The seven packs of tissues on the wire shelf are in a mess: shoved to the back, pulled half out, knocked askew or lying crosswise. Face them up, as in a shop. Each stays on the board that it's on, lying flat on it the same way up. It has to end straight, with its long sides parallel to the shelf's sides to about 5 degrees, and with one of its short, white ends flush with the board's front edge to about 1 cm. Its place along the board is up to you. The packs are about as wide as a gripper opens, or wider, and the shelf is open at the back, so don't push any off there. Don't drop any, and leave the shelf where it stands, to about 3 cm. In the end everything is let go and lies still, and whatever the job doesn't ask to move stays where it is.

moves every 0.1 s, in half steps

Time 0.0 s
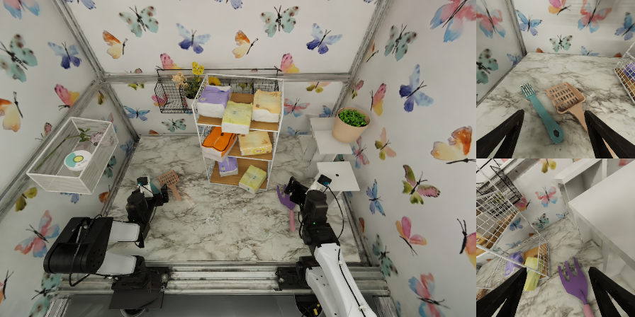C552 R561670357515533593587540471090 L404696367499533594600491505090

R467468501502498492494
R432438503506498487494
R408406504510498480491
R418384508515508479494
R435386507515518476491
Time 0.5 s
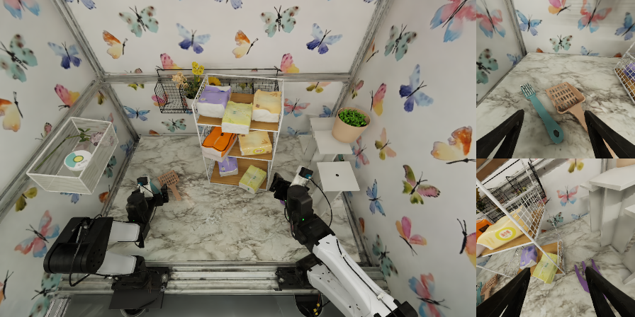C552 R541659358507529595593533484078 L404696367499533594600491505090

R440392506513522475494
R441394504513522475491
R440392503513520475494
R439392500514518473491
R436388501514516473493
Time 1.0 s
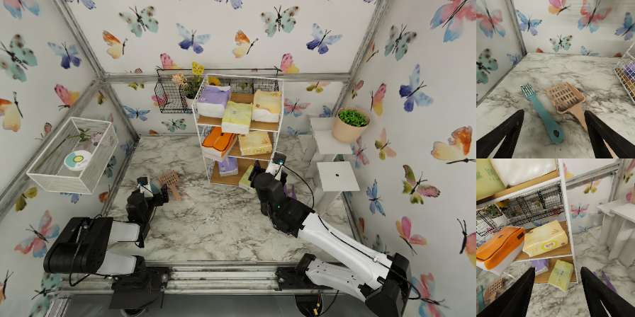C552 R521640360512522597597520484064 L404696367499533594600491505090

R432392500513516471490
R429396501512514470494
R426398502512514470491
R425400501512514470494
R423400499510512469491
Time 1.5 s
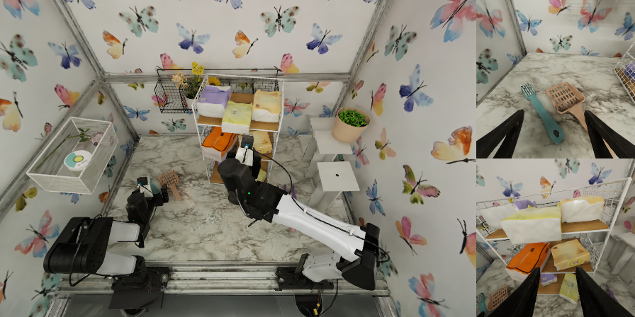C552 R501620361515512598598508484050 L404696367499533594600491505090

R421400498510512469494
R454432498507512474500
R489464495503510480500
R514492497499510486500
R514492497501508491500
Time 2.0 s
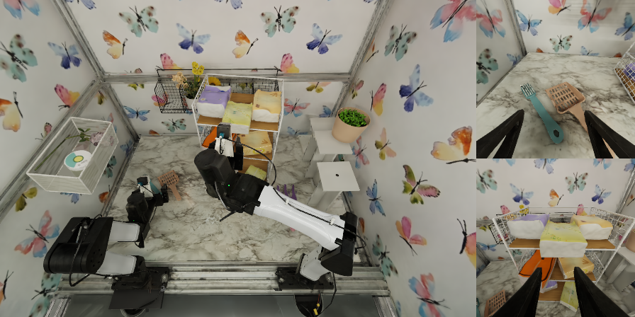C552 R492610361518507598598497482046 L404696367499533594600491505090

R511490497501506494500
R509490496502506497500
R507490497
R504492498
R501492498
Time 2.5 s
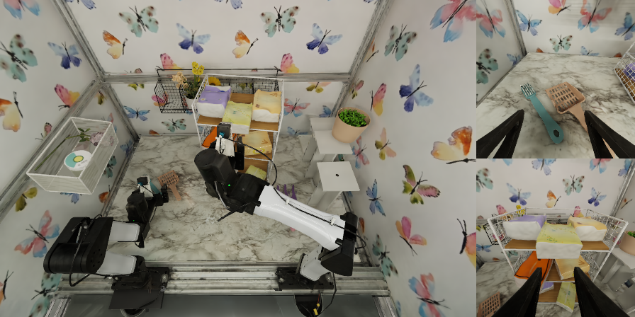C552 R493609361521506598598495479046 L404696367499533594600491505090

hold
hold
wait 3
R504500524
R508498547
R509496562
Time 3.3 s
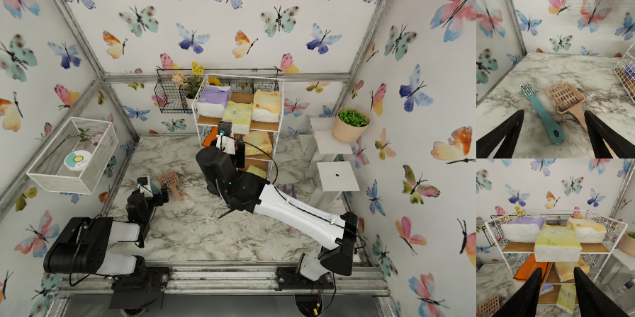C552 R495608364523505597597495478046 L404696367499533594600491505090

R510496572
R501500564
R495500558500492500500
R493502554499492502500
R495502553499494502500
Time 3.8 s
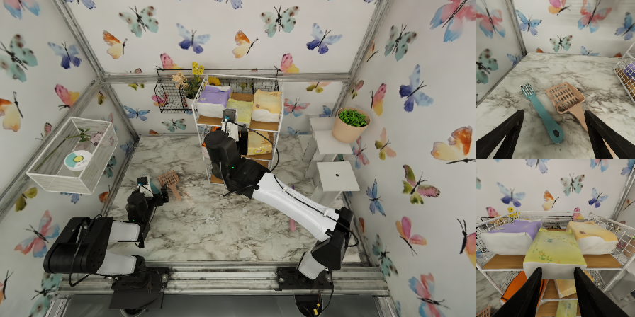C552 R497608375523506597597495477046 L404696367499533594600491505090

R497502550499494502500
R497502547500494500500
R496502533500494500500
R494502522
R494502513
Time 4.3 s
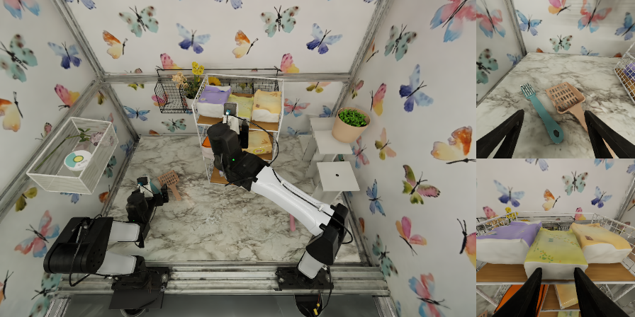C552 R497608380523506597597495478046 L404696367499533594600491505090

R495500511
R496500483501496503500
R494498456501496506500
R517490449497500520488
R546478448493504534488
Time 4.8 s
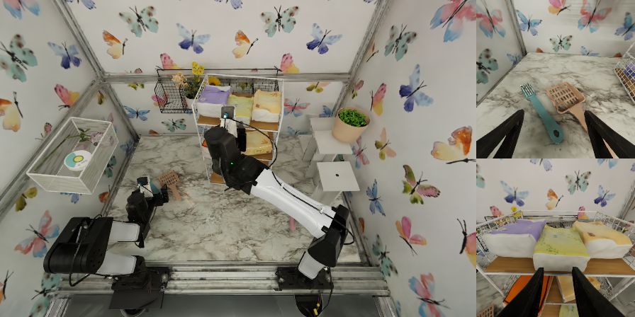C552 R495609376520508598598497481038 L404696367499533594600491505090

R577466458490508548482
R590458464488510554488
R572476474496514580493
R544500482502516600500
R516520489506516616500
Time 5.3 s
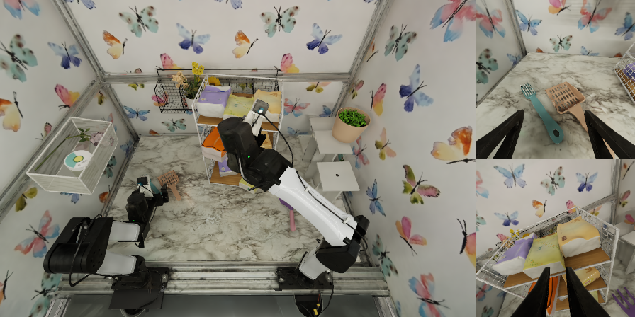C552 R506600371521517596588540474023 L404696367499533594600491505090

R505522496510518626500
R507516497514520633500
R507512497514522638500
R526502492508520613488
R541494487500516584488
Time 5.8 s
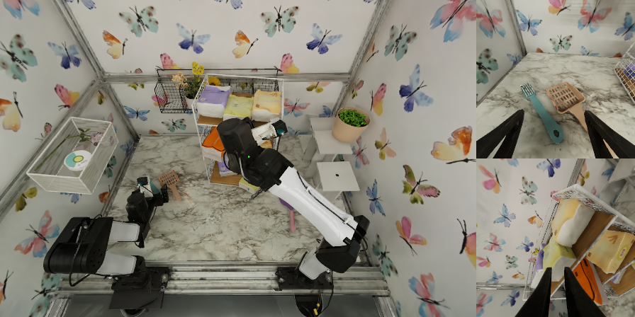C552 R508601371517524595534590471015 L404696367499533594600491505090

R552486485494514560494
R542492486493508538500
R534504486491506525489
R528516489488504516488
R529510487489502514500
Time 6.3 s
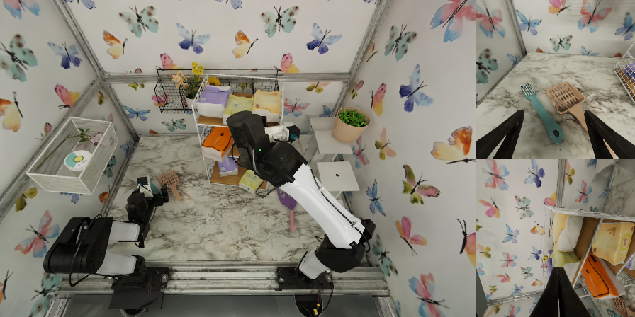C552 R515597369516529594509595469000 L404696367499533594600491505090

R530504490492502514500
R524510491491502511500
R524510491491502511500
R525502490491502511500
R522504490492502509500
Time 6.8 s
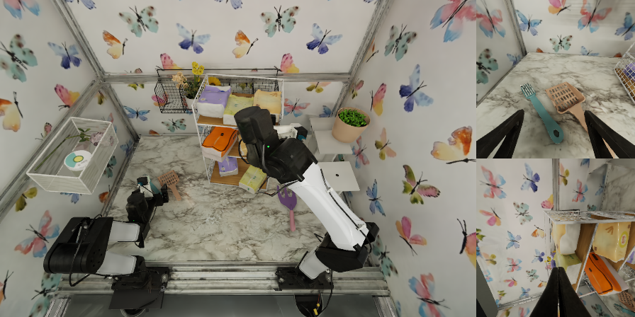C552 R519595368514532594500595467000 L404696367499533594600491505090

R516510493492502505500
R507522497491500499500
R506522499492500498500
R506518499493500496500
R506518499495500497500
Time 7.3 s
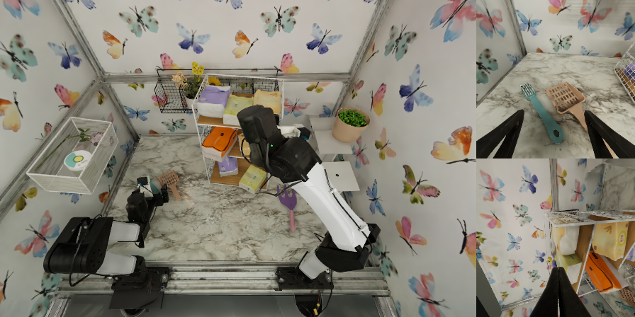C552 R519595368514534593498594466000 L404696367499533594600491505090

R504516500495500497500
R503512499
R505502496
R504500498
R504498498
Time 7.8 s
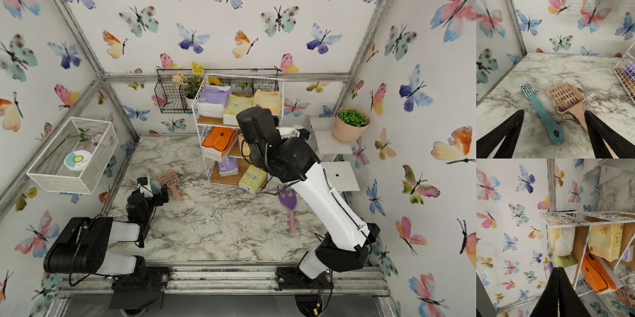C552 R520598368514536592499593464000 L404696367499533594600491505090

R504496498
R503496499
R503496499
hold
hold
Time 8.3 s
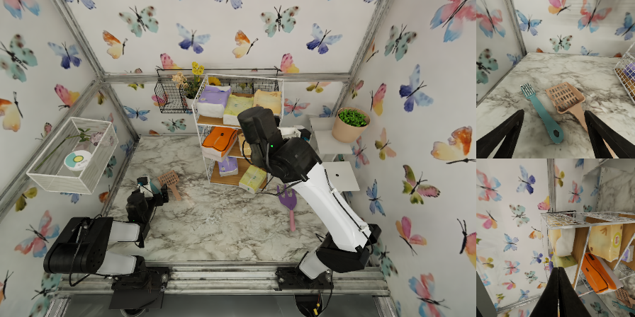C552 R520597367514536592499593464000 L404696367499533594600491505090

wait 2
R502500527
R507502554
R507504577
R495506588
R487506593501494498500
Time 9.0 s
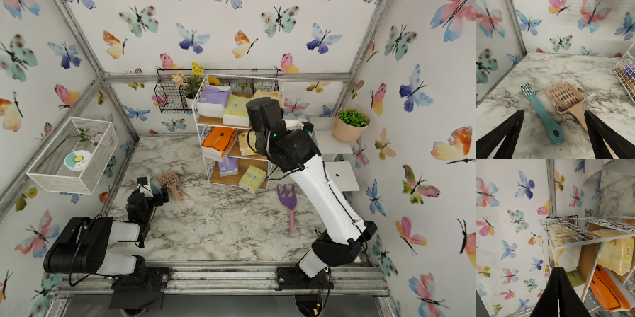C552 R525599378517537591497593463000 L404696367499533594600491505090

R488500591501492498500
R492496586503492499500
R494494586503492499500
R492522559494492494500
R491548534486494489500
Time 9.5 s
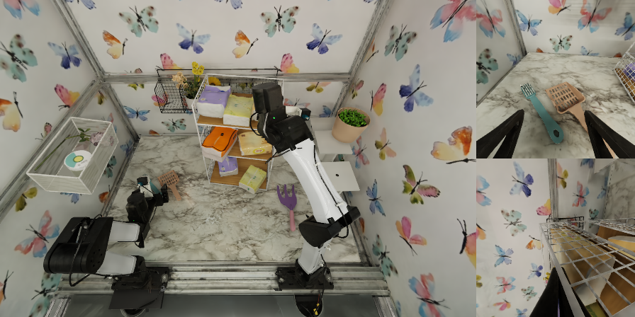C552 R527600393517538591498592462000 L404696367499533594600491505090

R489572510476494485500
R493588500471496482500
R492574483475496483500
R491568469477496484500
R491562457477496484500
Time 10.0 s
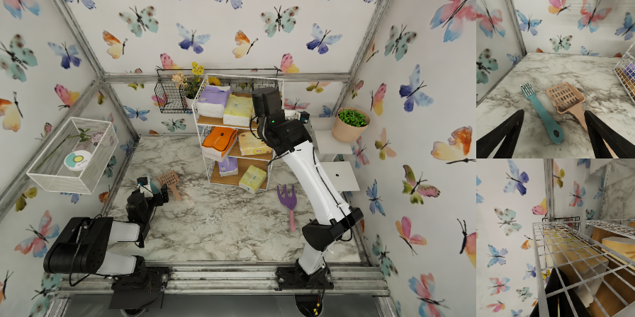C552 R527604391517539590499592460000 L404696367499533594600491505090

R490562452477498481500
R488564450475498480500
R487566452475498480500
R489566465474498482500
R491566476474498482500
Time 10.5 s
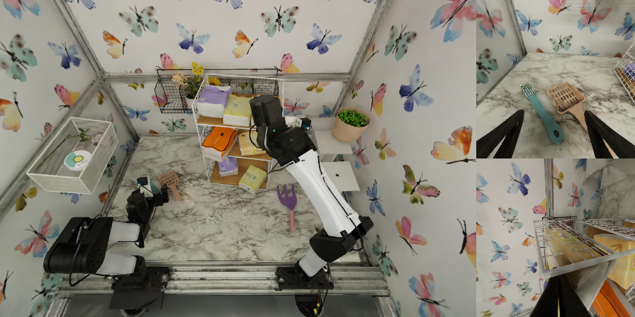C552 R526603384517539591501592460000 L404696367499533594600491505090

R490540494485500491500
R485514502497500498500
R481490507507498504500
R478468512516498512500
R475446518526498518500
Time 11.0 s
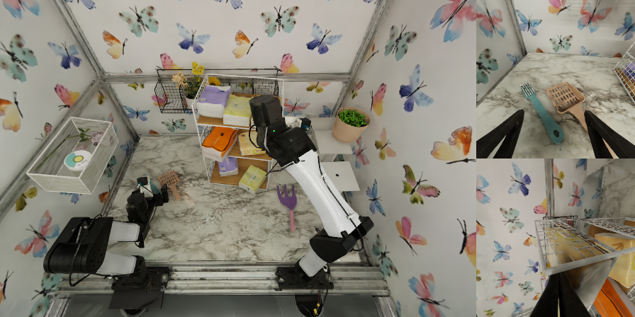C552 R525602384516537592499593463000 L404696367499533594600491505090

R473428521532498524500
R471436487527498521500
R468450452517498518500
R474466447512500512500
R485490437507504507500
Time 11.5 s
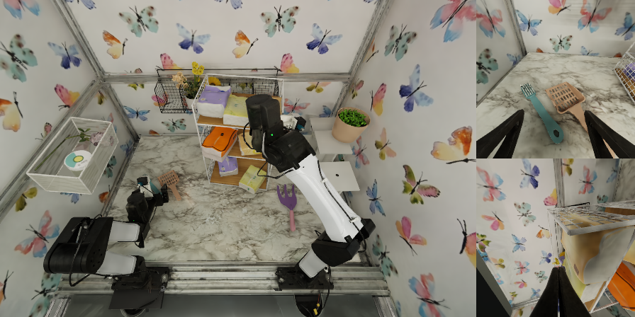C552 R519594379509528596491596473000 L404696367499533594600491505090

R489520437502506501500
R478552449497506493500
R473564464496506491500
R473572479497506489500
R482548487501506494500
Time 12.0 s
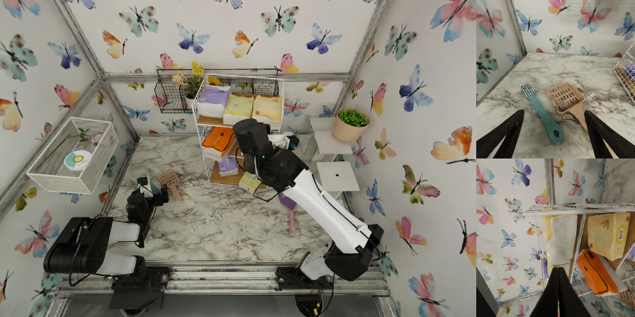C552 R514607371511532594499595468000 L404696367499533594600491505090

R482542487503506495500
R481538481505506496500
R475554475501504494500
R483540482502504497500
R482542484501504494500
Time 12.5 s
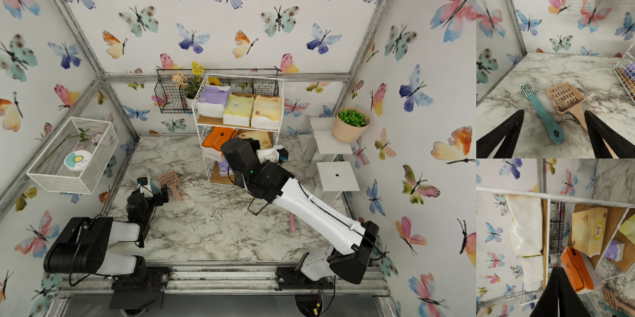C552 R509619367512534593506594465000 L404696367499533594600491505090

R480546483501504494500
R476558478501504491500
R480546483501504494500
R485536486503506495500
R486528489504506498500
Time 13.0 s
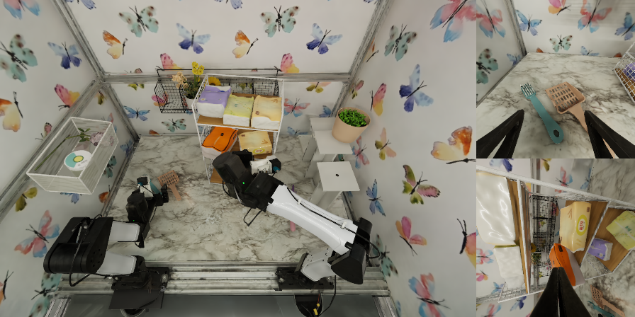C552 R505630364513535593511592463000 L404696367499533594600491505090

R486532489502504497500
R485532491501504494500
R487530494501504494500
R487524494501504494500
R489524495501504494500
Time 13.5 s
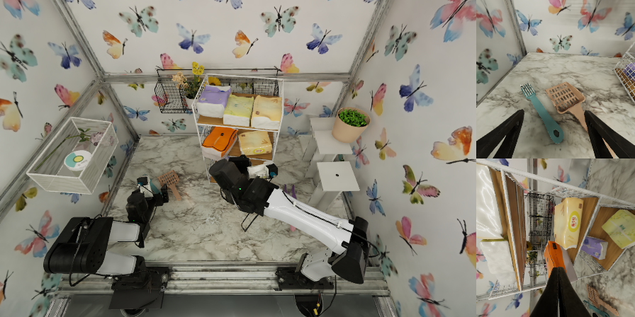C552 R504635362514536592513592463000 L404696367499533594600491505090

R486524496501504494500
R488526497500504493500
R488526497500504493500
R490522496501504494500
R493518496501504494500
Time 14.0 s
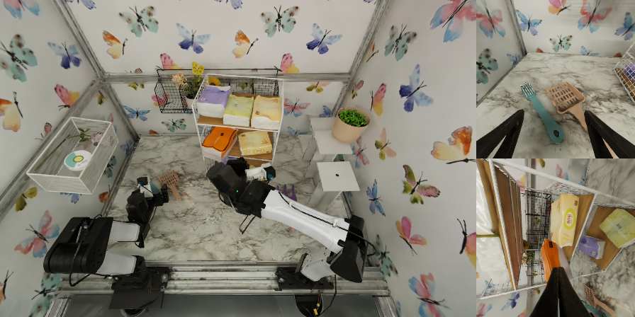C552 R502638362514536592515591462000 L404696367499533594600491505090

R494512499500504496500
R494508499
R494506499
R494506499501504494500
R496504500
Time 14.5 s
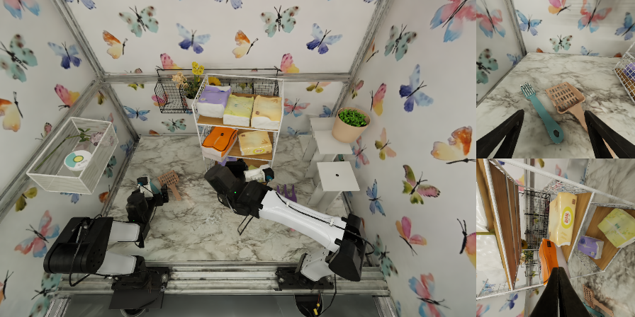C552 R501639362515536592516591462000 L404696367499533594600491505090

hold
R503494499
R501492498
R500494500
R500496500
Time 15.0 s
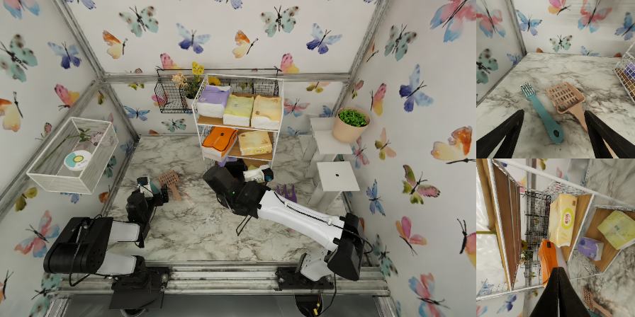C552 R502639362517535592516591462000 L404696367499533594600491505090

hold
hold
R503500530
R506502560
R503502556
R498504569
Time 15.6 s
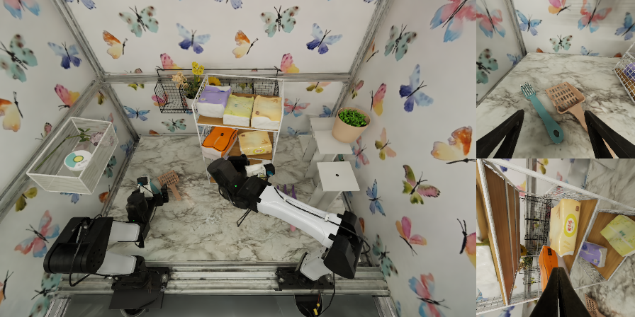C552 R504640368521535591516591462000 L404696367499533594600491505090

R492502575500492504500
R488498561500490504500
R493500569501490503500
R490498574501488503500
R487496563501490503500
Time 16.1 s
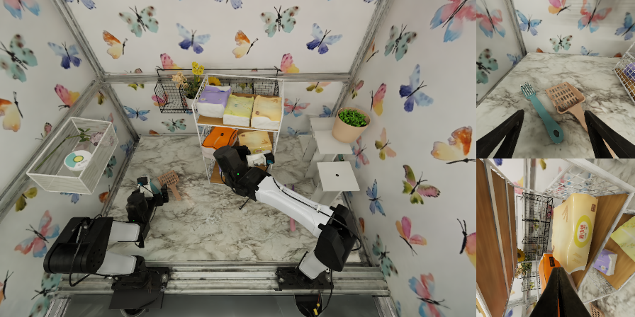C552 R506640380520535591516591461000 L404696367499533594600491505090

R491498572501492503500
R492500575501490503500
R490498562502490504500
R497516550495490497500
R496532537488490493500
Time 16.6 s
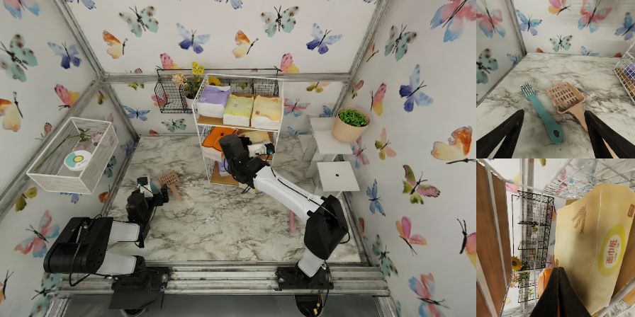C552 R507642391520537591516590460000 L404696367499533594600491505090

R497556524479490485500
R504580509470492477500
R504574500473492479500
R502568482475492480500
R501566468477492481500
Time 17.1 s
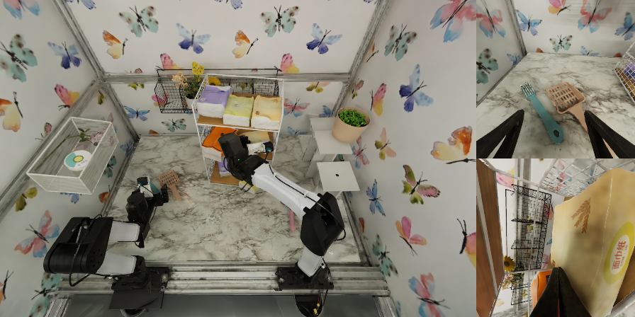C552 R506644393521539590520588457000 L404696367499533594600491505090

R501564453478494479500
R501560442479494480500
R500560434479494480500
R500562434478494482500
R503562453478494482500
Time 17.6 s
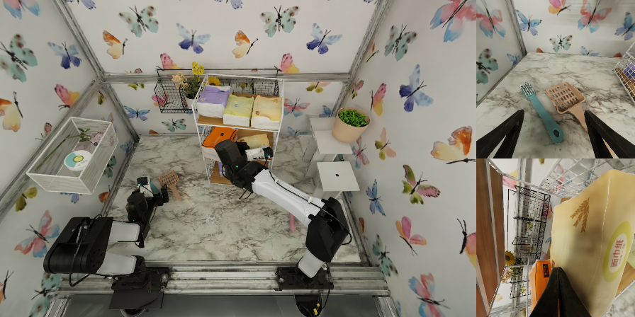C552 R505644385522539589522587457000 L404696367499533594600491505090

R505562468480496483500
R502536485490496496500
R495510492502494508500
R489486498511494516500
R482464506519494526500
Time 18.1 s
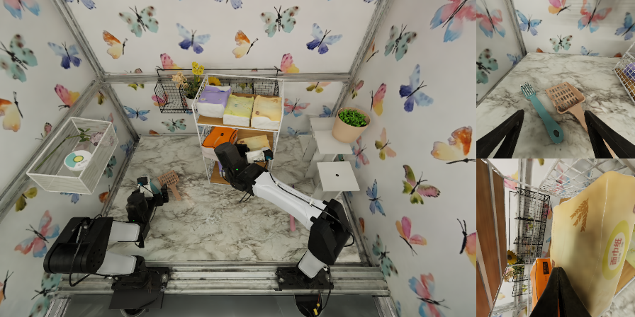C552 R505644384521538590520589458000 L404696367499533594600491505090

R478442510527494533500
R476424513533494539500
R475436480526494535500
R474450447518494528500
R477464420511494523500
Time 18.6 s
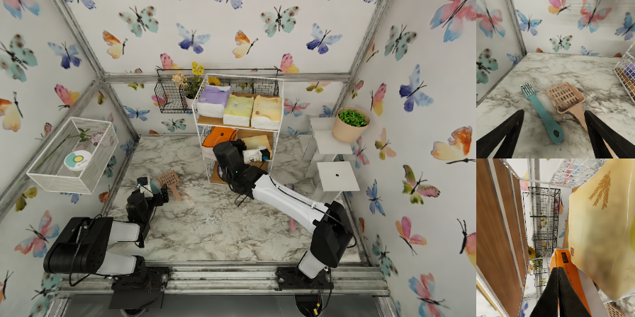C552 R499635381513528595506595471000 L404696367499533594600491505090

R486474412507498519500
R506478422503502514500
R519480432500504507500
R552460457499506497500
R578440475499506490500
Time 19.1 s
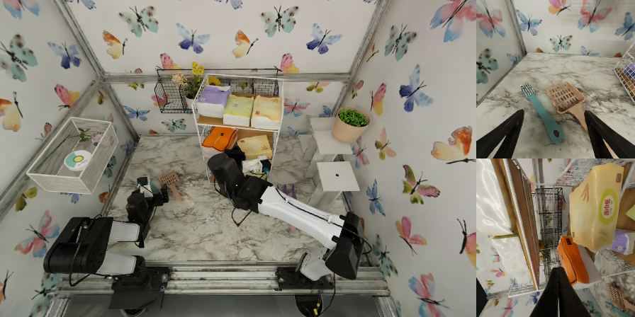C552 R499628368510526596500596473000 L404696367499533594600491505090

R594420488501504487500
R600404494502504485500
R597404494502500482500
R588410495498496480500
R554448496495494481500
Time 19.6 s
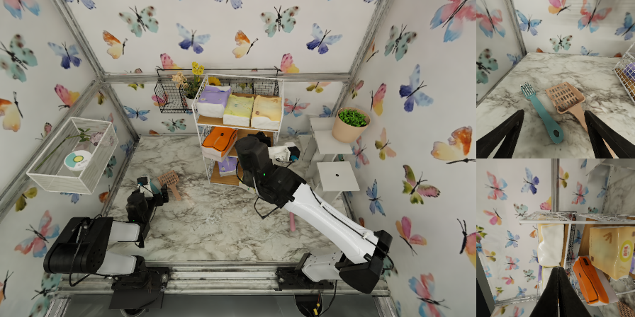C552 R519608367518522596504597477000 L404696367499533594600491505090

R523480498493492484500
R498508499493490489500
R493514503494490491500
R492508502496490495500
R492506502496492495500
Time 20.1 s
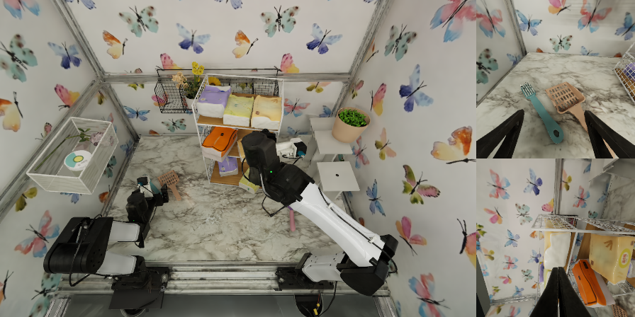C552 R521607366517523596509596475000 L404696367499533594600491505090

R494506501498494496500
hold
hold
hold
hold
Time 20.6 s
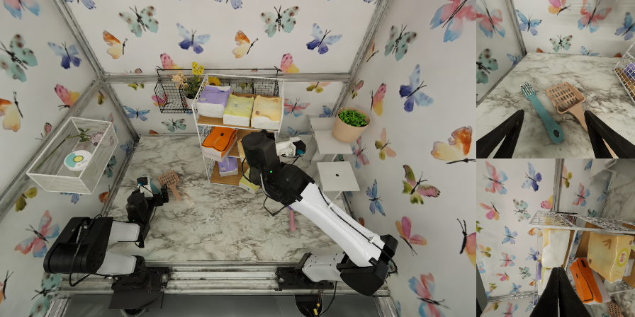C552 R520608367516524596512596474000 L404696367499533594600491505090

hold
R503496499
R503496499
R502496501
hold
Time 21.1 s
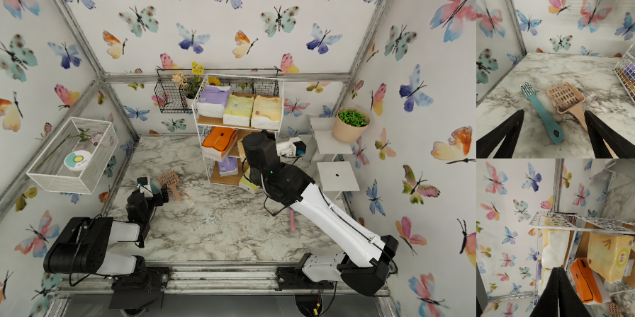C552 R520608366516524596511596474000 L404696367499533594600491505090

hold
hold
hold
R505500519
R507502537
R505504545 L518476502502498489491
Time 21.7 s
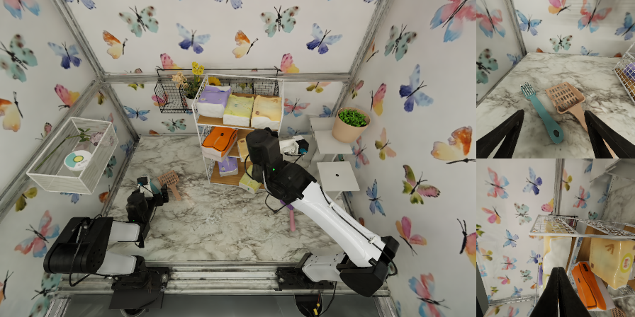C552 R523607369518523596510596475000 L404696367499534594599491505088

R493506545 L534450502504498479491
R487504541498494499500 L546426505506496471495
R486500534500494500500 L544416508507492466492
R489492526502494501500 L542432505499488464492
R489488521503494502500 L540448499491488464495
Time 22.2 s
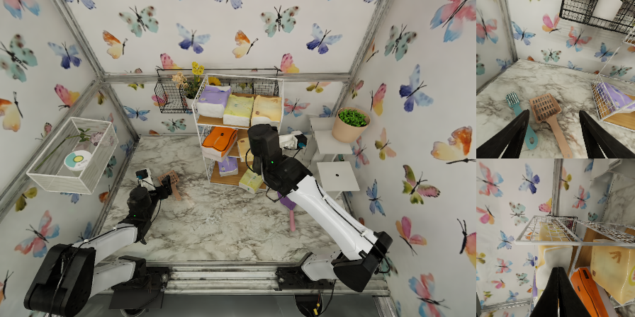C552 R524610375518525595511596473000 L415680369506526596596473501073

R489486521 L539448498491486464491
R491488523 L536442499493486465492
R490490524 L534438498494486464500
R491490518 L533434499496486465491
R490490513 L536430499496486465491
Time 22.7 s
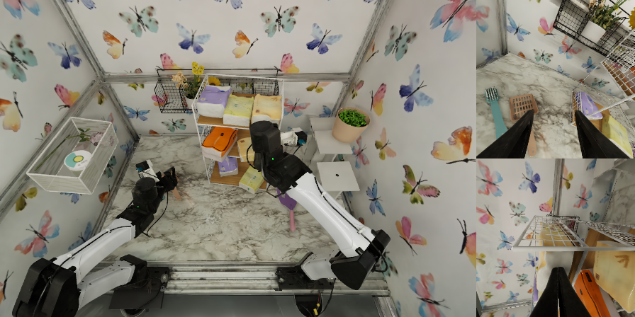C552 R524609378517524595511596474000 L425667369509525596588452505059

R488490509 L536428499496486465495
R487492490 L536428499499486464492
R486492473 L534426498499486464492
R487494457 L534430498498488466495
R502512452498498492514 L537428501496488465491
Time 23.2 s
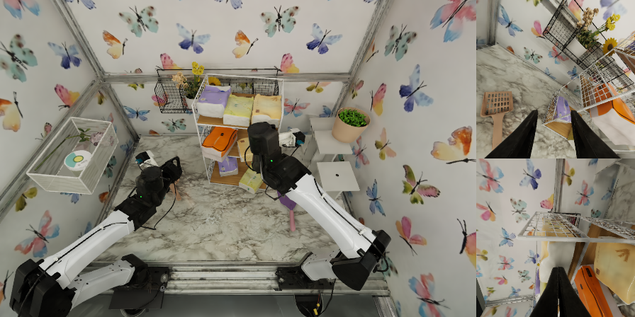C552 R521608375514524596511596475001 L436651370512522597574433506047

R520534456496498483510 L537432501496488465491
R529552464493498477507 L539436501495488466500
R528558470494494471508 L538436500495488466492
R526556476496492469509 L538434500495488466492
R525554478496490469506 L535432500497488467500
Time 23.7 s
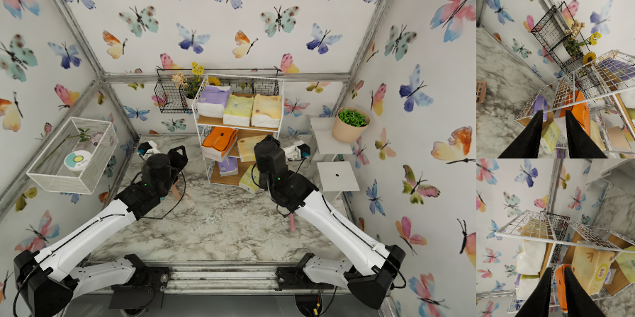C552 R526620368515526596527592471018 L446636371514519597557418508033

R524550480497488470511 L536432499498488466491
R521550480497486470510 L538432500495488466491
R520552482496486469506 L538434500495490466495
R520552482496486469511 L537432501495490466492
R519554481497484467511 L536436499495490466492
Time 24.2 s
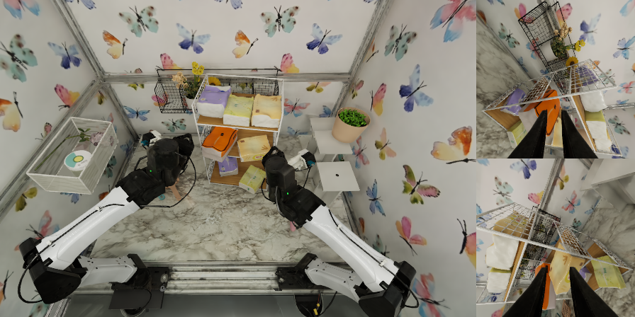C552 R532631364513527595546584470035 L456620371516515598536407509019

R519556481497484467506 L538436500494490468500
R519556481498484468511 L539436498494492468492
R518554483498484468510 L538436500494492468492
R518554483498484468506 L538440500494492468500
R518552483498484468511 L538440500493492470492
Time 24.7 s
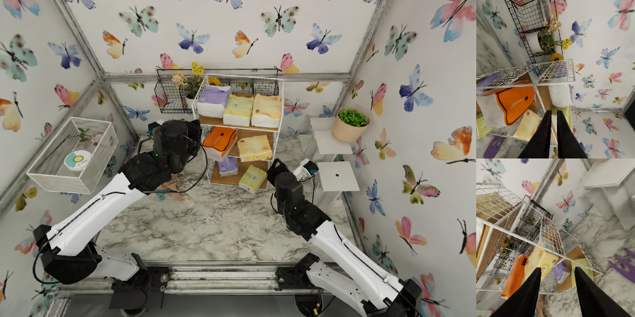C552 R537644360511527595564571472050 L467604372517512598513401510004

R516554482498482468511 L540442499491492469492
R516554482498482468506 L540442499491492469500
R520562479498480466510 L523470498491492480500
R521568478497480463510 L504498498493492493500
R513554482500482469506 L490520496492494502500
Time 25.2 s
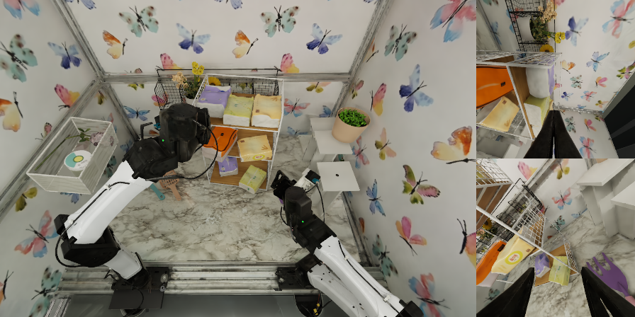C552 R544657355509528595580555476068 L474594372518510598496401511000

R510552483500482469511 L492516498495494504500
R511546486501480472511 L494512499495496504500
R514550485499482471506 L494512499497496505500
R504534490499486478500 L496508500
R496526491502484482510 L498504499
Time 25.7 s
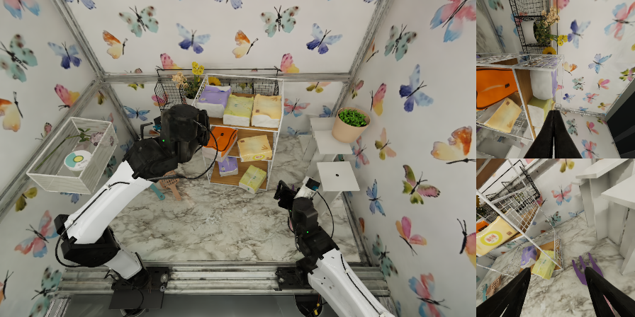C552 R547666352506528596590541482080 L473596372516512598497401513000

R498524492502486485510
R505526491501490487506
R501522494500490488500
R500518496501490491500
R499518494501492491500
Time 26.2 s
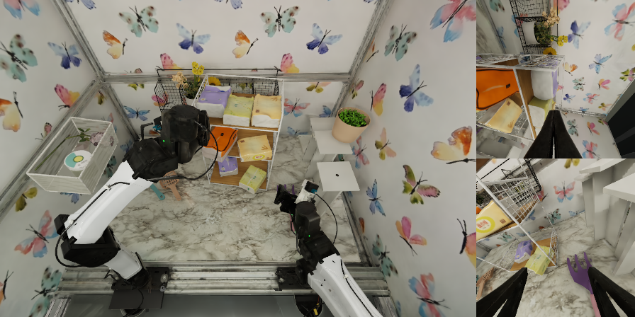C552 R549670350504528596593533486088 L473596372515513598497401513000

R499518494501492491500
R499518494500492493500
R500514496501494494500
R499510497
R496506500
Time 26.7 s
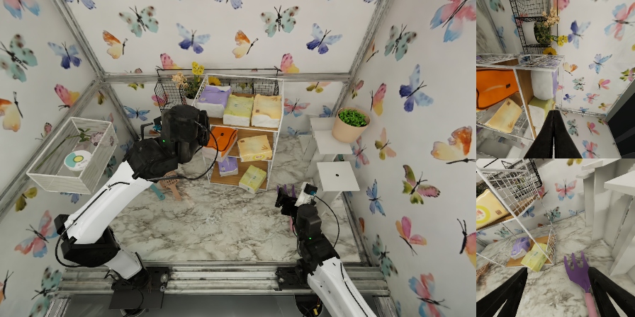C552 R550673349503528596595528489088 L473596372515513598497401513000

R496502500
hold
hold
hold
hold
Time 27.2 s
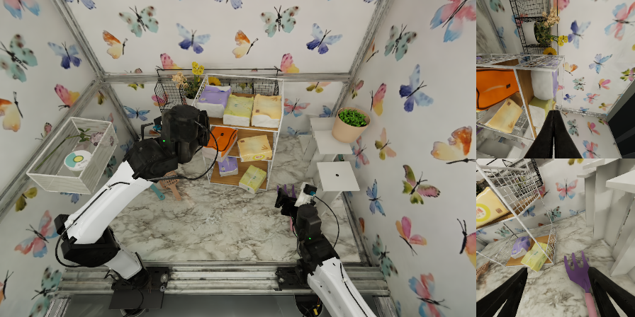C552 R549674349502528596595528489088 L473596372515513598498401513000

hold
hold
hold
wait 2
L504502531
L508504559
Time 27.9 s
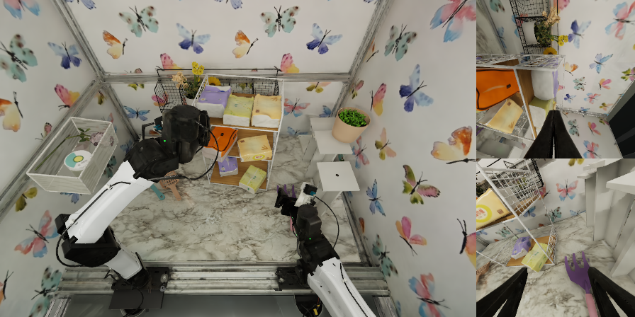C552 R549673349502527596595528490088 L474597374515513598499401514000

L512502557
L507494568
L507484568503504495500
L502472553505504491500
L506484560503504495500
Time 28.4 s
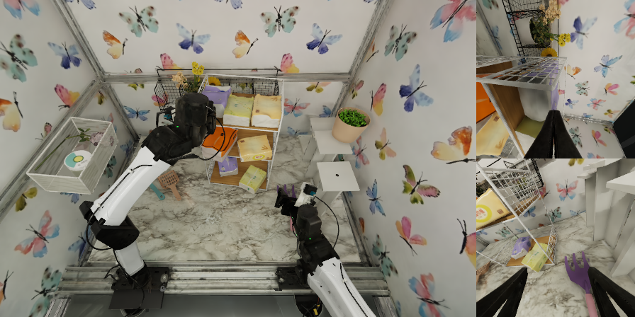C552 R549673349502527596595528490088 L476599387514514598499401514000

L509492566
L509490555
L501520545493504503500
L498540529487504510500
L493558515482504515500
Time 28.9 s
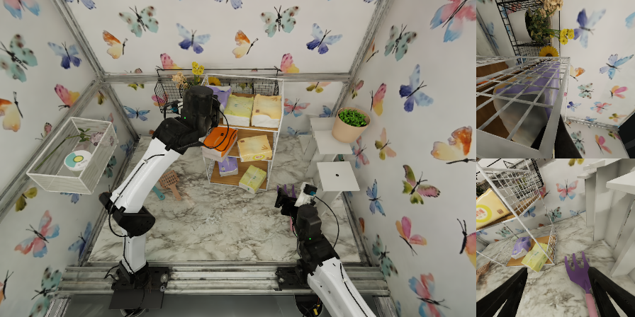C552 R549673349502527596595528490088 L478601397515515598500401516000

L488574504477502519500
L488574500475502518500
L487570487477502519500
L484566476478502517500
L483564466478502517500
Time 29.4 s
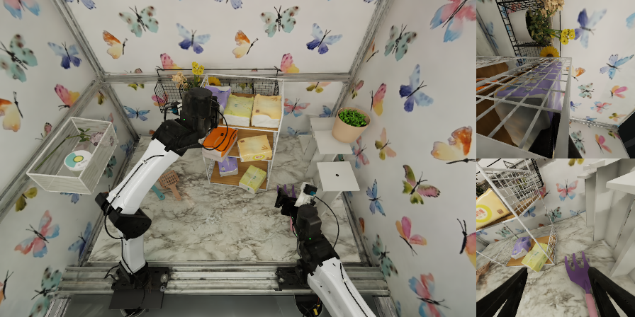C552 R549673349502527596595528490088 L477602396515515598499401515000

L483564459477500519500
L484566457476500520500
L485566456476498520500
L486564466477498519500
L488564478477498519500
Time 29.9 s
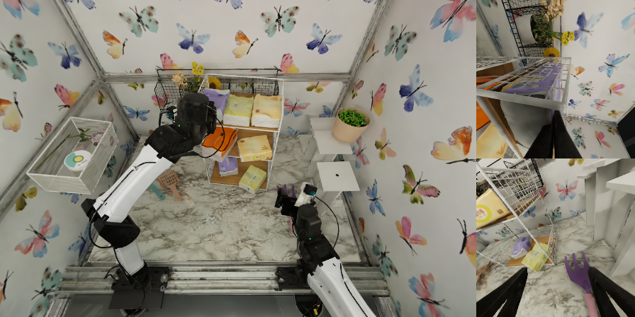C552 R549673349502527596595529490088 L476602390515515598500401515000

L492540490487498510500
L496514495494500501500
L498490499503500495500
L500468500509500489500
L502446504516500482500
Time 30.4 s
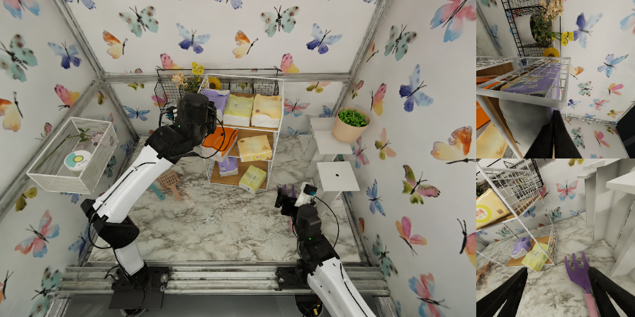C552 R549673349502527596595529490088 L476601390515514598499401514000

L504424505525500475500
L500426474522500476500
L494436445517500480500
L490452444509500485500
L476458431509498489514
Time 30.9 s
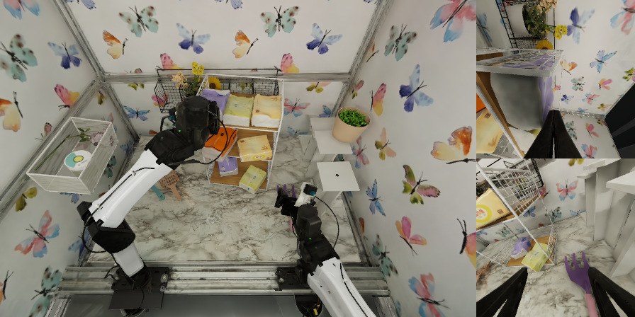C552 R549673349502527596595529490088 L479597385518507598494401508001

L464466429511496493506
L463506438510498506506
L469526451513500517500
L473522472515500518505
L479528477517500522509
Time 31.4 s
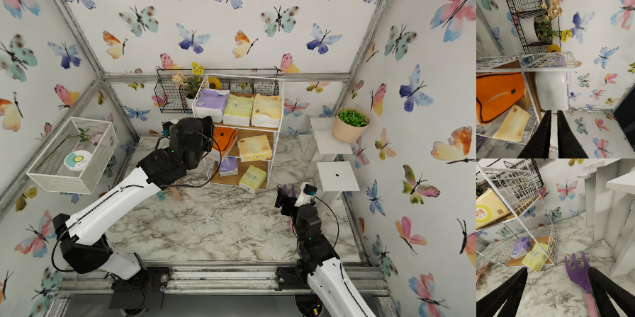C552 R549673349502527596595529490088 L475607376518509598506400507011

L481528477519502523508
L481522474518502520500
L480518476520502521508
L480518476521504523508
L481516477518502520500
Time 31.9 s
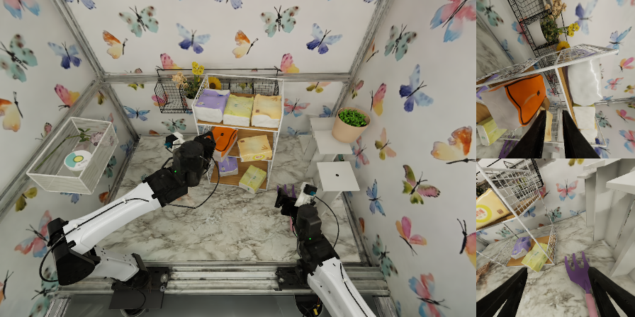C552 R549673349502527596595529490088 L474623372520509598528404503024

L484492483520504540500
L489466491524506560500
L488456493527508578500
L485462493525508588500
L485468493524510595500
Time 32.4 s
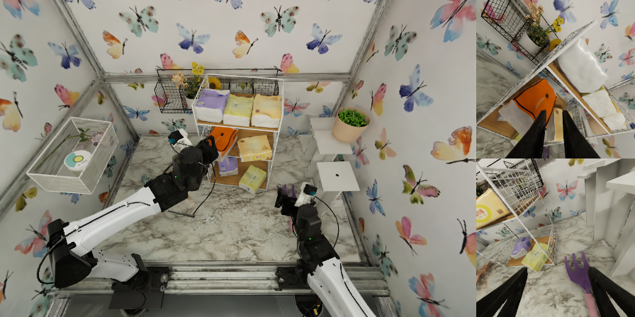C552 R549673349502527596595529490088 L474623371523508597565424491024

L486472492525510597500
L485500486521508581508
L482530480518506565508
L484544476516506547500
L484546476516504538508
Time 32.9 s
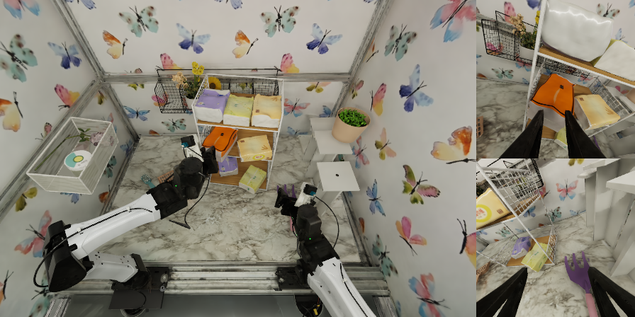C552 R549673349502527596595528490088 L473634368524514596592466482033

L486534477519504530508
L485522479519504526505
L486498484518502513500
L488488488516500508508
L488484488516500505508
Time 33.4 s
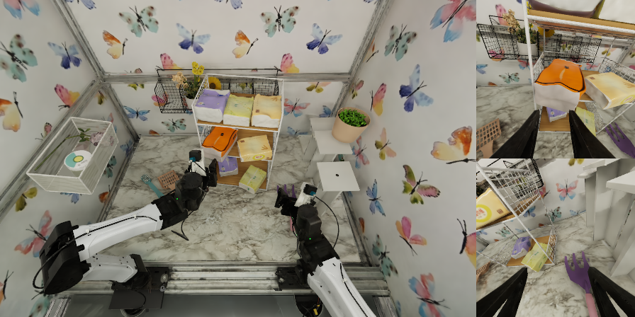C552 R549673349502527596595528490088 L472646365525515596596485477045

L488492488513500506500
L487494490511500505500
L491488492511500502500
L491484492512500500500
L493484493511500497500
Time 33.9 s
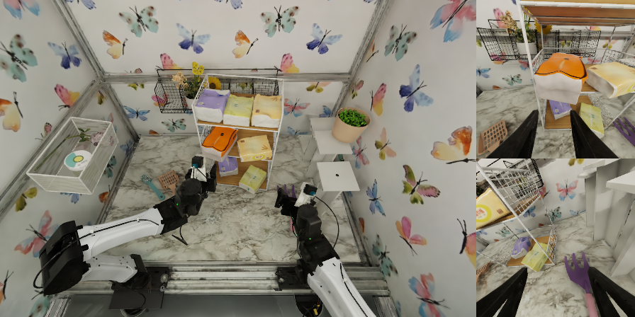C552 R549673349502527596595528490088 L471650364525514596597494476047

L493486493510500499500
L493486493510500499500
L493482493509500496500
L493480496508500495500
L495474497507500493500
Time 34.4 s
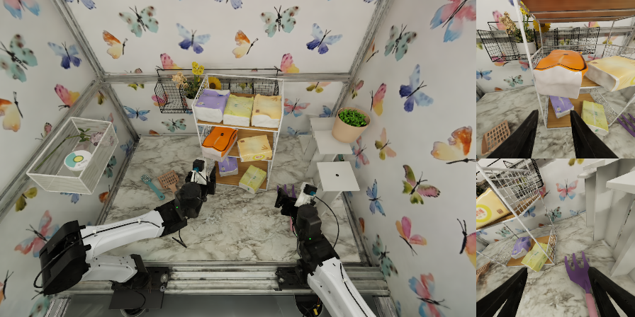C552 R549673349502527596595528490088 L470653363525514596597498475047

L495472497507498493500
L494474499505498491500
L494474499505498491500
L494476499505500491500
L496480500504500493500
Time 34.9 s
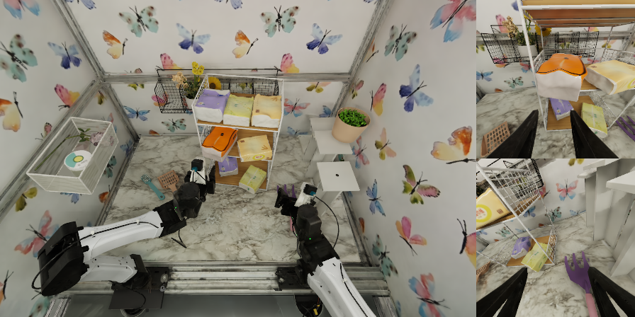C552 R549673349502527596595528490088 L470650362525511596597497475047

L497488501
L499498502
L502502501
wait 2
L511504528
L520504552
L533504565
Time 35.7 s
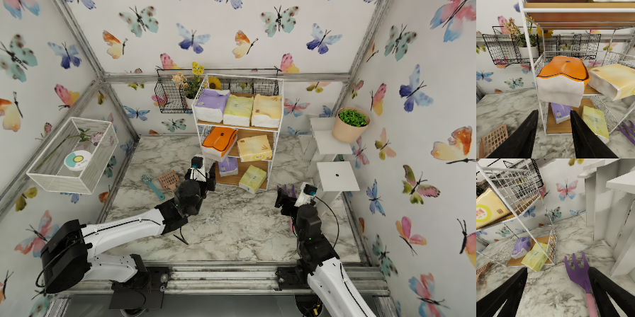C552 R549673349502527596595528490088 L470650366523511597597496477047

L541500563
L546494552
L543490548502504497500
L542492547
L542496547
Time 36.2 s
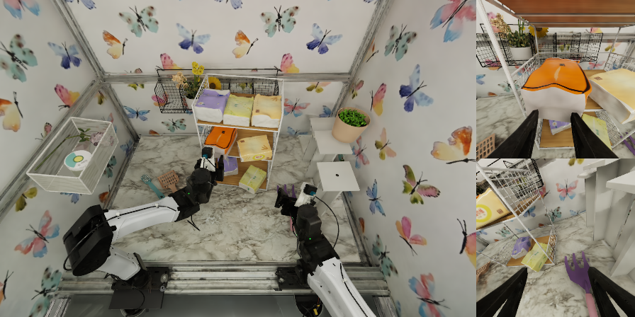C552 R549673349502527596595528490088 L478650376523510597597495477047

L540500546
L538500542
L526502530
L516502519
L510504511
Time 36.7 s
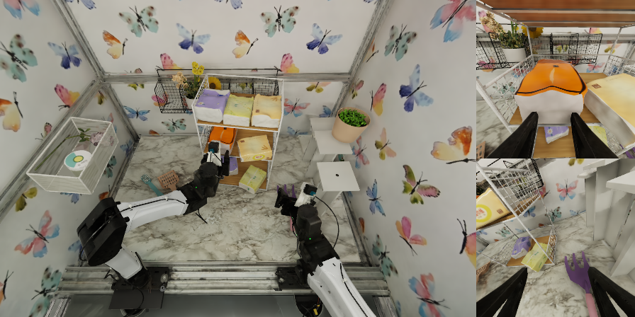C552 R549673349502527596595528490088 L482650381524510597597495477047

L508504510
L505502484
L499504460
L493504435
L486500416
L504490420501502498495
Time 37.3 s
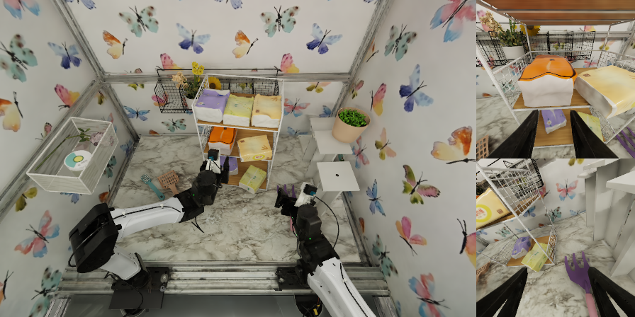C552 R549673349502527596595528490088 L482650372527510596596496474046

L520490430501502498495
L548502449499504502486
L564512462498506503489
L567512475498504503494
L578510487498506503489
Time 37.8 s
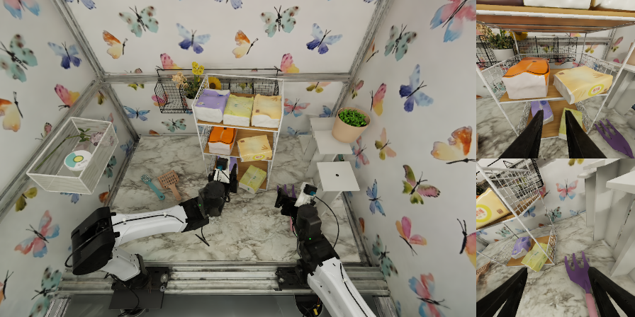C552 R549673349502527596595528490088 L494649363533509594594495467029

L583508490498506503489
L580506493498506503494
L583508495498508503489
L583512499497508505489
L578514503497508505494
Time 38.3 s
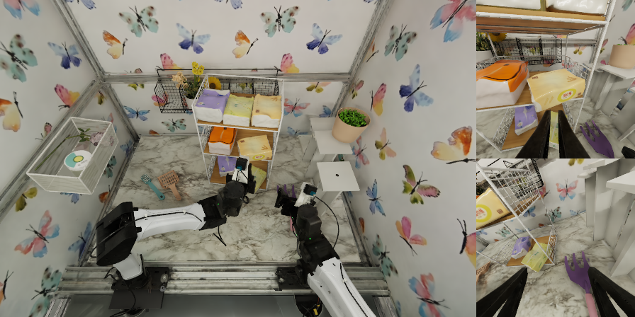C552 R549673349502527596595528490088 L510647362538507592592494462011

L557516500496506507500
L549518500496506507489
L547516501496508507489
L548516502497508505500
L545520499496508507500
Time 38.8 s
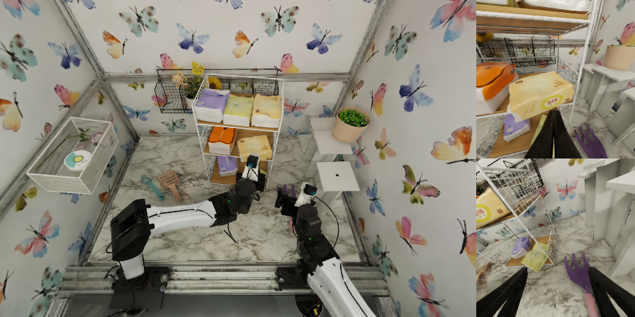C552 R549673349502527596595528490088 L518647364540507591592494460000

L540522499496508507500
L537520497496508507500
L534518498496506507500
L533518497496506507500
L534520495496506507500
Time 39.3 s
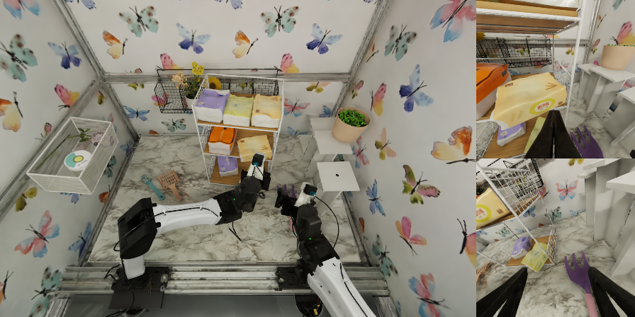C552 R549673349502527596595528490088 L522647365541508591591494459000

L531522496496506507500
L525522494496506507500
L520522494497506505500
L516520493497506505500
L516520493497504505500
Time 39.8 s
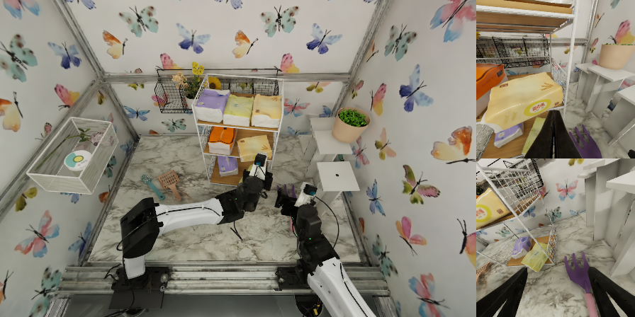C552 R549673349502527596595528490088 L524647365542508590591494458000

L516520493497504505500
L513520494497504505500
L513518494497504505500
L509512496
L504504498
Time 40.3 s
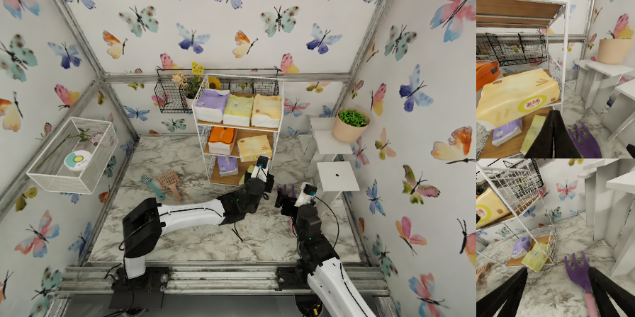C552 R549673349502527596595528490088 L526650364544511589590496456000

hold
hold
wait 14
L510496525
L519496549
L524502564
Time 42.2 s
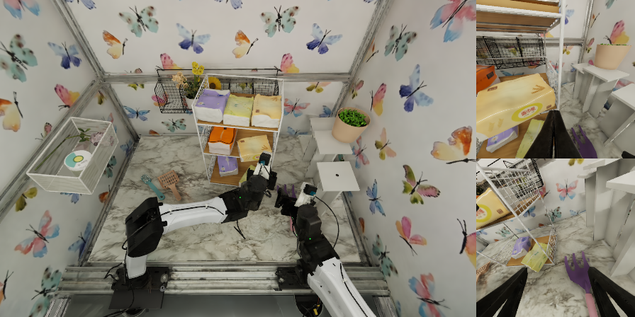C552 R549673349502527596595528490088 L529646367545508589589493455000

L517522572
L509534566496498510500
L508532556496500510500
L509526550498502508500
L507522549498502508500
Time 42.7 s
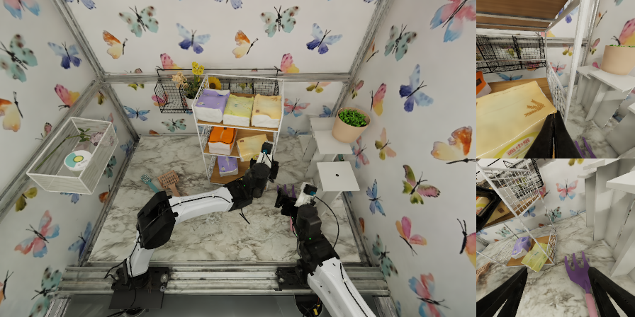C552 R549673349502527596595528490088 L531647378545508589589493456000

L502522539498500508500
L498526527498500508500
L487528490499500509500
L479526461499500509500
L469526439498500508500
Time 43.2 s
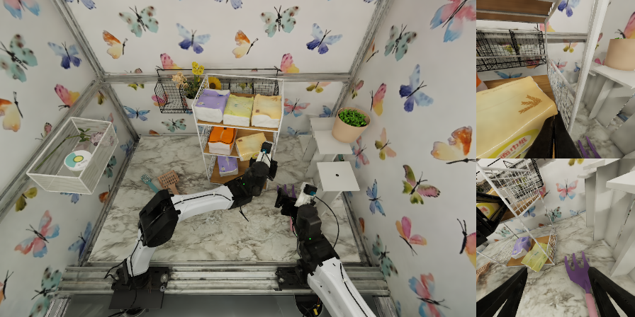C552 R549673349502527596595528490088 L530652378545512589589495455000

L462498425
L455470421505498496500
L449466426506496494500
L427472458506498494514
L409480484504502493507
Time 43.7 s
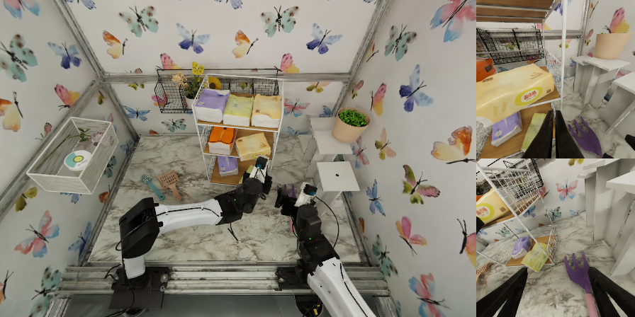C552 R549673349502527596595528490088 L524652363548513587588497452006

L408482500503504495500
L406480512504508493500
L410480513506512494505
L416486507505516496505
L442486502504514498500
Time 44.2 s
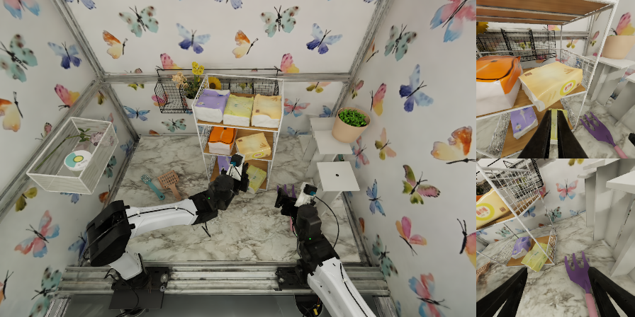C552 R549673349502527596595528490088 L505651366551513585586495450008

L456486499504514498506
L463492496506514499506
L460500496504512500500
L458498500504508500500
L466492498504508498500
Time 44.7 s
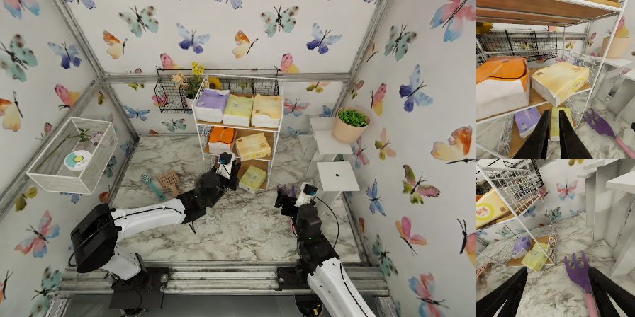C552 R549673349502527596595528490088 L498650366556512582583494445014

L472492497504506498500
L473492498506506499500
L472496499504504500500
L471496498504504500500
L471496498
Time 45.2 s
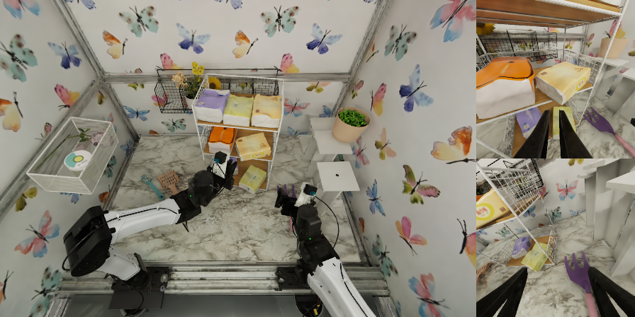C552 R549673349502527596595528490088 L495650366558512581581494442014

L478496498
L483496497
L488498497
L488496497
L487498499
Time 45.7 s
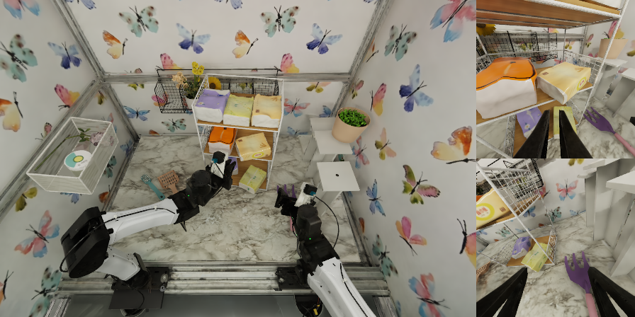C552 R549673349502527596595528490088 L494650366559512580581494441014

L488498497
L487496499
L491494499
L496494500
hold
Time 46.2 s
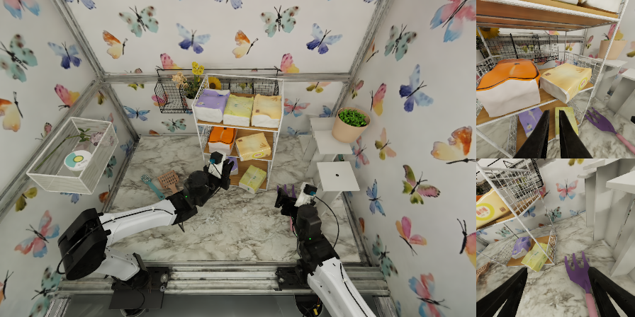C552 R549673349502527596595528490088 L492649366559510580581495441014

hold
L500504500
hold
L508508526497512501500
L514512551497524501500
L529512567499522502500
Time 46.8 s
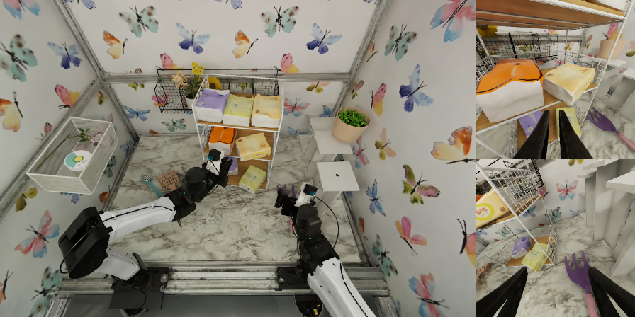C552 R549673349502527596595528490088 L491650371561511578579494439014

L553508566500518500500
L569500533501516498500
L569492507501512498500
L561490493502508497510
L563490489501504498510
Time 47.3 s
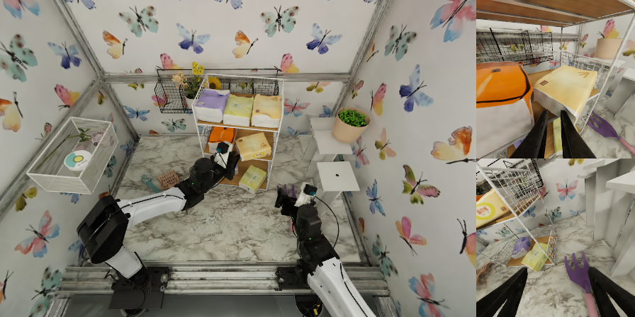C552 R549673349502527596595528490088 L500650376567511573574494433021

L558500493500502500511
L554504496500498500506
L550508495499496502508
L551508494499496502505
L550506495
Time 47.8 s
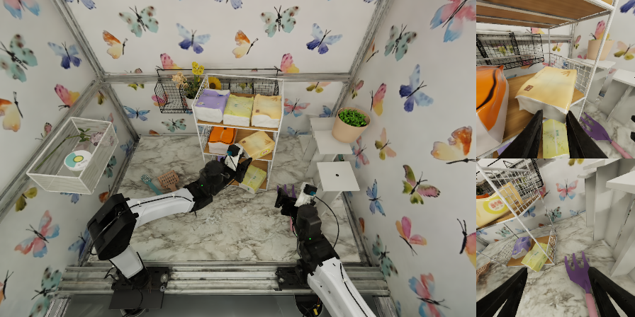C552 R549673349502527596595528490088 L509650373569510572572495431033

L549508500
L548510502497494501500
L552512499496496502500
L553514498496496502500
L550516498495496504500
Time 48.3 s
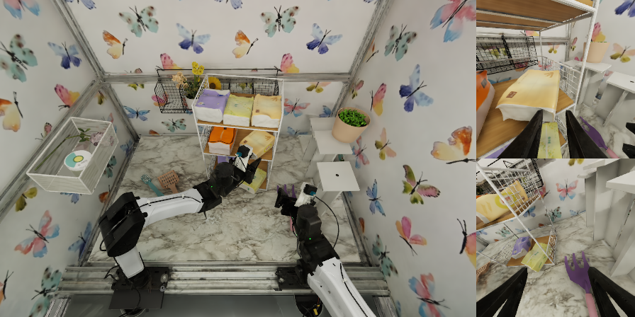C552 R549673349502527596595528490088 L517649371569508572572495431033

L537518501495494504500
L523520505495494504500
L496518488495492504500
L476518471496490502500
L458514469496476502491
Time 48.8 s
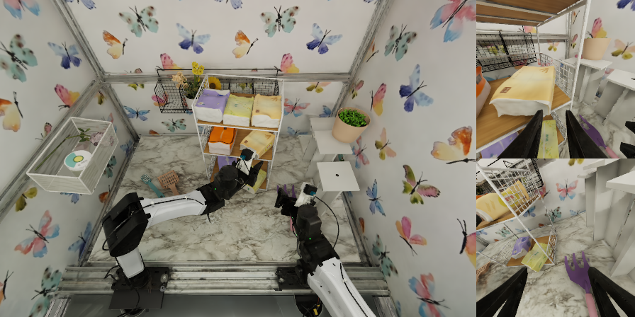C552 R549673349502527596595528490088 L518652369567511574574496433032

L445496475499464497491
L438472490504452493487
L430474499504444493492
L446484504503456495500
L447490502503456495492
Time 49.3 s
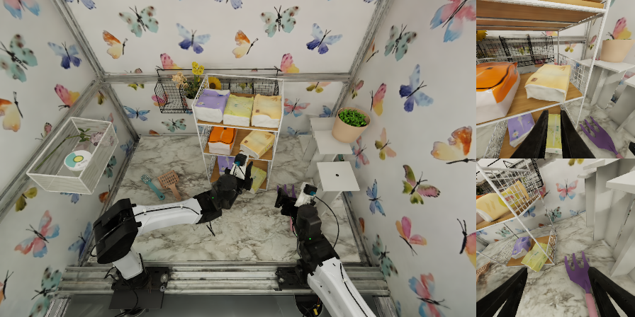C552 R549673349502527596595528490088 L509649367549509587587497451015

L448494501502460497492
L450492497502460497500
L463490496502470497500
L467490496501474494500
L470490496501476494500
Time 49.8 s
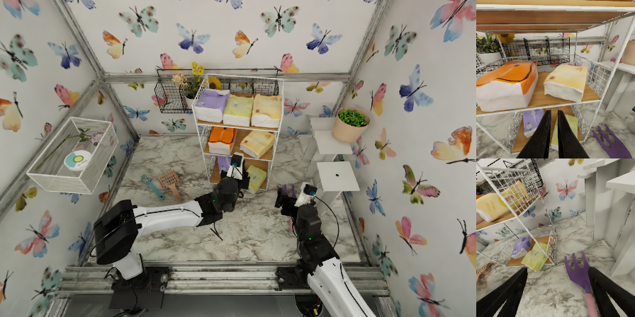C552 R549673349502527596595528490088 L502649367532507594595498468009

L470490496501476494500
L472492492502478497500
L474492493502478497500
L474492493502478497500
L481494493501482498500
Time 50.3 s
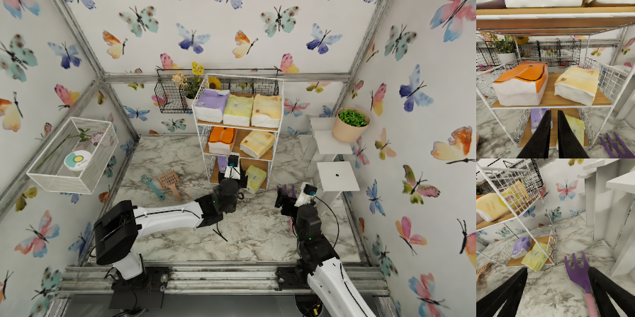C552 R549673349502527596595529490088 L498648367522505598598497478009

L487496494499488497500
L494498494499492497500
L497498493
L499498494
L499498494
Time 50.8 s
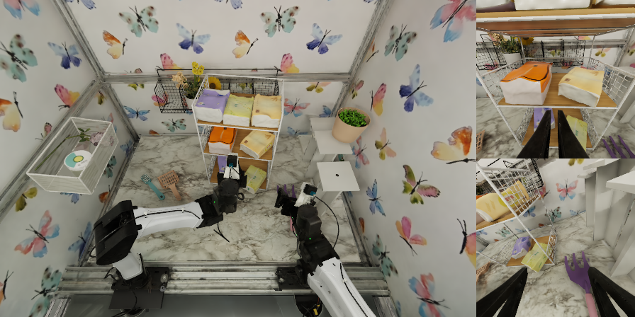C552 R549673349502527596595529490088 L497647367518504598598497482009

L500498496
hold
hold
hold
hold
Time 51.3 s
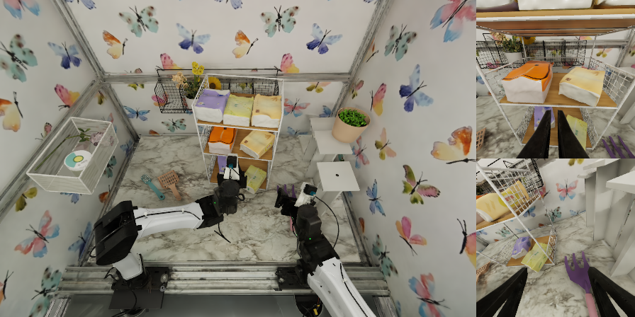C552 R549673349502527596595529490088 L496648367517505598598496483009

L503496499
L503496499
L503496499
hold
hold
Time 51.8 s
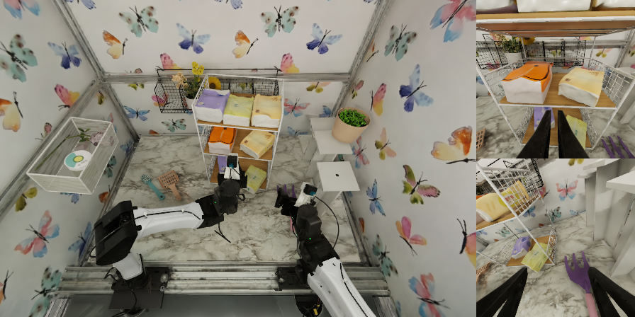C552 R549673349502527596595529490088 L497647367517505598598496483009

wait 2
L500500526500498500500
L500500554500494500500
L502502577500492500490
L503520591497492505490
L510538591494496510500
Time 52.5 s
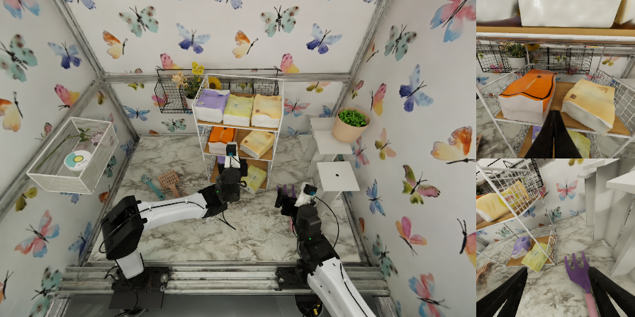C552 R549673349502527596595529490088 L496642377511502599599492489000

L515540587494500510500
L518536586495504509500
L518534586496504507500
L526532556496508507500
L537534523495514509500
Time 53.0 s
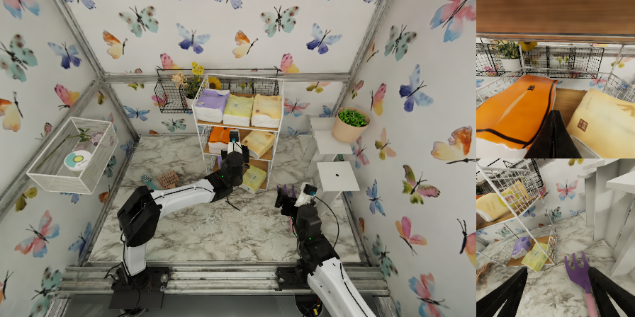C552 R549673349502527596595529490088 L497643391509502600599493491000

L545536495495518509500
L551532486495518509500
L554532481496516507500
L552530480496514507500
L549530481496512507500
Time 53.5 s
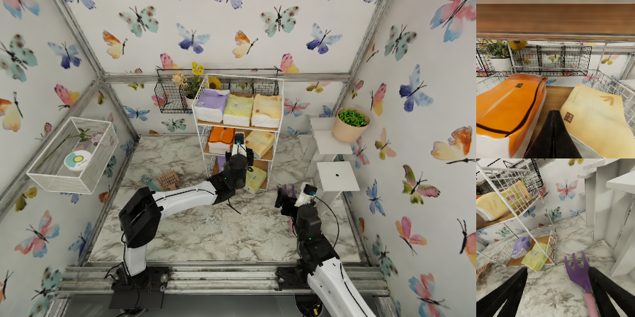C552 R549673349502527596595529490088 L503643387516503599599493484000

L552532480498510508500
L553536479498510508500
L550536479498508508500
L534536490496506507500
L522534499496502507500
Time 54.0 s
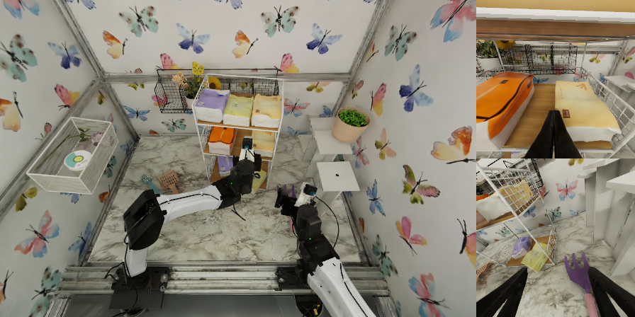C552 R549673349502527596595529490088 L511643382522503598597493478000

L506532478498500508500
L502532452498500508500
L494554438496500507500
L483562436494498506500
L469564460494494499500
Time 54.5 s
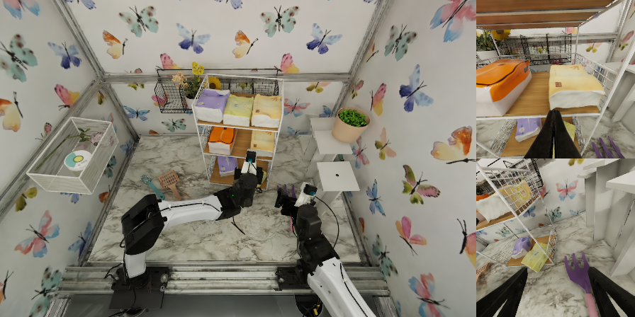C552 R549673349502527596595529490088 L512652372523508597597499477000

L462570481493492496500
L462580493494492494500
L472558497496494495500
L473562498496494495500
L474572496494494494500
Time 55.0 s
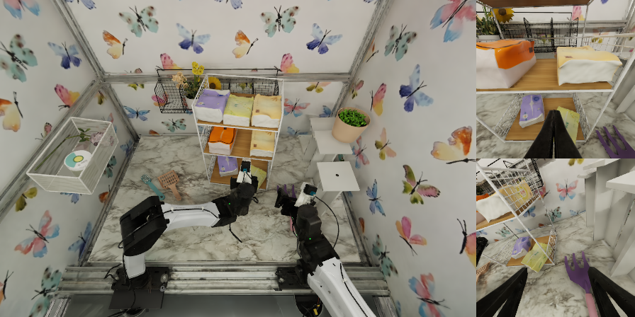C552 R549673349502527596595529490088 L507663370521512597598497479000

L470598496492492498500
L475584499493494500500
L477592500492494502500
L475602499490494501500
L471618494487492502500
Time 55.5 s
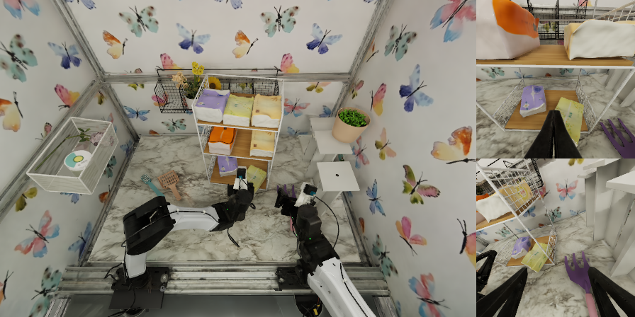C552 R549673349502527596595529490088 L504675368519515597598494482000

L474600496491494504500
L473600495491494504500
L470600496492494502500
L470608496490492501500
L472596497491494504500
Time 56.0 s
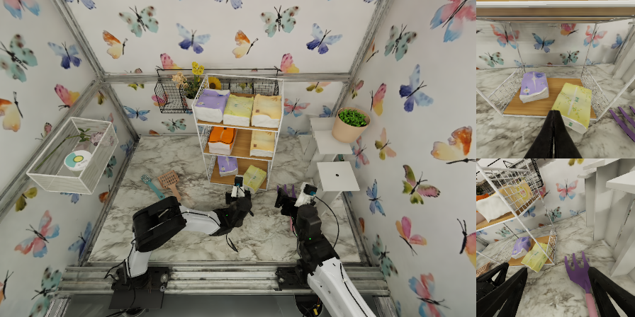C552 R549673349502527596595529490088 L501690367517521596598494484000

L472586497491494504500
L472574497494494501500
L473572498494494501500
L472574497495494504500
L473566498494494506500
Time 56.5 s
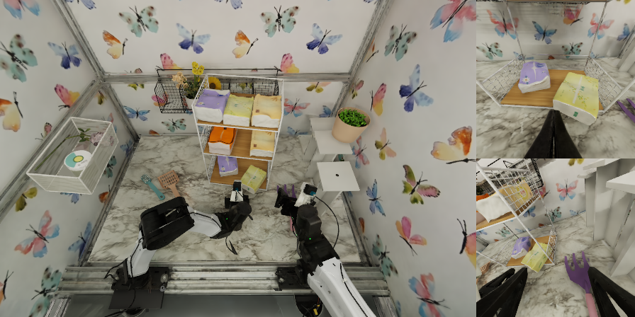C552 R549673349502527596595529490088 L500698366516524596599493485000

L473558498495494504500
L472554499495494504500
L472554499496494507500
L471556498496496507500
L471558498496496507500
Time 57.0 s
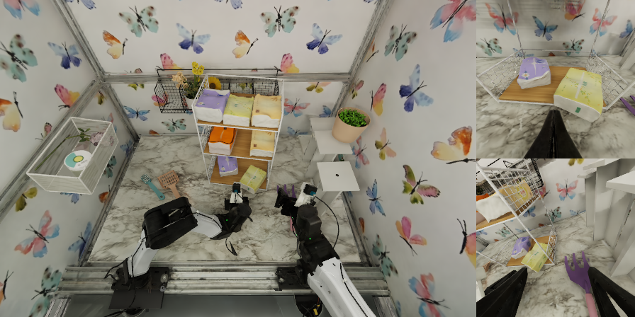C552 R549673349502527596595529490088 L499701366516525596599492486000

L472550499496496507500
L474544500496496507500
L476538501496496507500
L476538501496496507500
L476538501496496507500
L476538501496496507500
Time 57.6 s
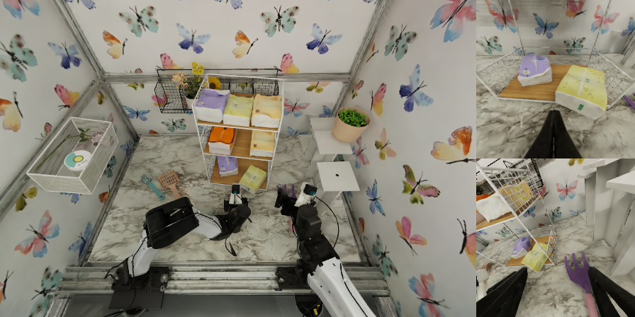C552 R549673349502527596595529490088 L498704366515526595599493486000

L478534501496496507500
L487522499
L494506499
hold
hold
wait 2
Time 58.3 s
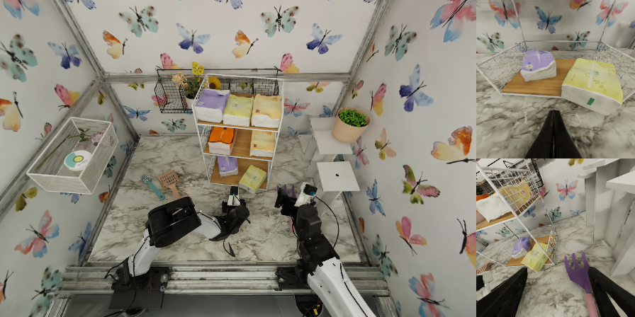C552 R549673349502527596595529490088 L496708366513527595599495488000

hold
L502498523
L503498544
L505498564
L513496574
L522496572501506498500
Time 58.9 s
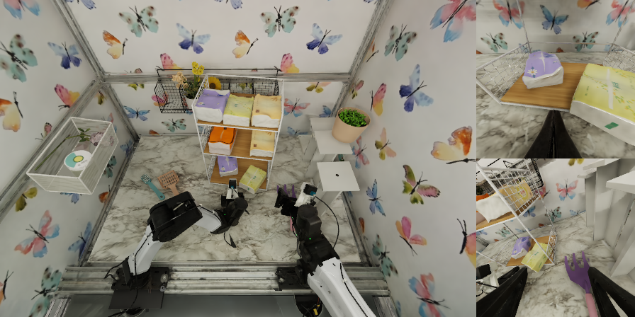C552 R549673349502527596595529490088 L493708375508527596600495493000

L526494568501510498500
L527496566500510500500
L526496568500510500500
L537496551500510500500
L548500529499508502500
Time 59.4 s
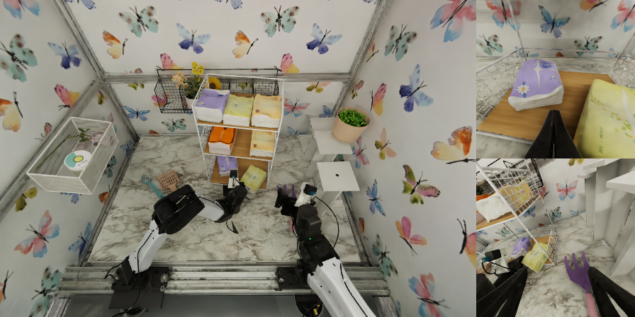C552 R549673349502527596595529490088 L495707388508525596600493493000

L556504511498508503500
L560506506495506504500
L558506501495504504500
L557504500
L552506499498500503500
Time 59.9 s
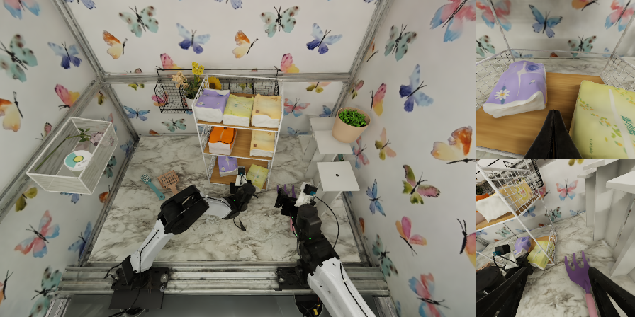C552 R549673349502527596595529490088 L503707390509526596600494492000

L552506499
L539506498
L526504495
L500504496494512501500
L485502498492522502500
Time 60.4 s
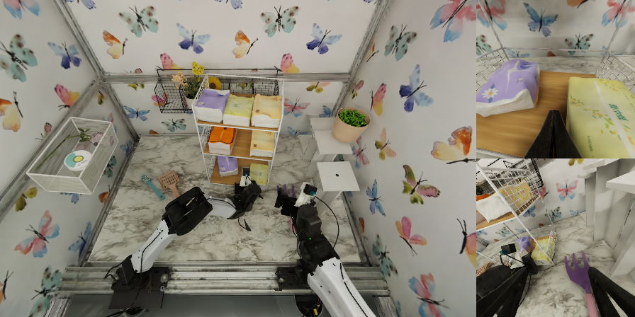C552 R549673349502527596595529490088 L507710389509528596600496492000

L489500498493522500500
L491474506495526497500
L494470510495528497500
L492470505495530497500
L504468505498526496500
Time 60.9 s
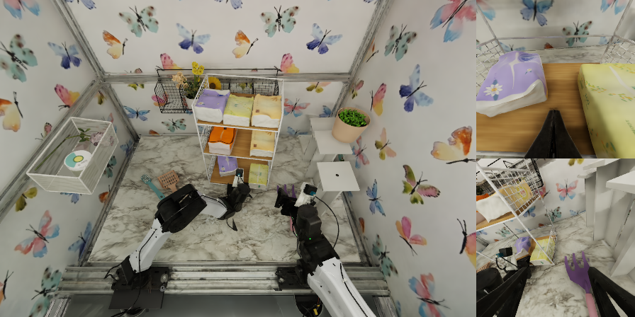C552 R549673349502527596595529490088 L500713389518534592598496482000

L510468504499524494500
L513466501500524496500
L507468500499526494500
L502466501499526494500
L501466503500524496500
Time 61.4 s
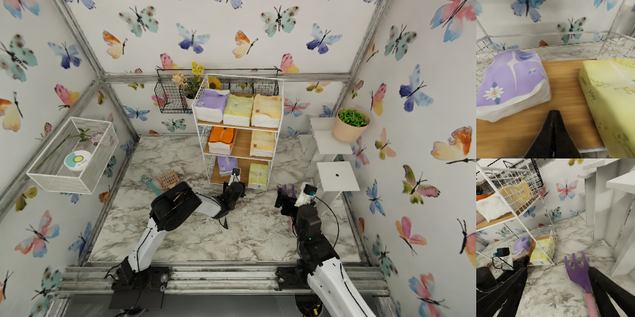C552 R549673349502527596595529490088 L498713389527537589596495472000

L508466502500520496500
L518464502503516495500
L521464501503512495500
L519464500505512496500
L519464500505510496500
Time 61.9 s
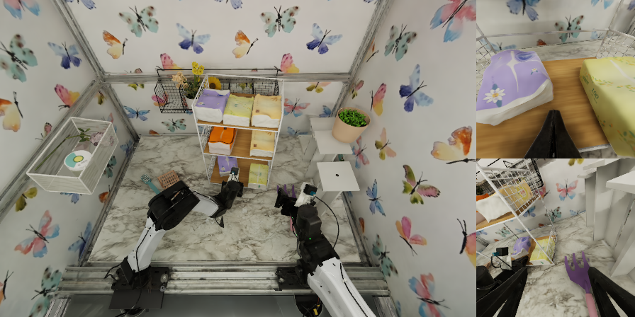C552 R549673349502527596595529490088 L497713389531538587595495469000

L519464500505510496500
L513466501504508493500
L511474502503504495500
L506486501
hold
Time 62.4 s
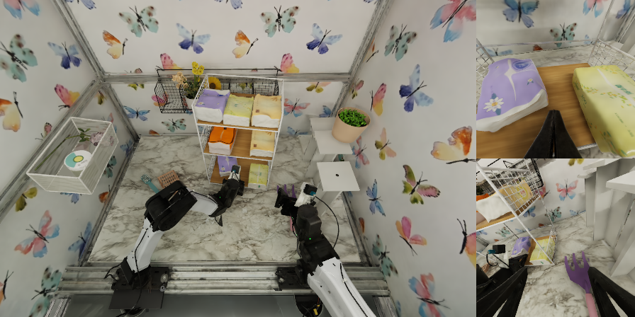C552 R549673349502527596595529490088 L500709389535536586593493465000

hold
hold
L508500526500500500500
L515500549500502500500
L522502572500504500500
L520522578498504503500
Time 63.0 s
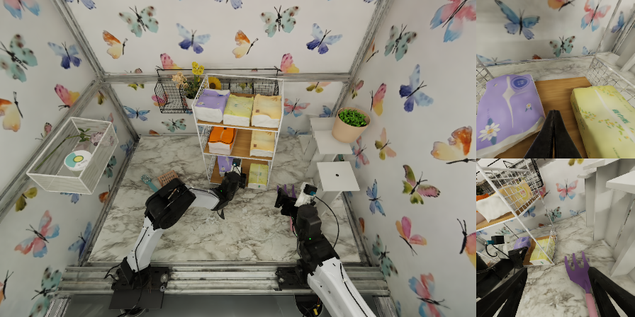C552 R549673349502527596595529490088 L502701398537530588593490464000

L495552551492490509500
L475566522487474513500
L459560505487462510500
L449548506490452508500
L445544501491452506500
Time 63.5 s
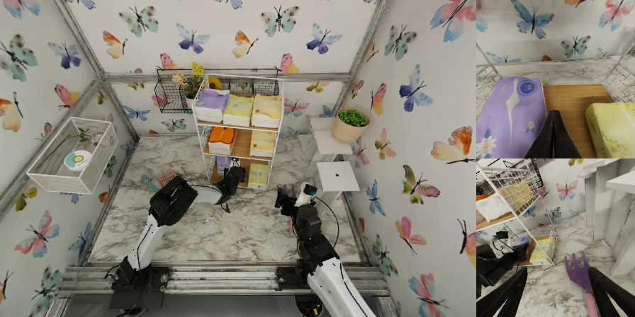C552 R549673349502527596595529490088 L498703404523532592597491478000

L441546497491452506500
L437548492491454506500
L436544489493456507500
L452540490493468507500
L470536491496478507500
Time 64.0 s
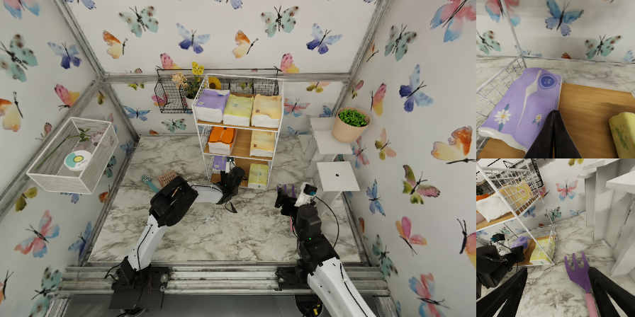C552 R549673349502527596595529490088 L490705404504534594600491499000

L485532467496486507500
L493530442496490507500
L497532421496492507500
L499518410497492505500
L502494417502492501500
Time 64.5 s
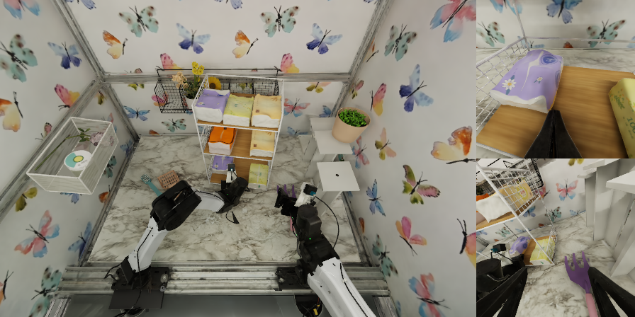C552 R549673349502527596595529490088 L490711392502537593600495500000

L499482422504490498500
L493486423503490499500
L490496421502490501500
L480498426501494506500
L471494433502498508500
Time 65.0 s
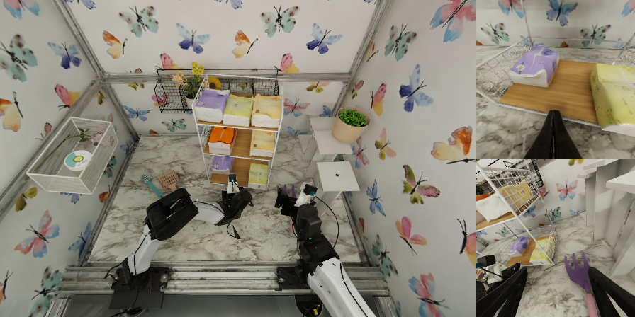C552 R549673349502527596595529490088 L492708377503536593600494499000

L445474457506508513500
L428454479509518515500
L450456493509530550500
L480466509508538582500
L507484507505544611500
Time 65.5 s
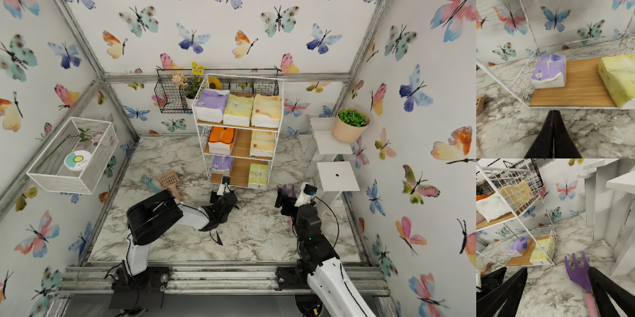C552 R549673349502527596595529490088 L482702373507535594597519486000

L507502500502546630500
L502508497501544639500
L500508496502544642500
L500510496502544642500
L498510496502544642500
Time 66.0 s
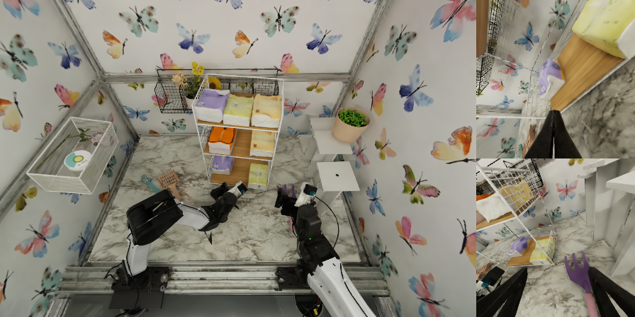C552 R549673349502527596595529490088 L483702373503538593547581465000

L482498496504540608500
L465488495504536573500
L455474493506532544500
L456456503510530525500
L479462504509522512500
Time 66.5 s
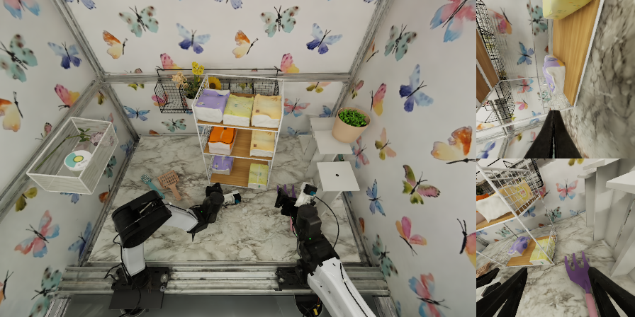C552 R549673349502527596595529490088 L474699372506538592502592462000

L499480502506516506500
L513494498503512502500
L508504498500506500500
L505506496
L502506497
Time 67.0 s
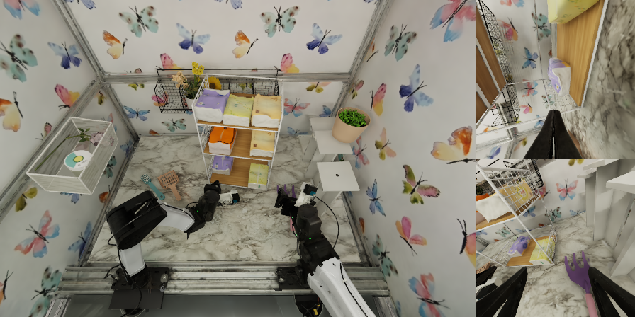C552 R549673349502527596595529490088 L475697372511536593499593464000

L502506497
L501506498
L500506500
L498506499
L498506499
L498506499
L500506500
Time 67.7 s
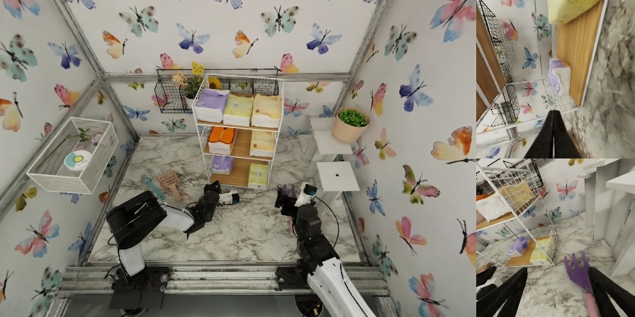C552 R549673349502527596595529490088 L475697372511536593499593464000

L500506500
L500504500
L500504500
L500504500
L499504502
L499504502
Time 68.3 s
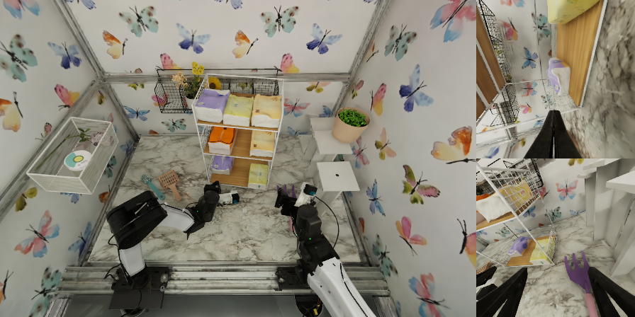C552 R549673349502527596595529490088 L475697372511536593499593464000

hold
hold
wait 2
L504500528
L508500556
L515498579
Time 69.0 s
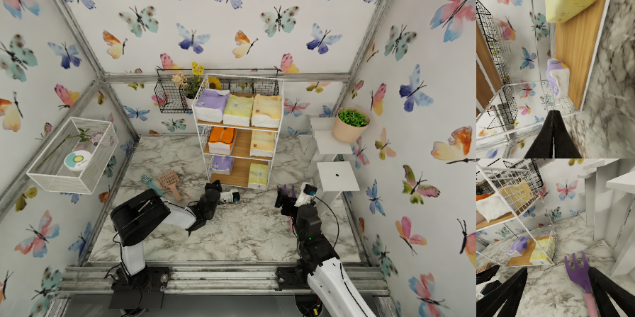C552 R549673349502527596595529490088 L475698377510537592500593463000

L515494589
L519496587
L520502585499506506500
L519506584497506505500
L517508583496506507500
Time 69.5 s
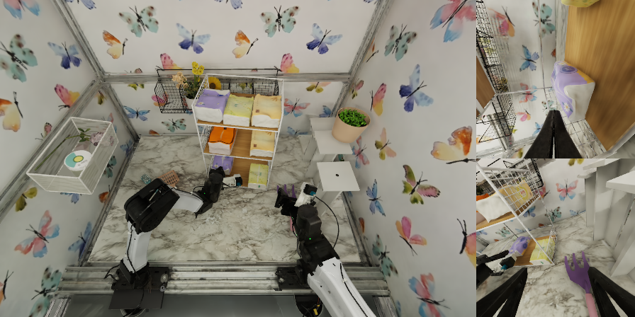C552 R549673349502527596595529490088 L478698395509535593502594465000

L517508583497506505500
L517510583497506505500
L511532558489506510500
L505554534483506516500
L499578506475506522500
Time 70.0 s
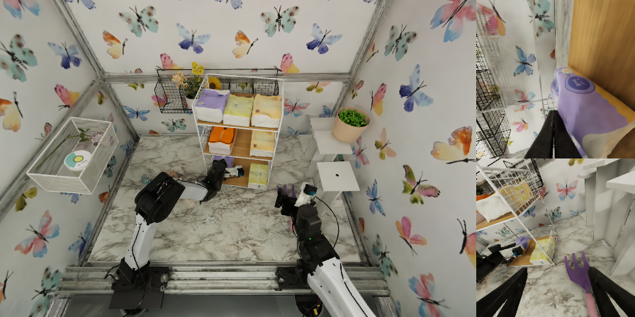C552 R549673349502527596595529490088 L480702408509538592499592462000

L498592496471504524500
L494568480477504519500
L491560461480504518500
L488558443481504516500
L481558432482502517500
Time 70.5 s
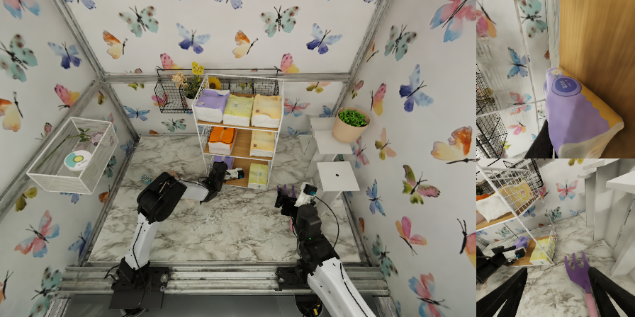C552 R549673349502527596595529490088 L480705406509540591497592460000

L483556424479502520500
L486556423479502520500
L486556423479502520500
L483556424480502518500
L484556438480502518500
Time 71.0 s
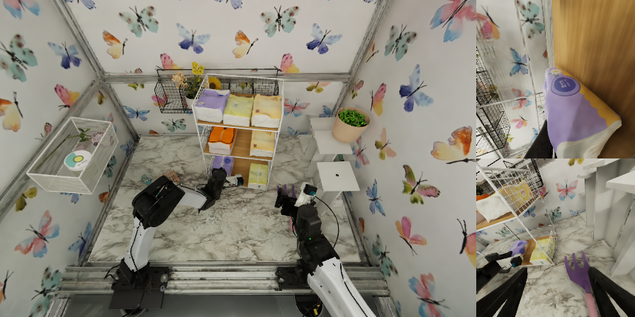C552 R549673349502527596595529490088 L479705397508540591496591460000

L486554454481502516500
L490530470489502510500
L493504477496502502500
L499480483505502496500
L504458490512502488500
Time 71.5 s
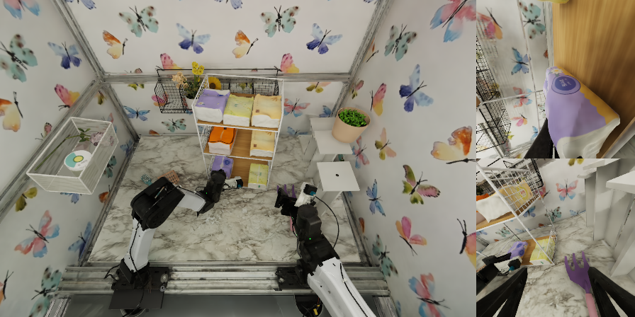C552 R549673349502527596595529490088 L478705395509539592497592461000

L509436496520502482500
L512414503526502476500
L511414474524502477500
L504422444519502481500
L502436443513502487500
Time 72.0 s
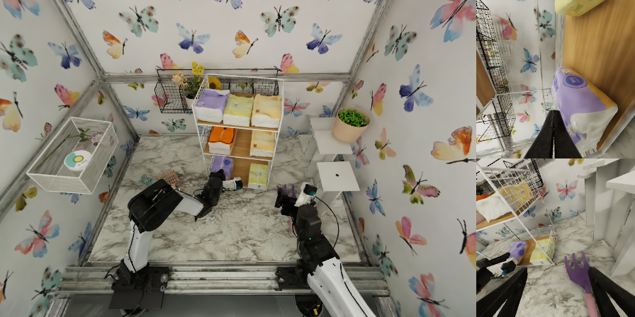C552 R549673349502527596595529490088 L479699389513532594503594467000

L498442438512500488500
L491448434510496487500
L487458445509494489500
L505462458506492478514
L517466473504490467507
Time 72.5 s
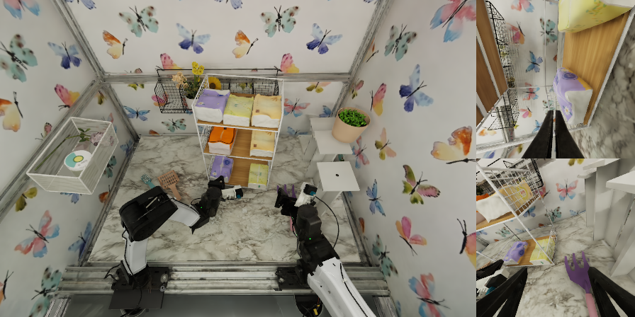C552 R549673349502527596595529490088 L480696378515530594507595469006

L526478476499486455506
L538486476496486449500
L541492483494484445505
L544502490492482444500
L542516488490482447506
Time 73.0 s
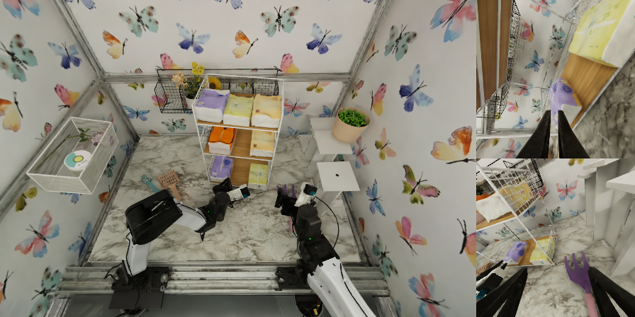C552 R549673349502527596595529490088 L489695374519527594537587467011

L541522487488482448505
L542520486488482448507
L542518486489480446505
L541518487489480446507
L542522486488482448505
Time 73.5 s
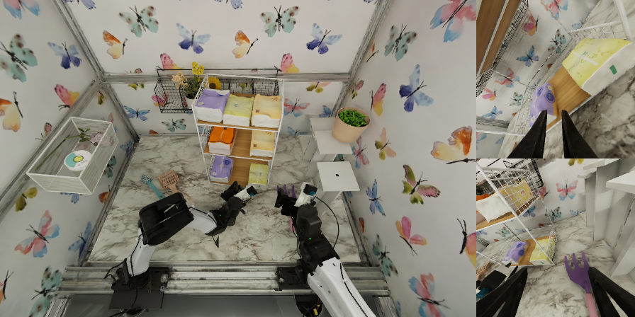C552 R549673349502527596595529490088 L499699371520528594565568466022

L539522486488482448507
L539522486488482448500
L542522486488482448506
L543522484488482450500
L543524484488482450507
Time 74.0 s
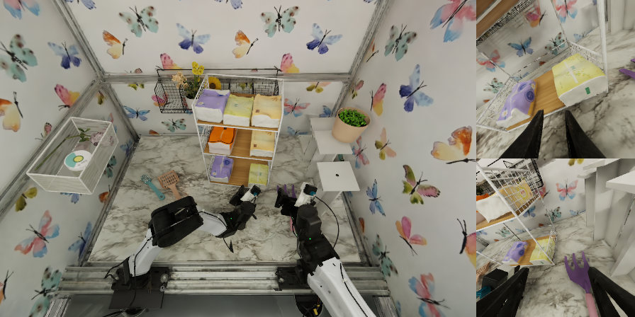C552 R549673349502527596595529490088 L509702368523528593586539468032

L540524485488482450505
L523518489490486466500
L518518490491486469500
L517516492493486472500
L521516492493486472500
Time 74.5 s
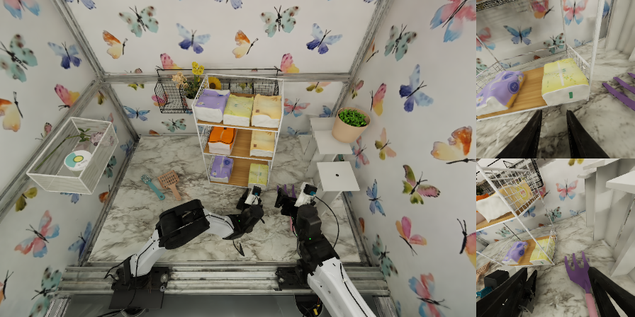C552 R549673349502527596595529490088 L516705366524527593595514472036

L515514491494490482500
L510512492495492485509
L509510494496492488509
L512510496496490488500
L513510494497492489500
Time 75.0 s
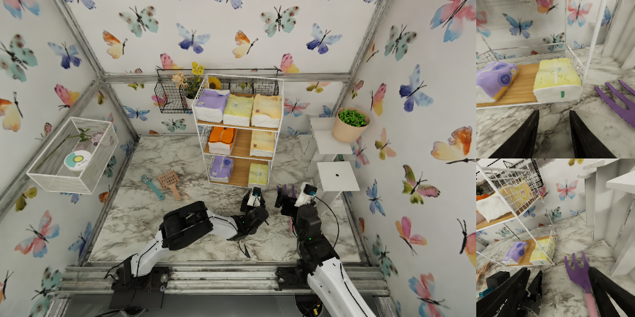C552 R549673349502527596595529490088 L519707365524527593597500475044

L512512491497492489500
L510512492496492491500
L505510496498492496500
L501506498500494500500
L497504498501494503500
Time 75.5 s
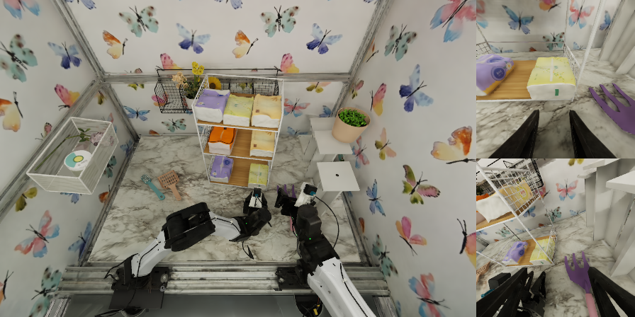C552 R549673349502527596595529490088 L521708364525527593597493477044

L497504498501496506500
L497504498501496506500
L497504498501496506500
L497502498501496506500
hold
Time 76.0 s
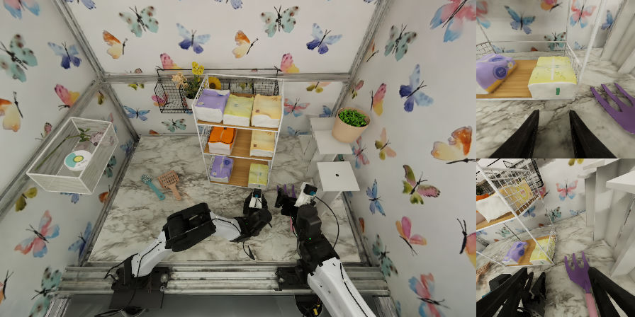C552 R549673349502527596595529490088 L521708364523526594597494478044

hold
hold
hold
hold
hold
L503500525
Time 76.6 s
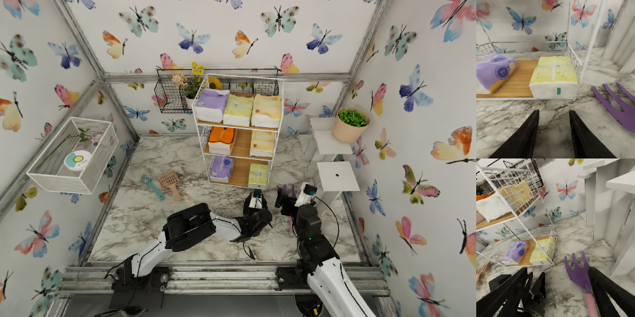C552 R549673349502527596595529490088 L521708364522526594598495479044

L507500549
L508502564
L504504570
L502506562496504502500
L508506547496506502500
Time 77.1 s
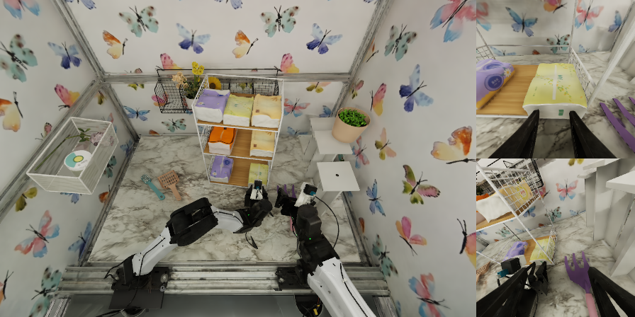C552 R549673349502527596595529490088 L522708374520525595598494481044

L510506525496508502500
L509508512496508502500
L506508506496508502500
L503506507496506502500
L499506483
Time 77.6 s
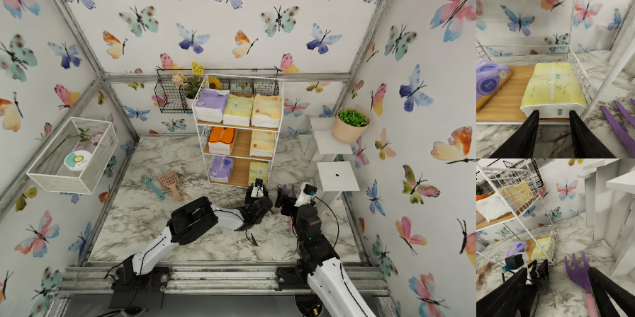C552 R549673349502527596595529490088 L523708376521526594598494480044

L494504456
L490498435499504502513
L488480424501502498513
L498454447504500490507
L497434456506498487517
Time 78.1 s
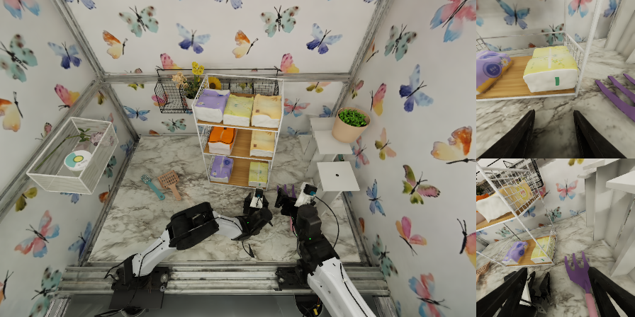C552 R549673349502527596595529490088 L522713365523530593597499476061

L490438463506496487516
L481448462504494490508
L484456476502494492500
L490458475502496492516
L489460477502496492516
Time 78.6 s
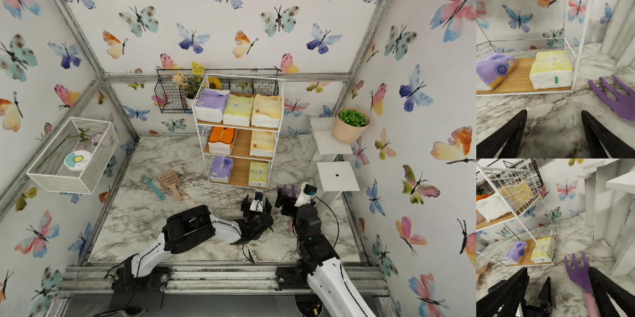C552 R549673349502527596595529490088 L521709360523529593597498477085

L486460477504496493508
L489460477504496493500
L488458478502496492500
L489458479502496492500
L487458480502496492500
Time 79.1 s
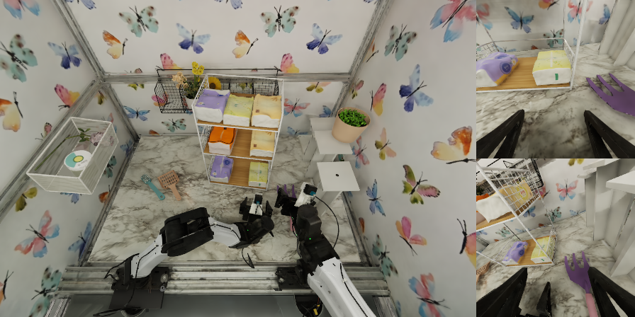C552 R549673349502527596595529490088 L520708356523529593597498477089

L488462485502496492500
L487466490503498495500
L490468494503498495500
L490468496503498495500
L492464498502498492500
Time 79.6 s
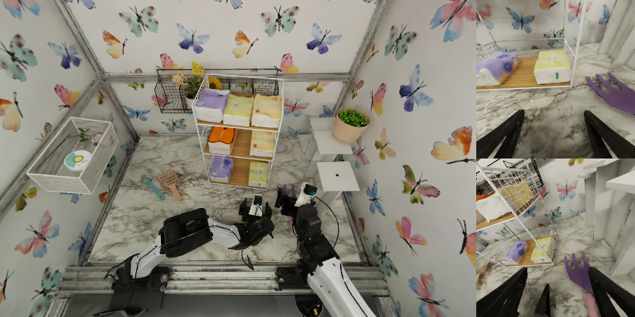C552 R549673349502527596595529490088 L520708355522529593597498477089

L493464496502498492500
L495468497502498492500
L497480498
L497496498
L497506498
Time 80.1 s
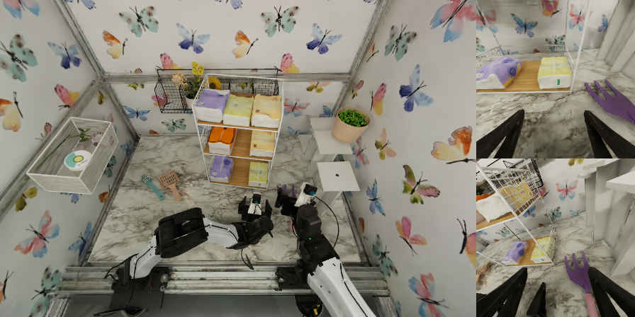C552 R549673349502527596595529490088 L519703354522527594597495478089

L500506500
hold
hold
hold
hold
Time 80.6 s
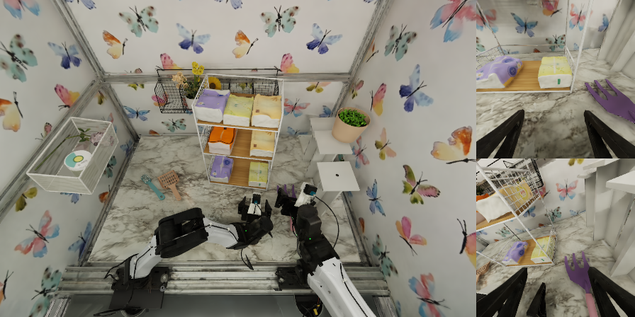C552 R549673349502527596595529490088 L519703354522527594597495478089

hold
hold
hold
hold
hold
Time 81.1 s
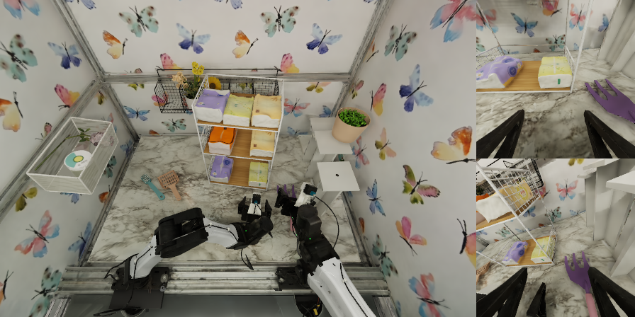C552 R549673349502527596595529490088 L519703354522527594597495478089

hold
hold
hold
hold
hold
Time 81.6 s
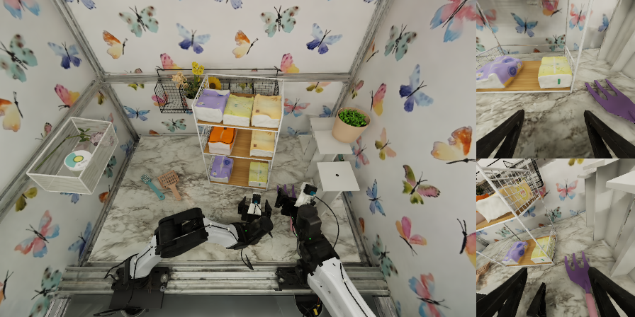C552 R549673349502527596595529490088 L519703354522527594597495478089

done
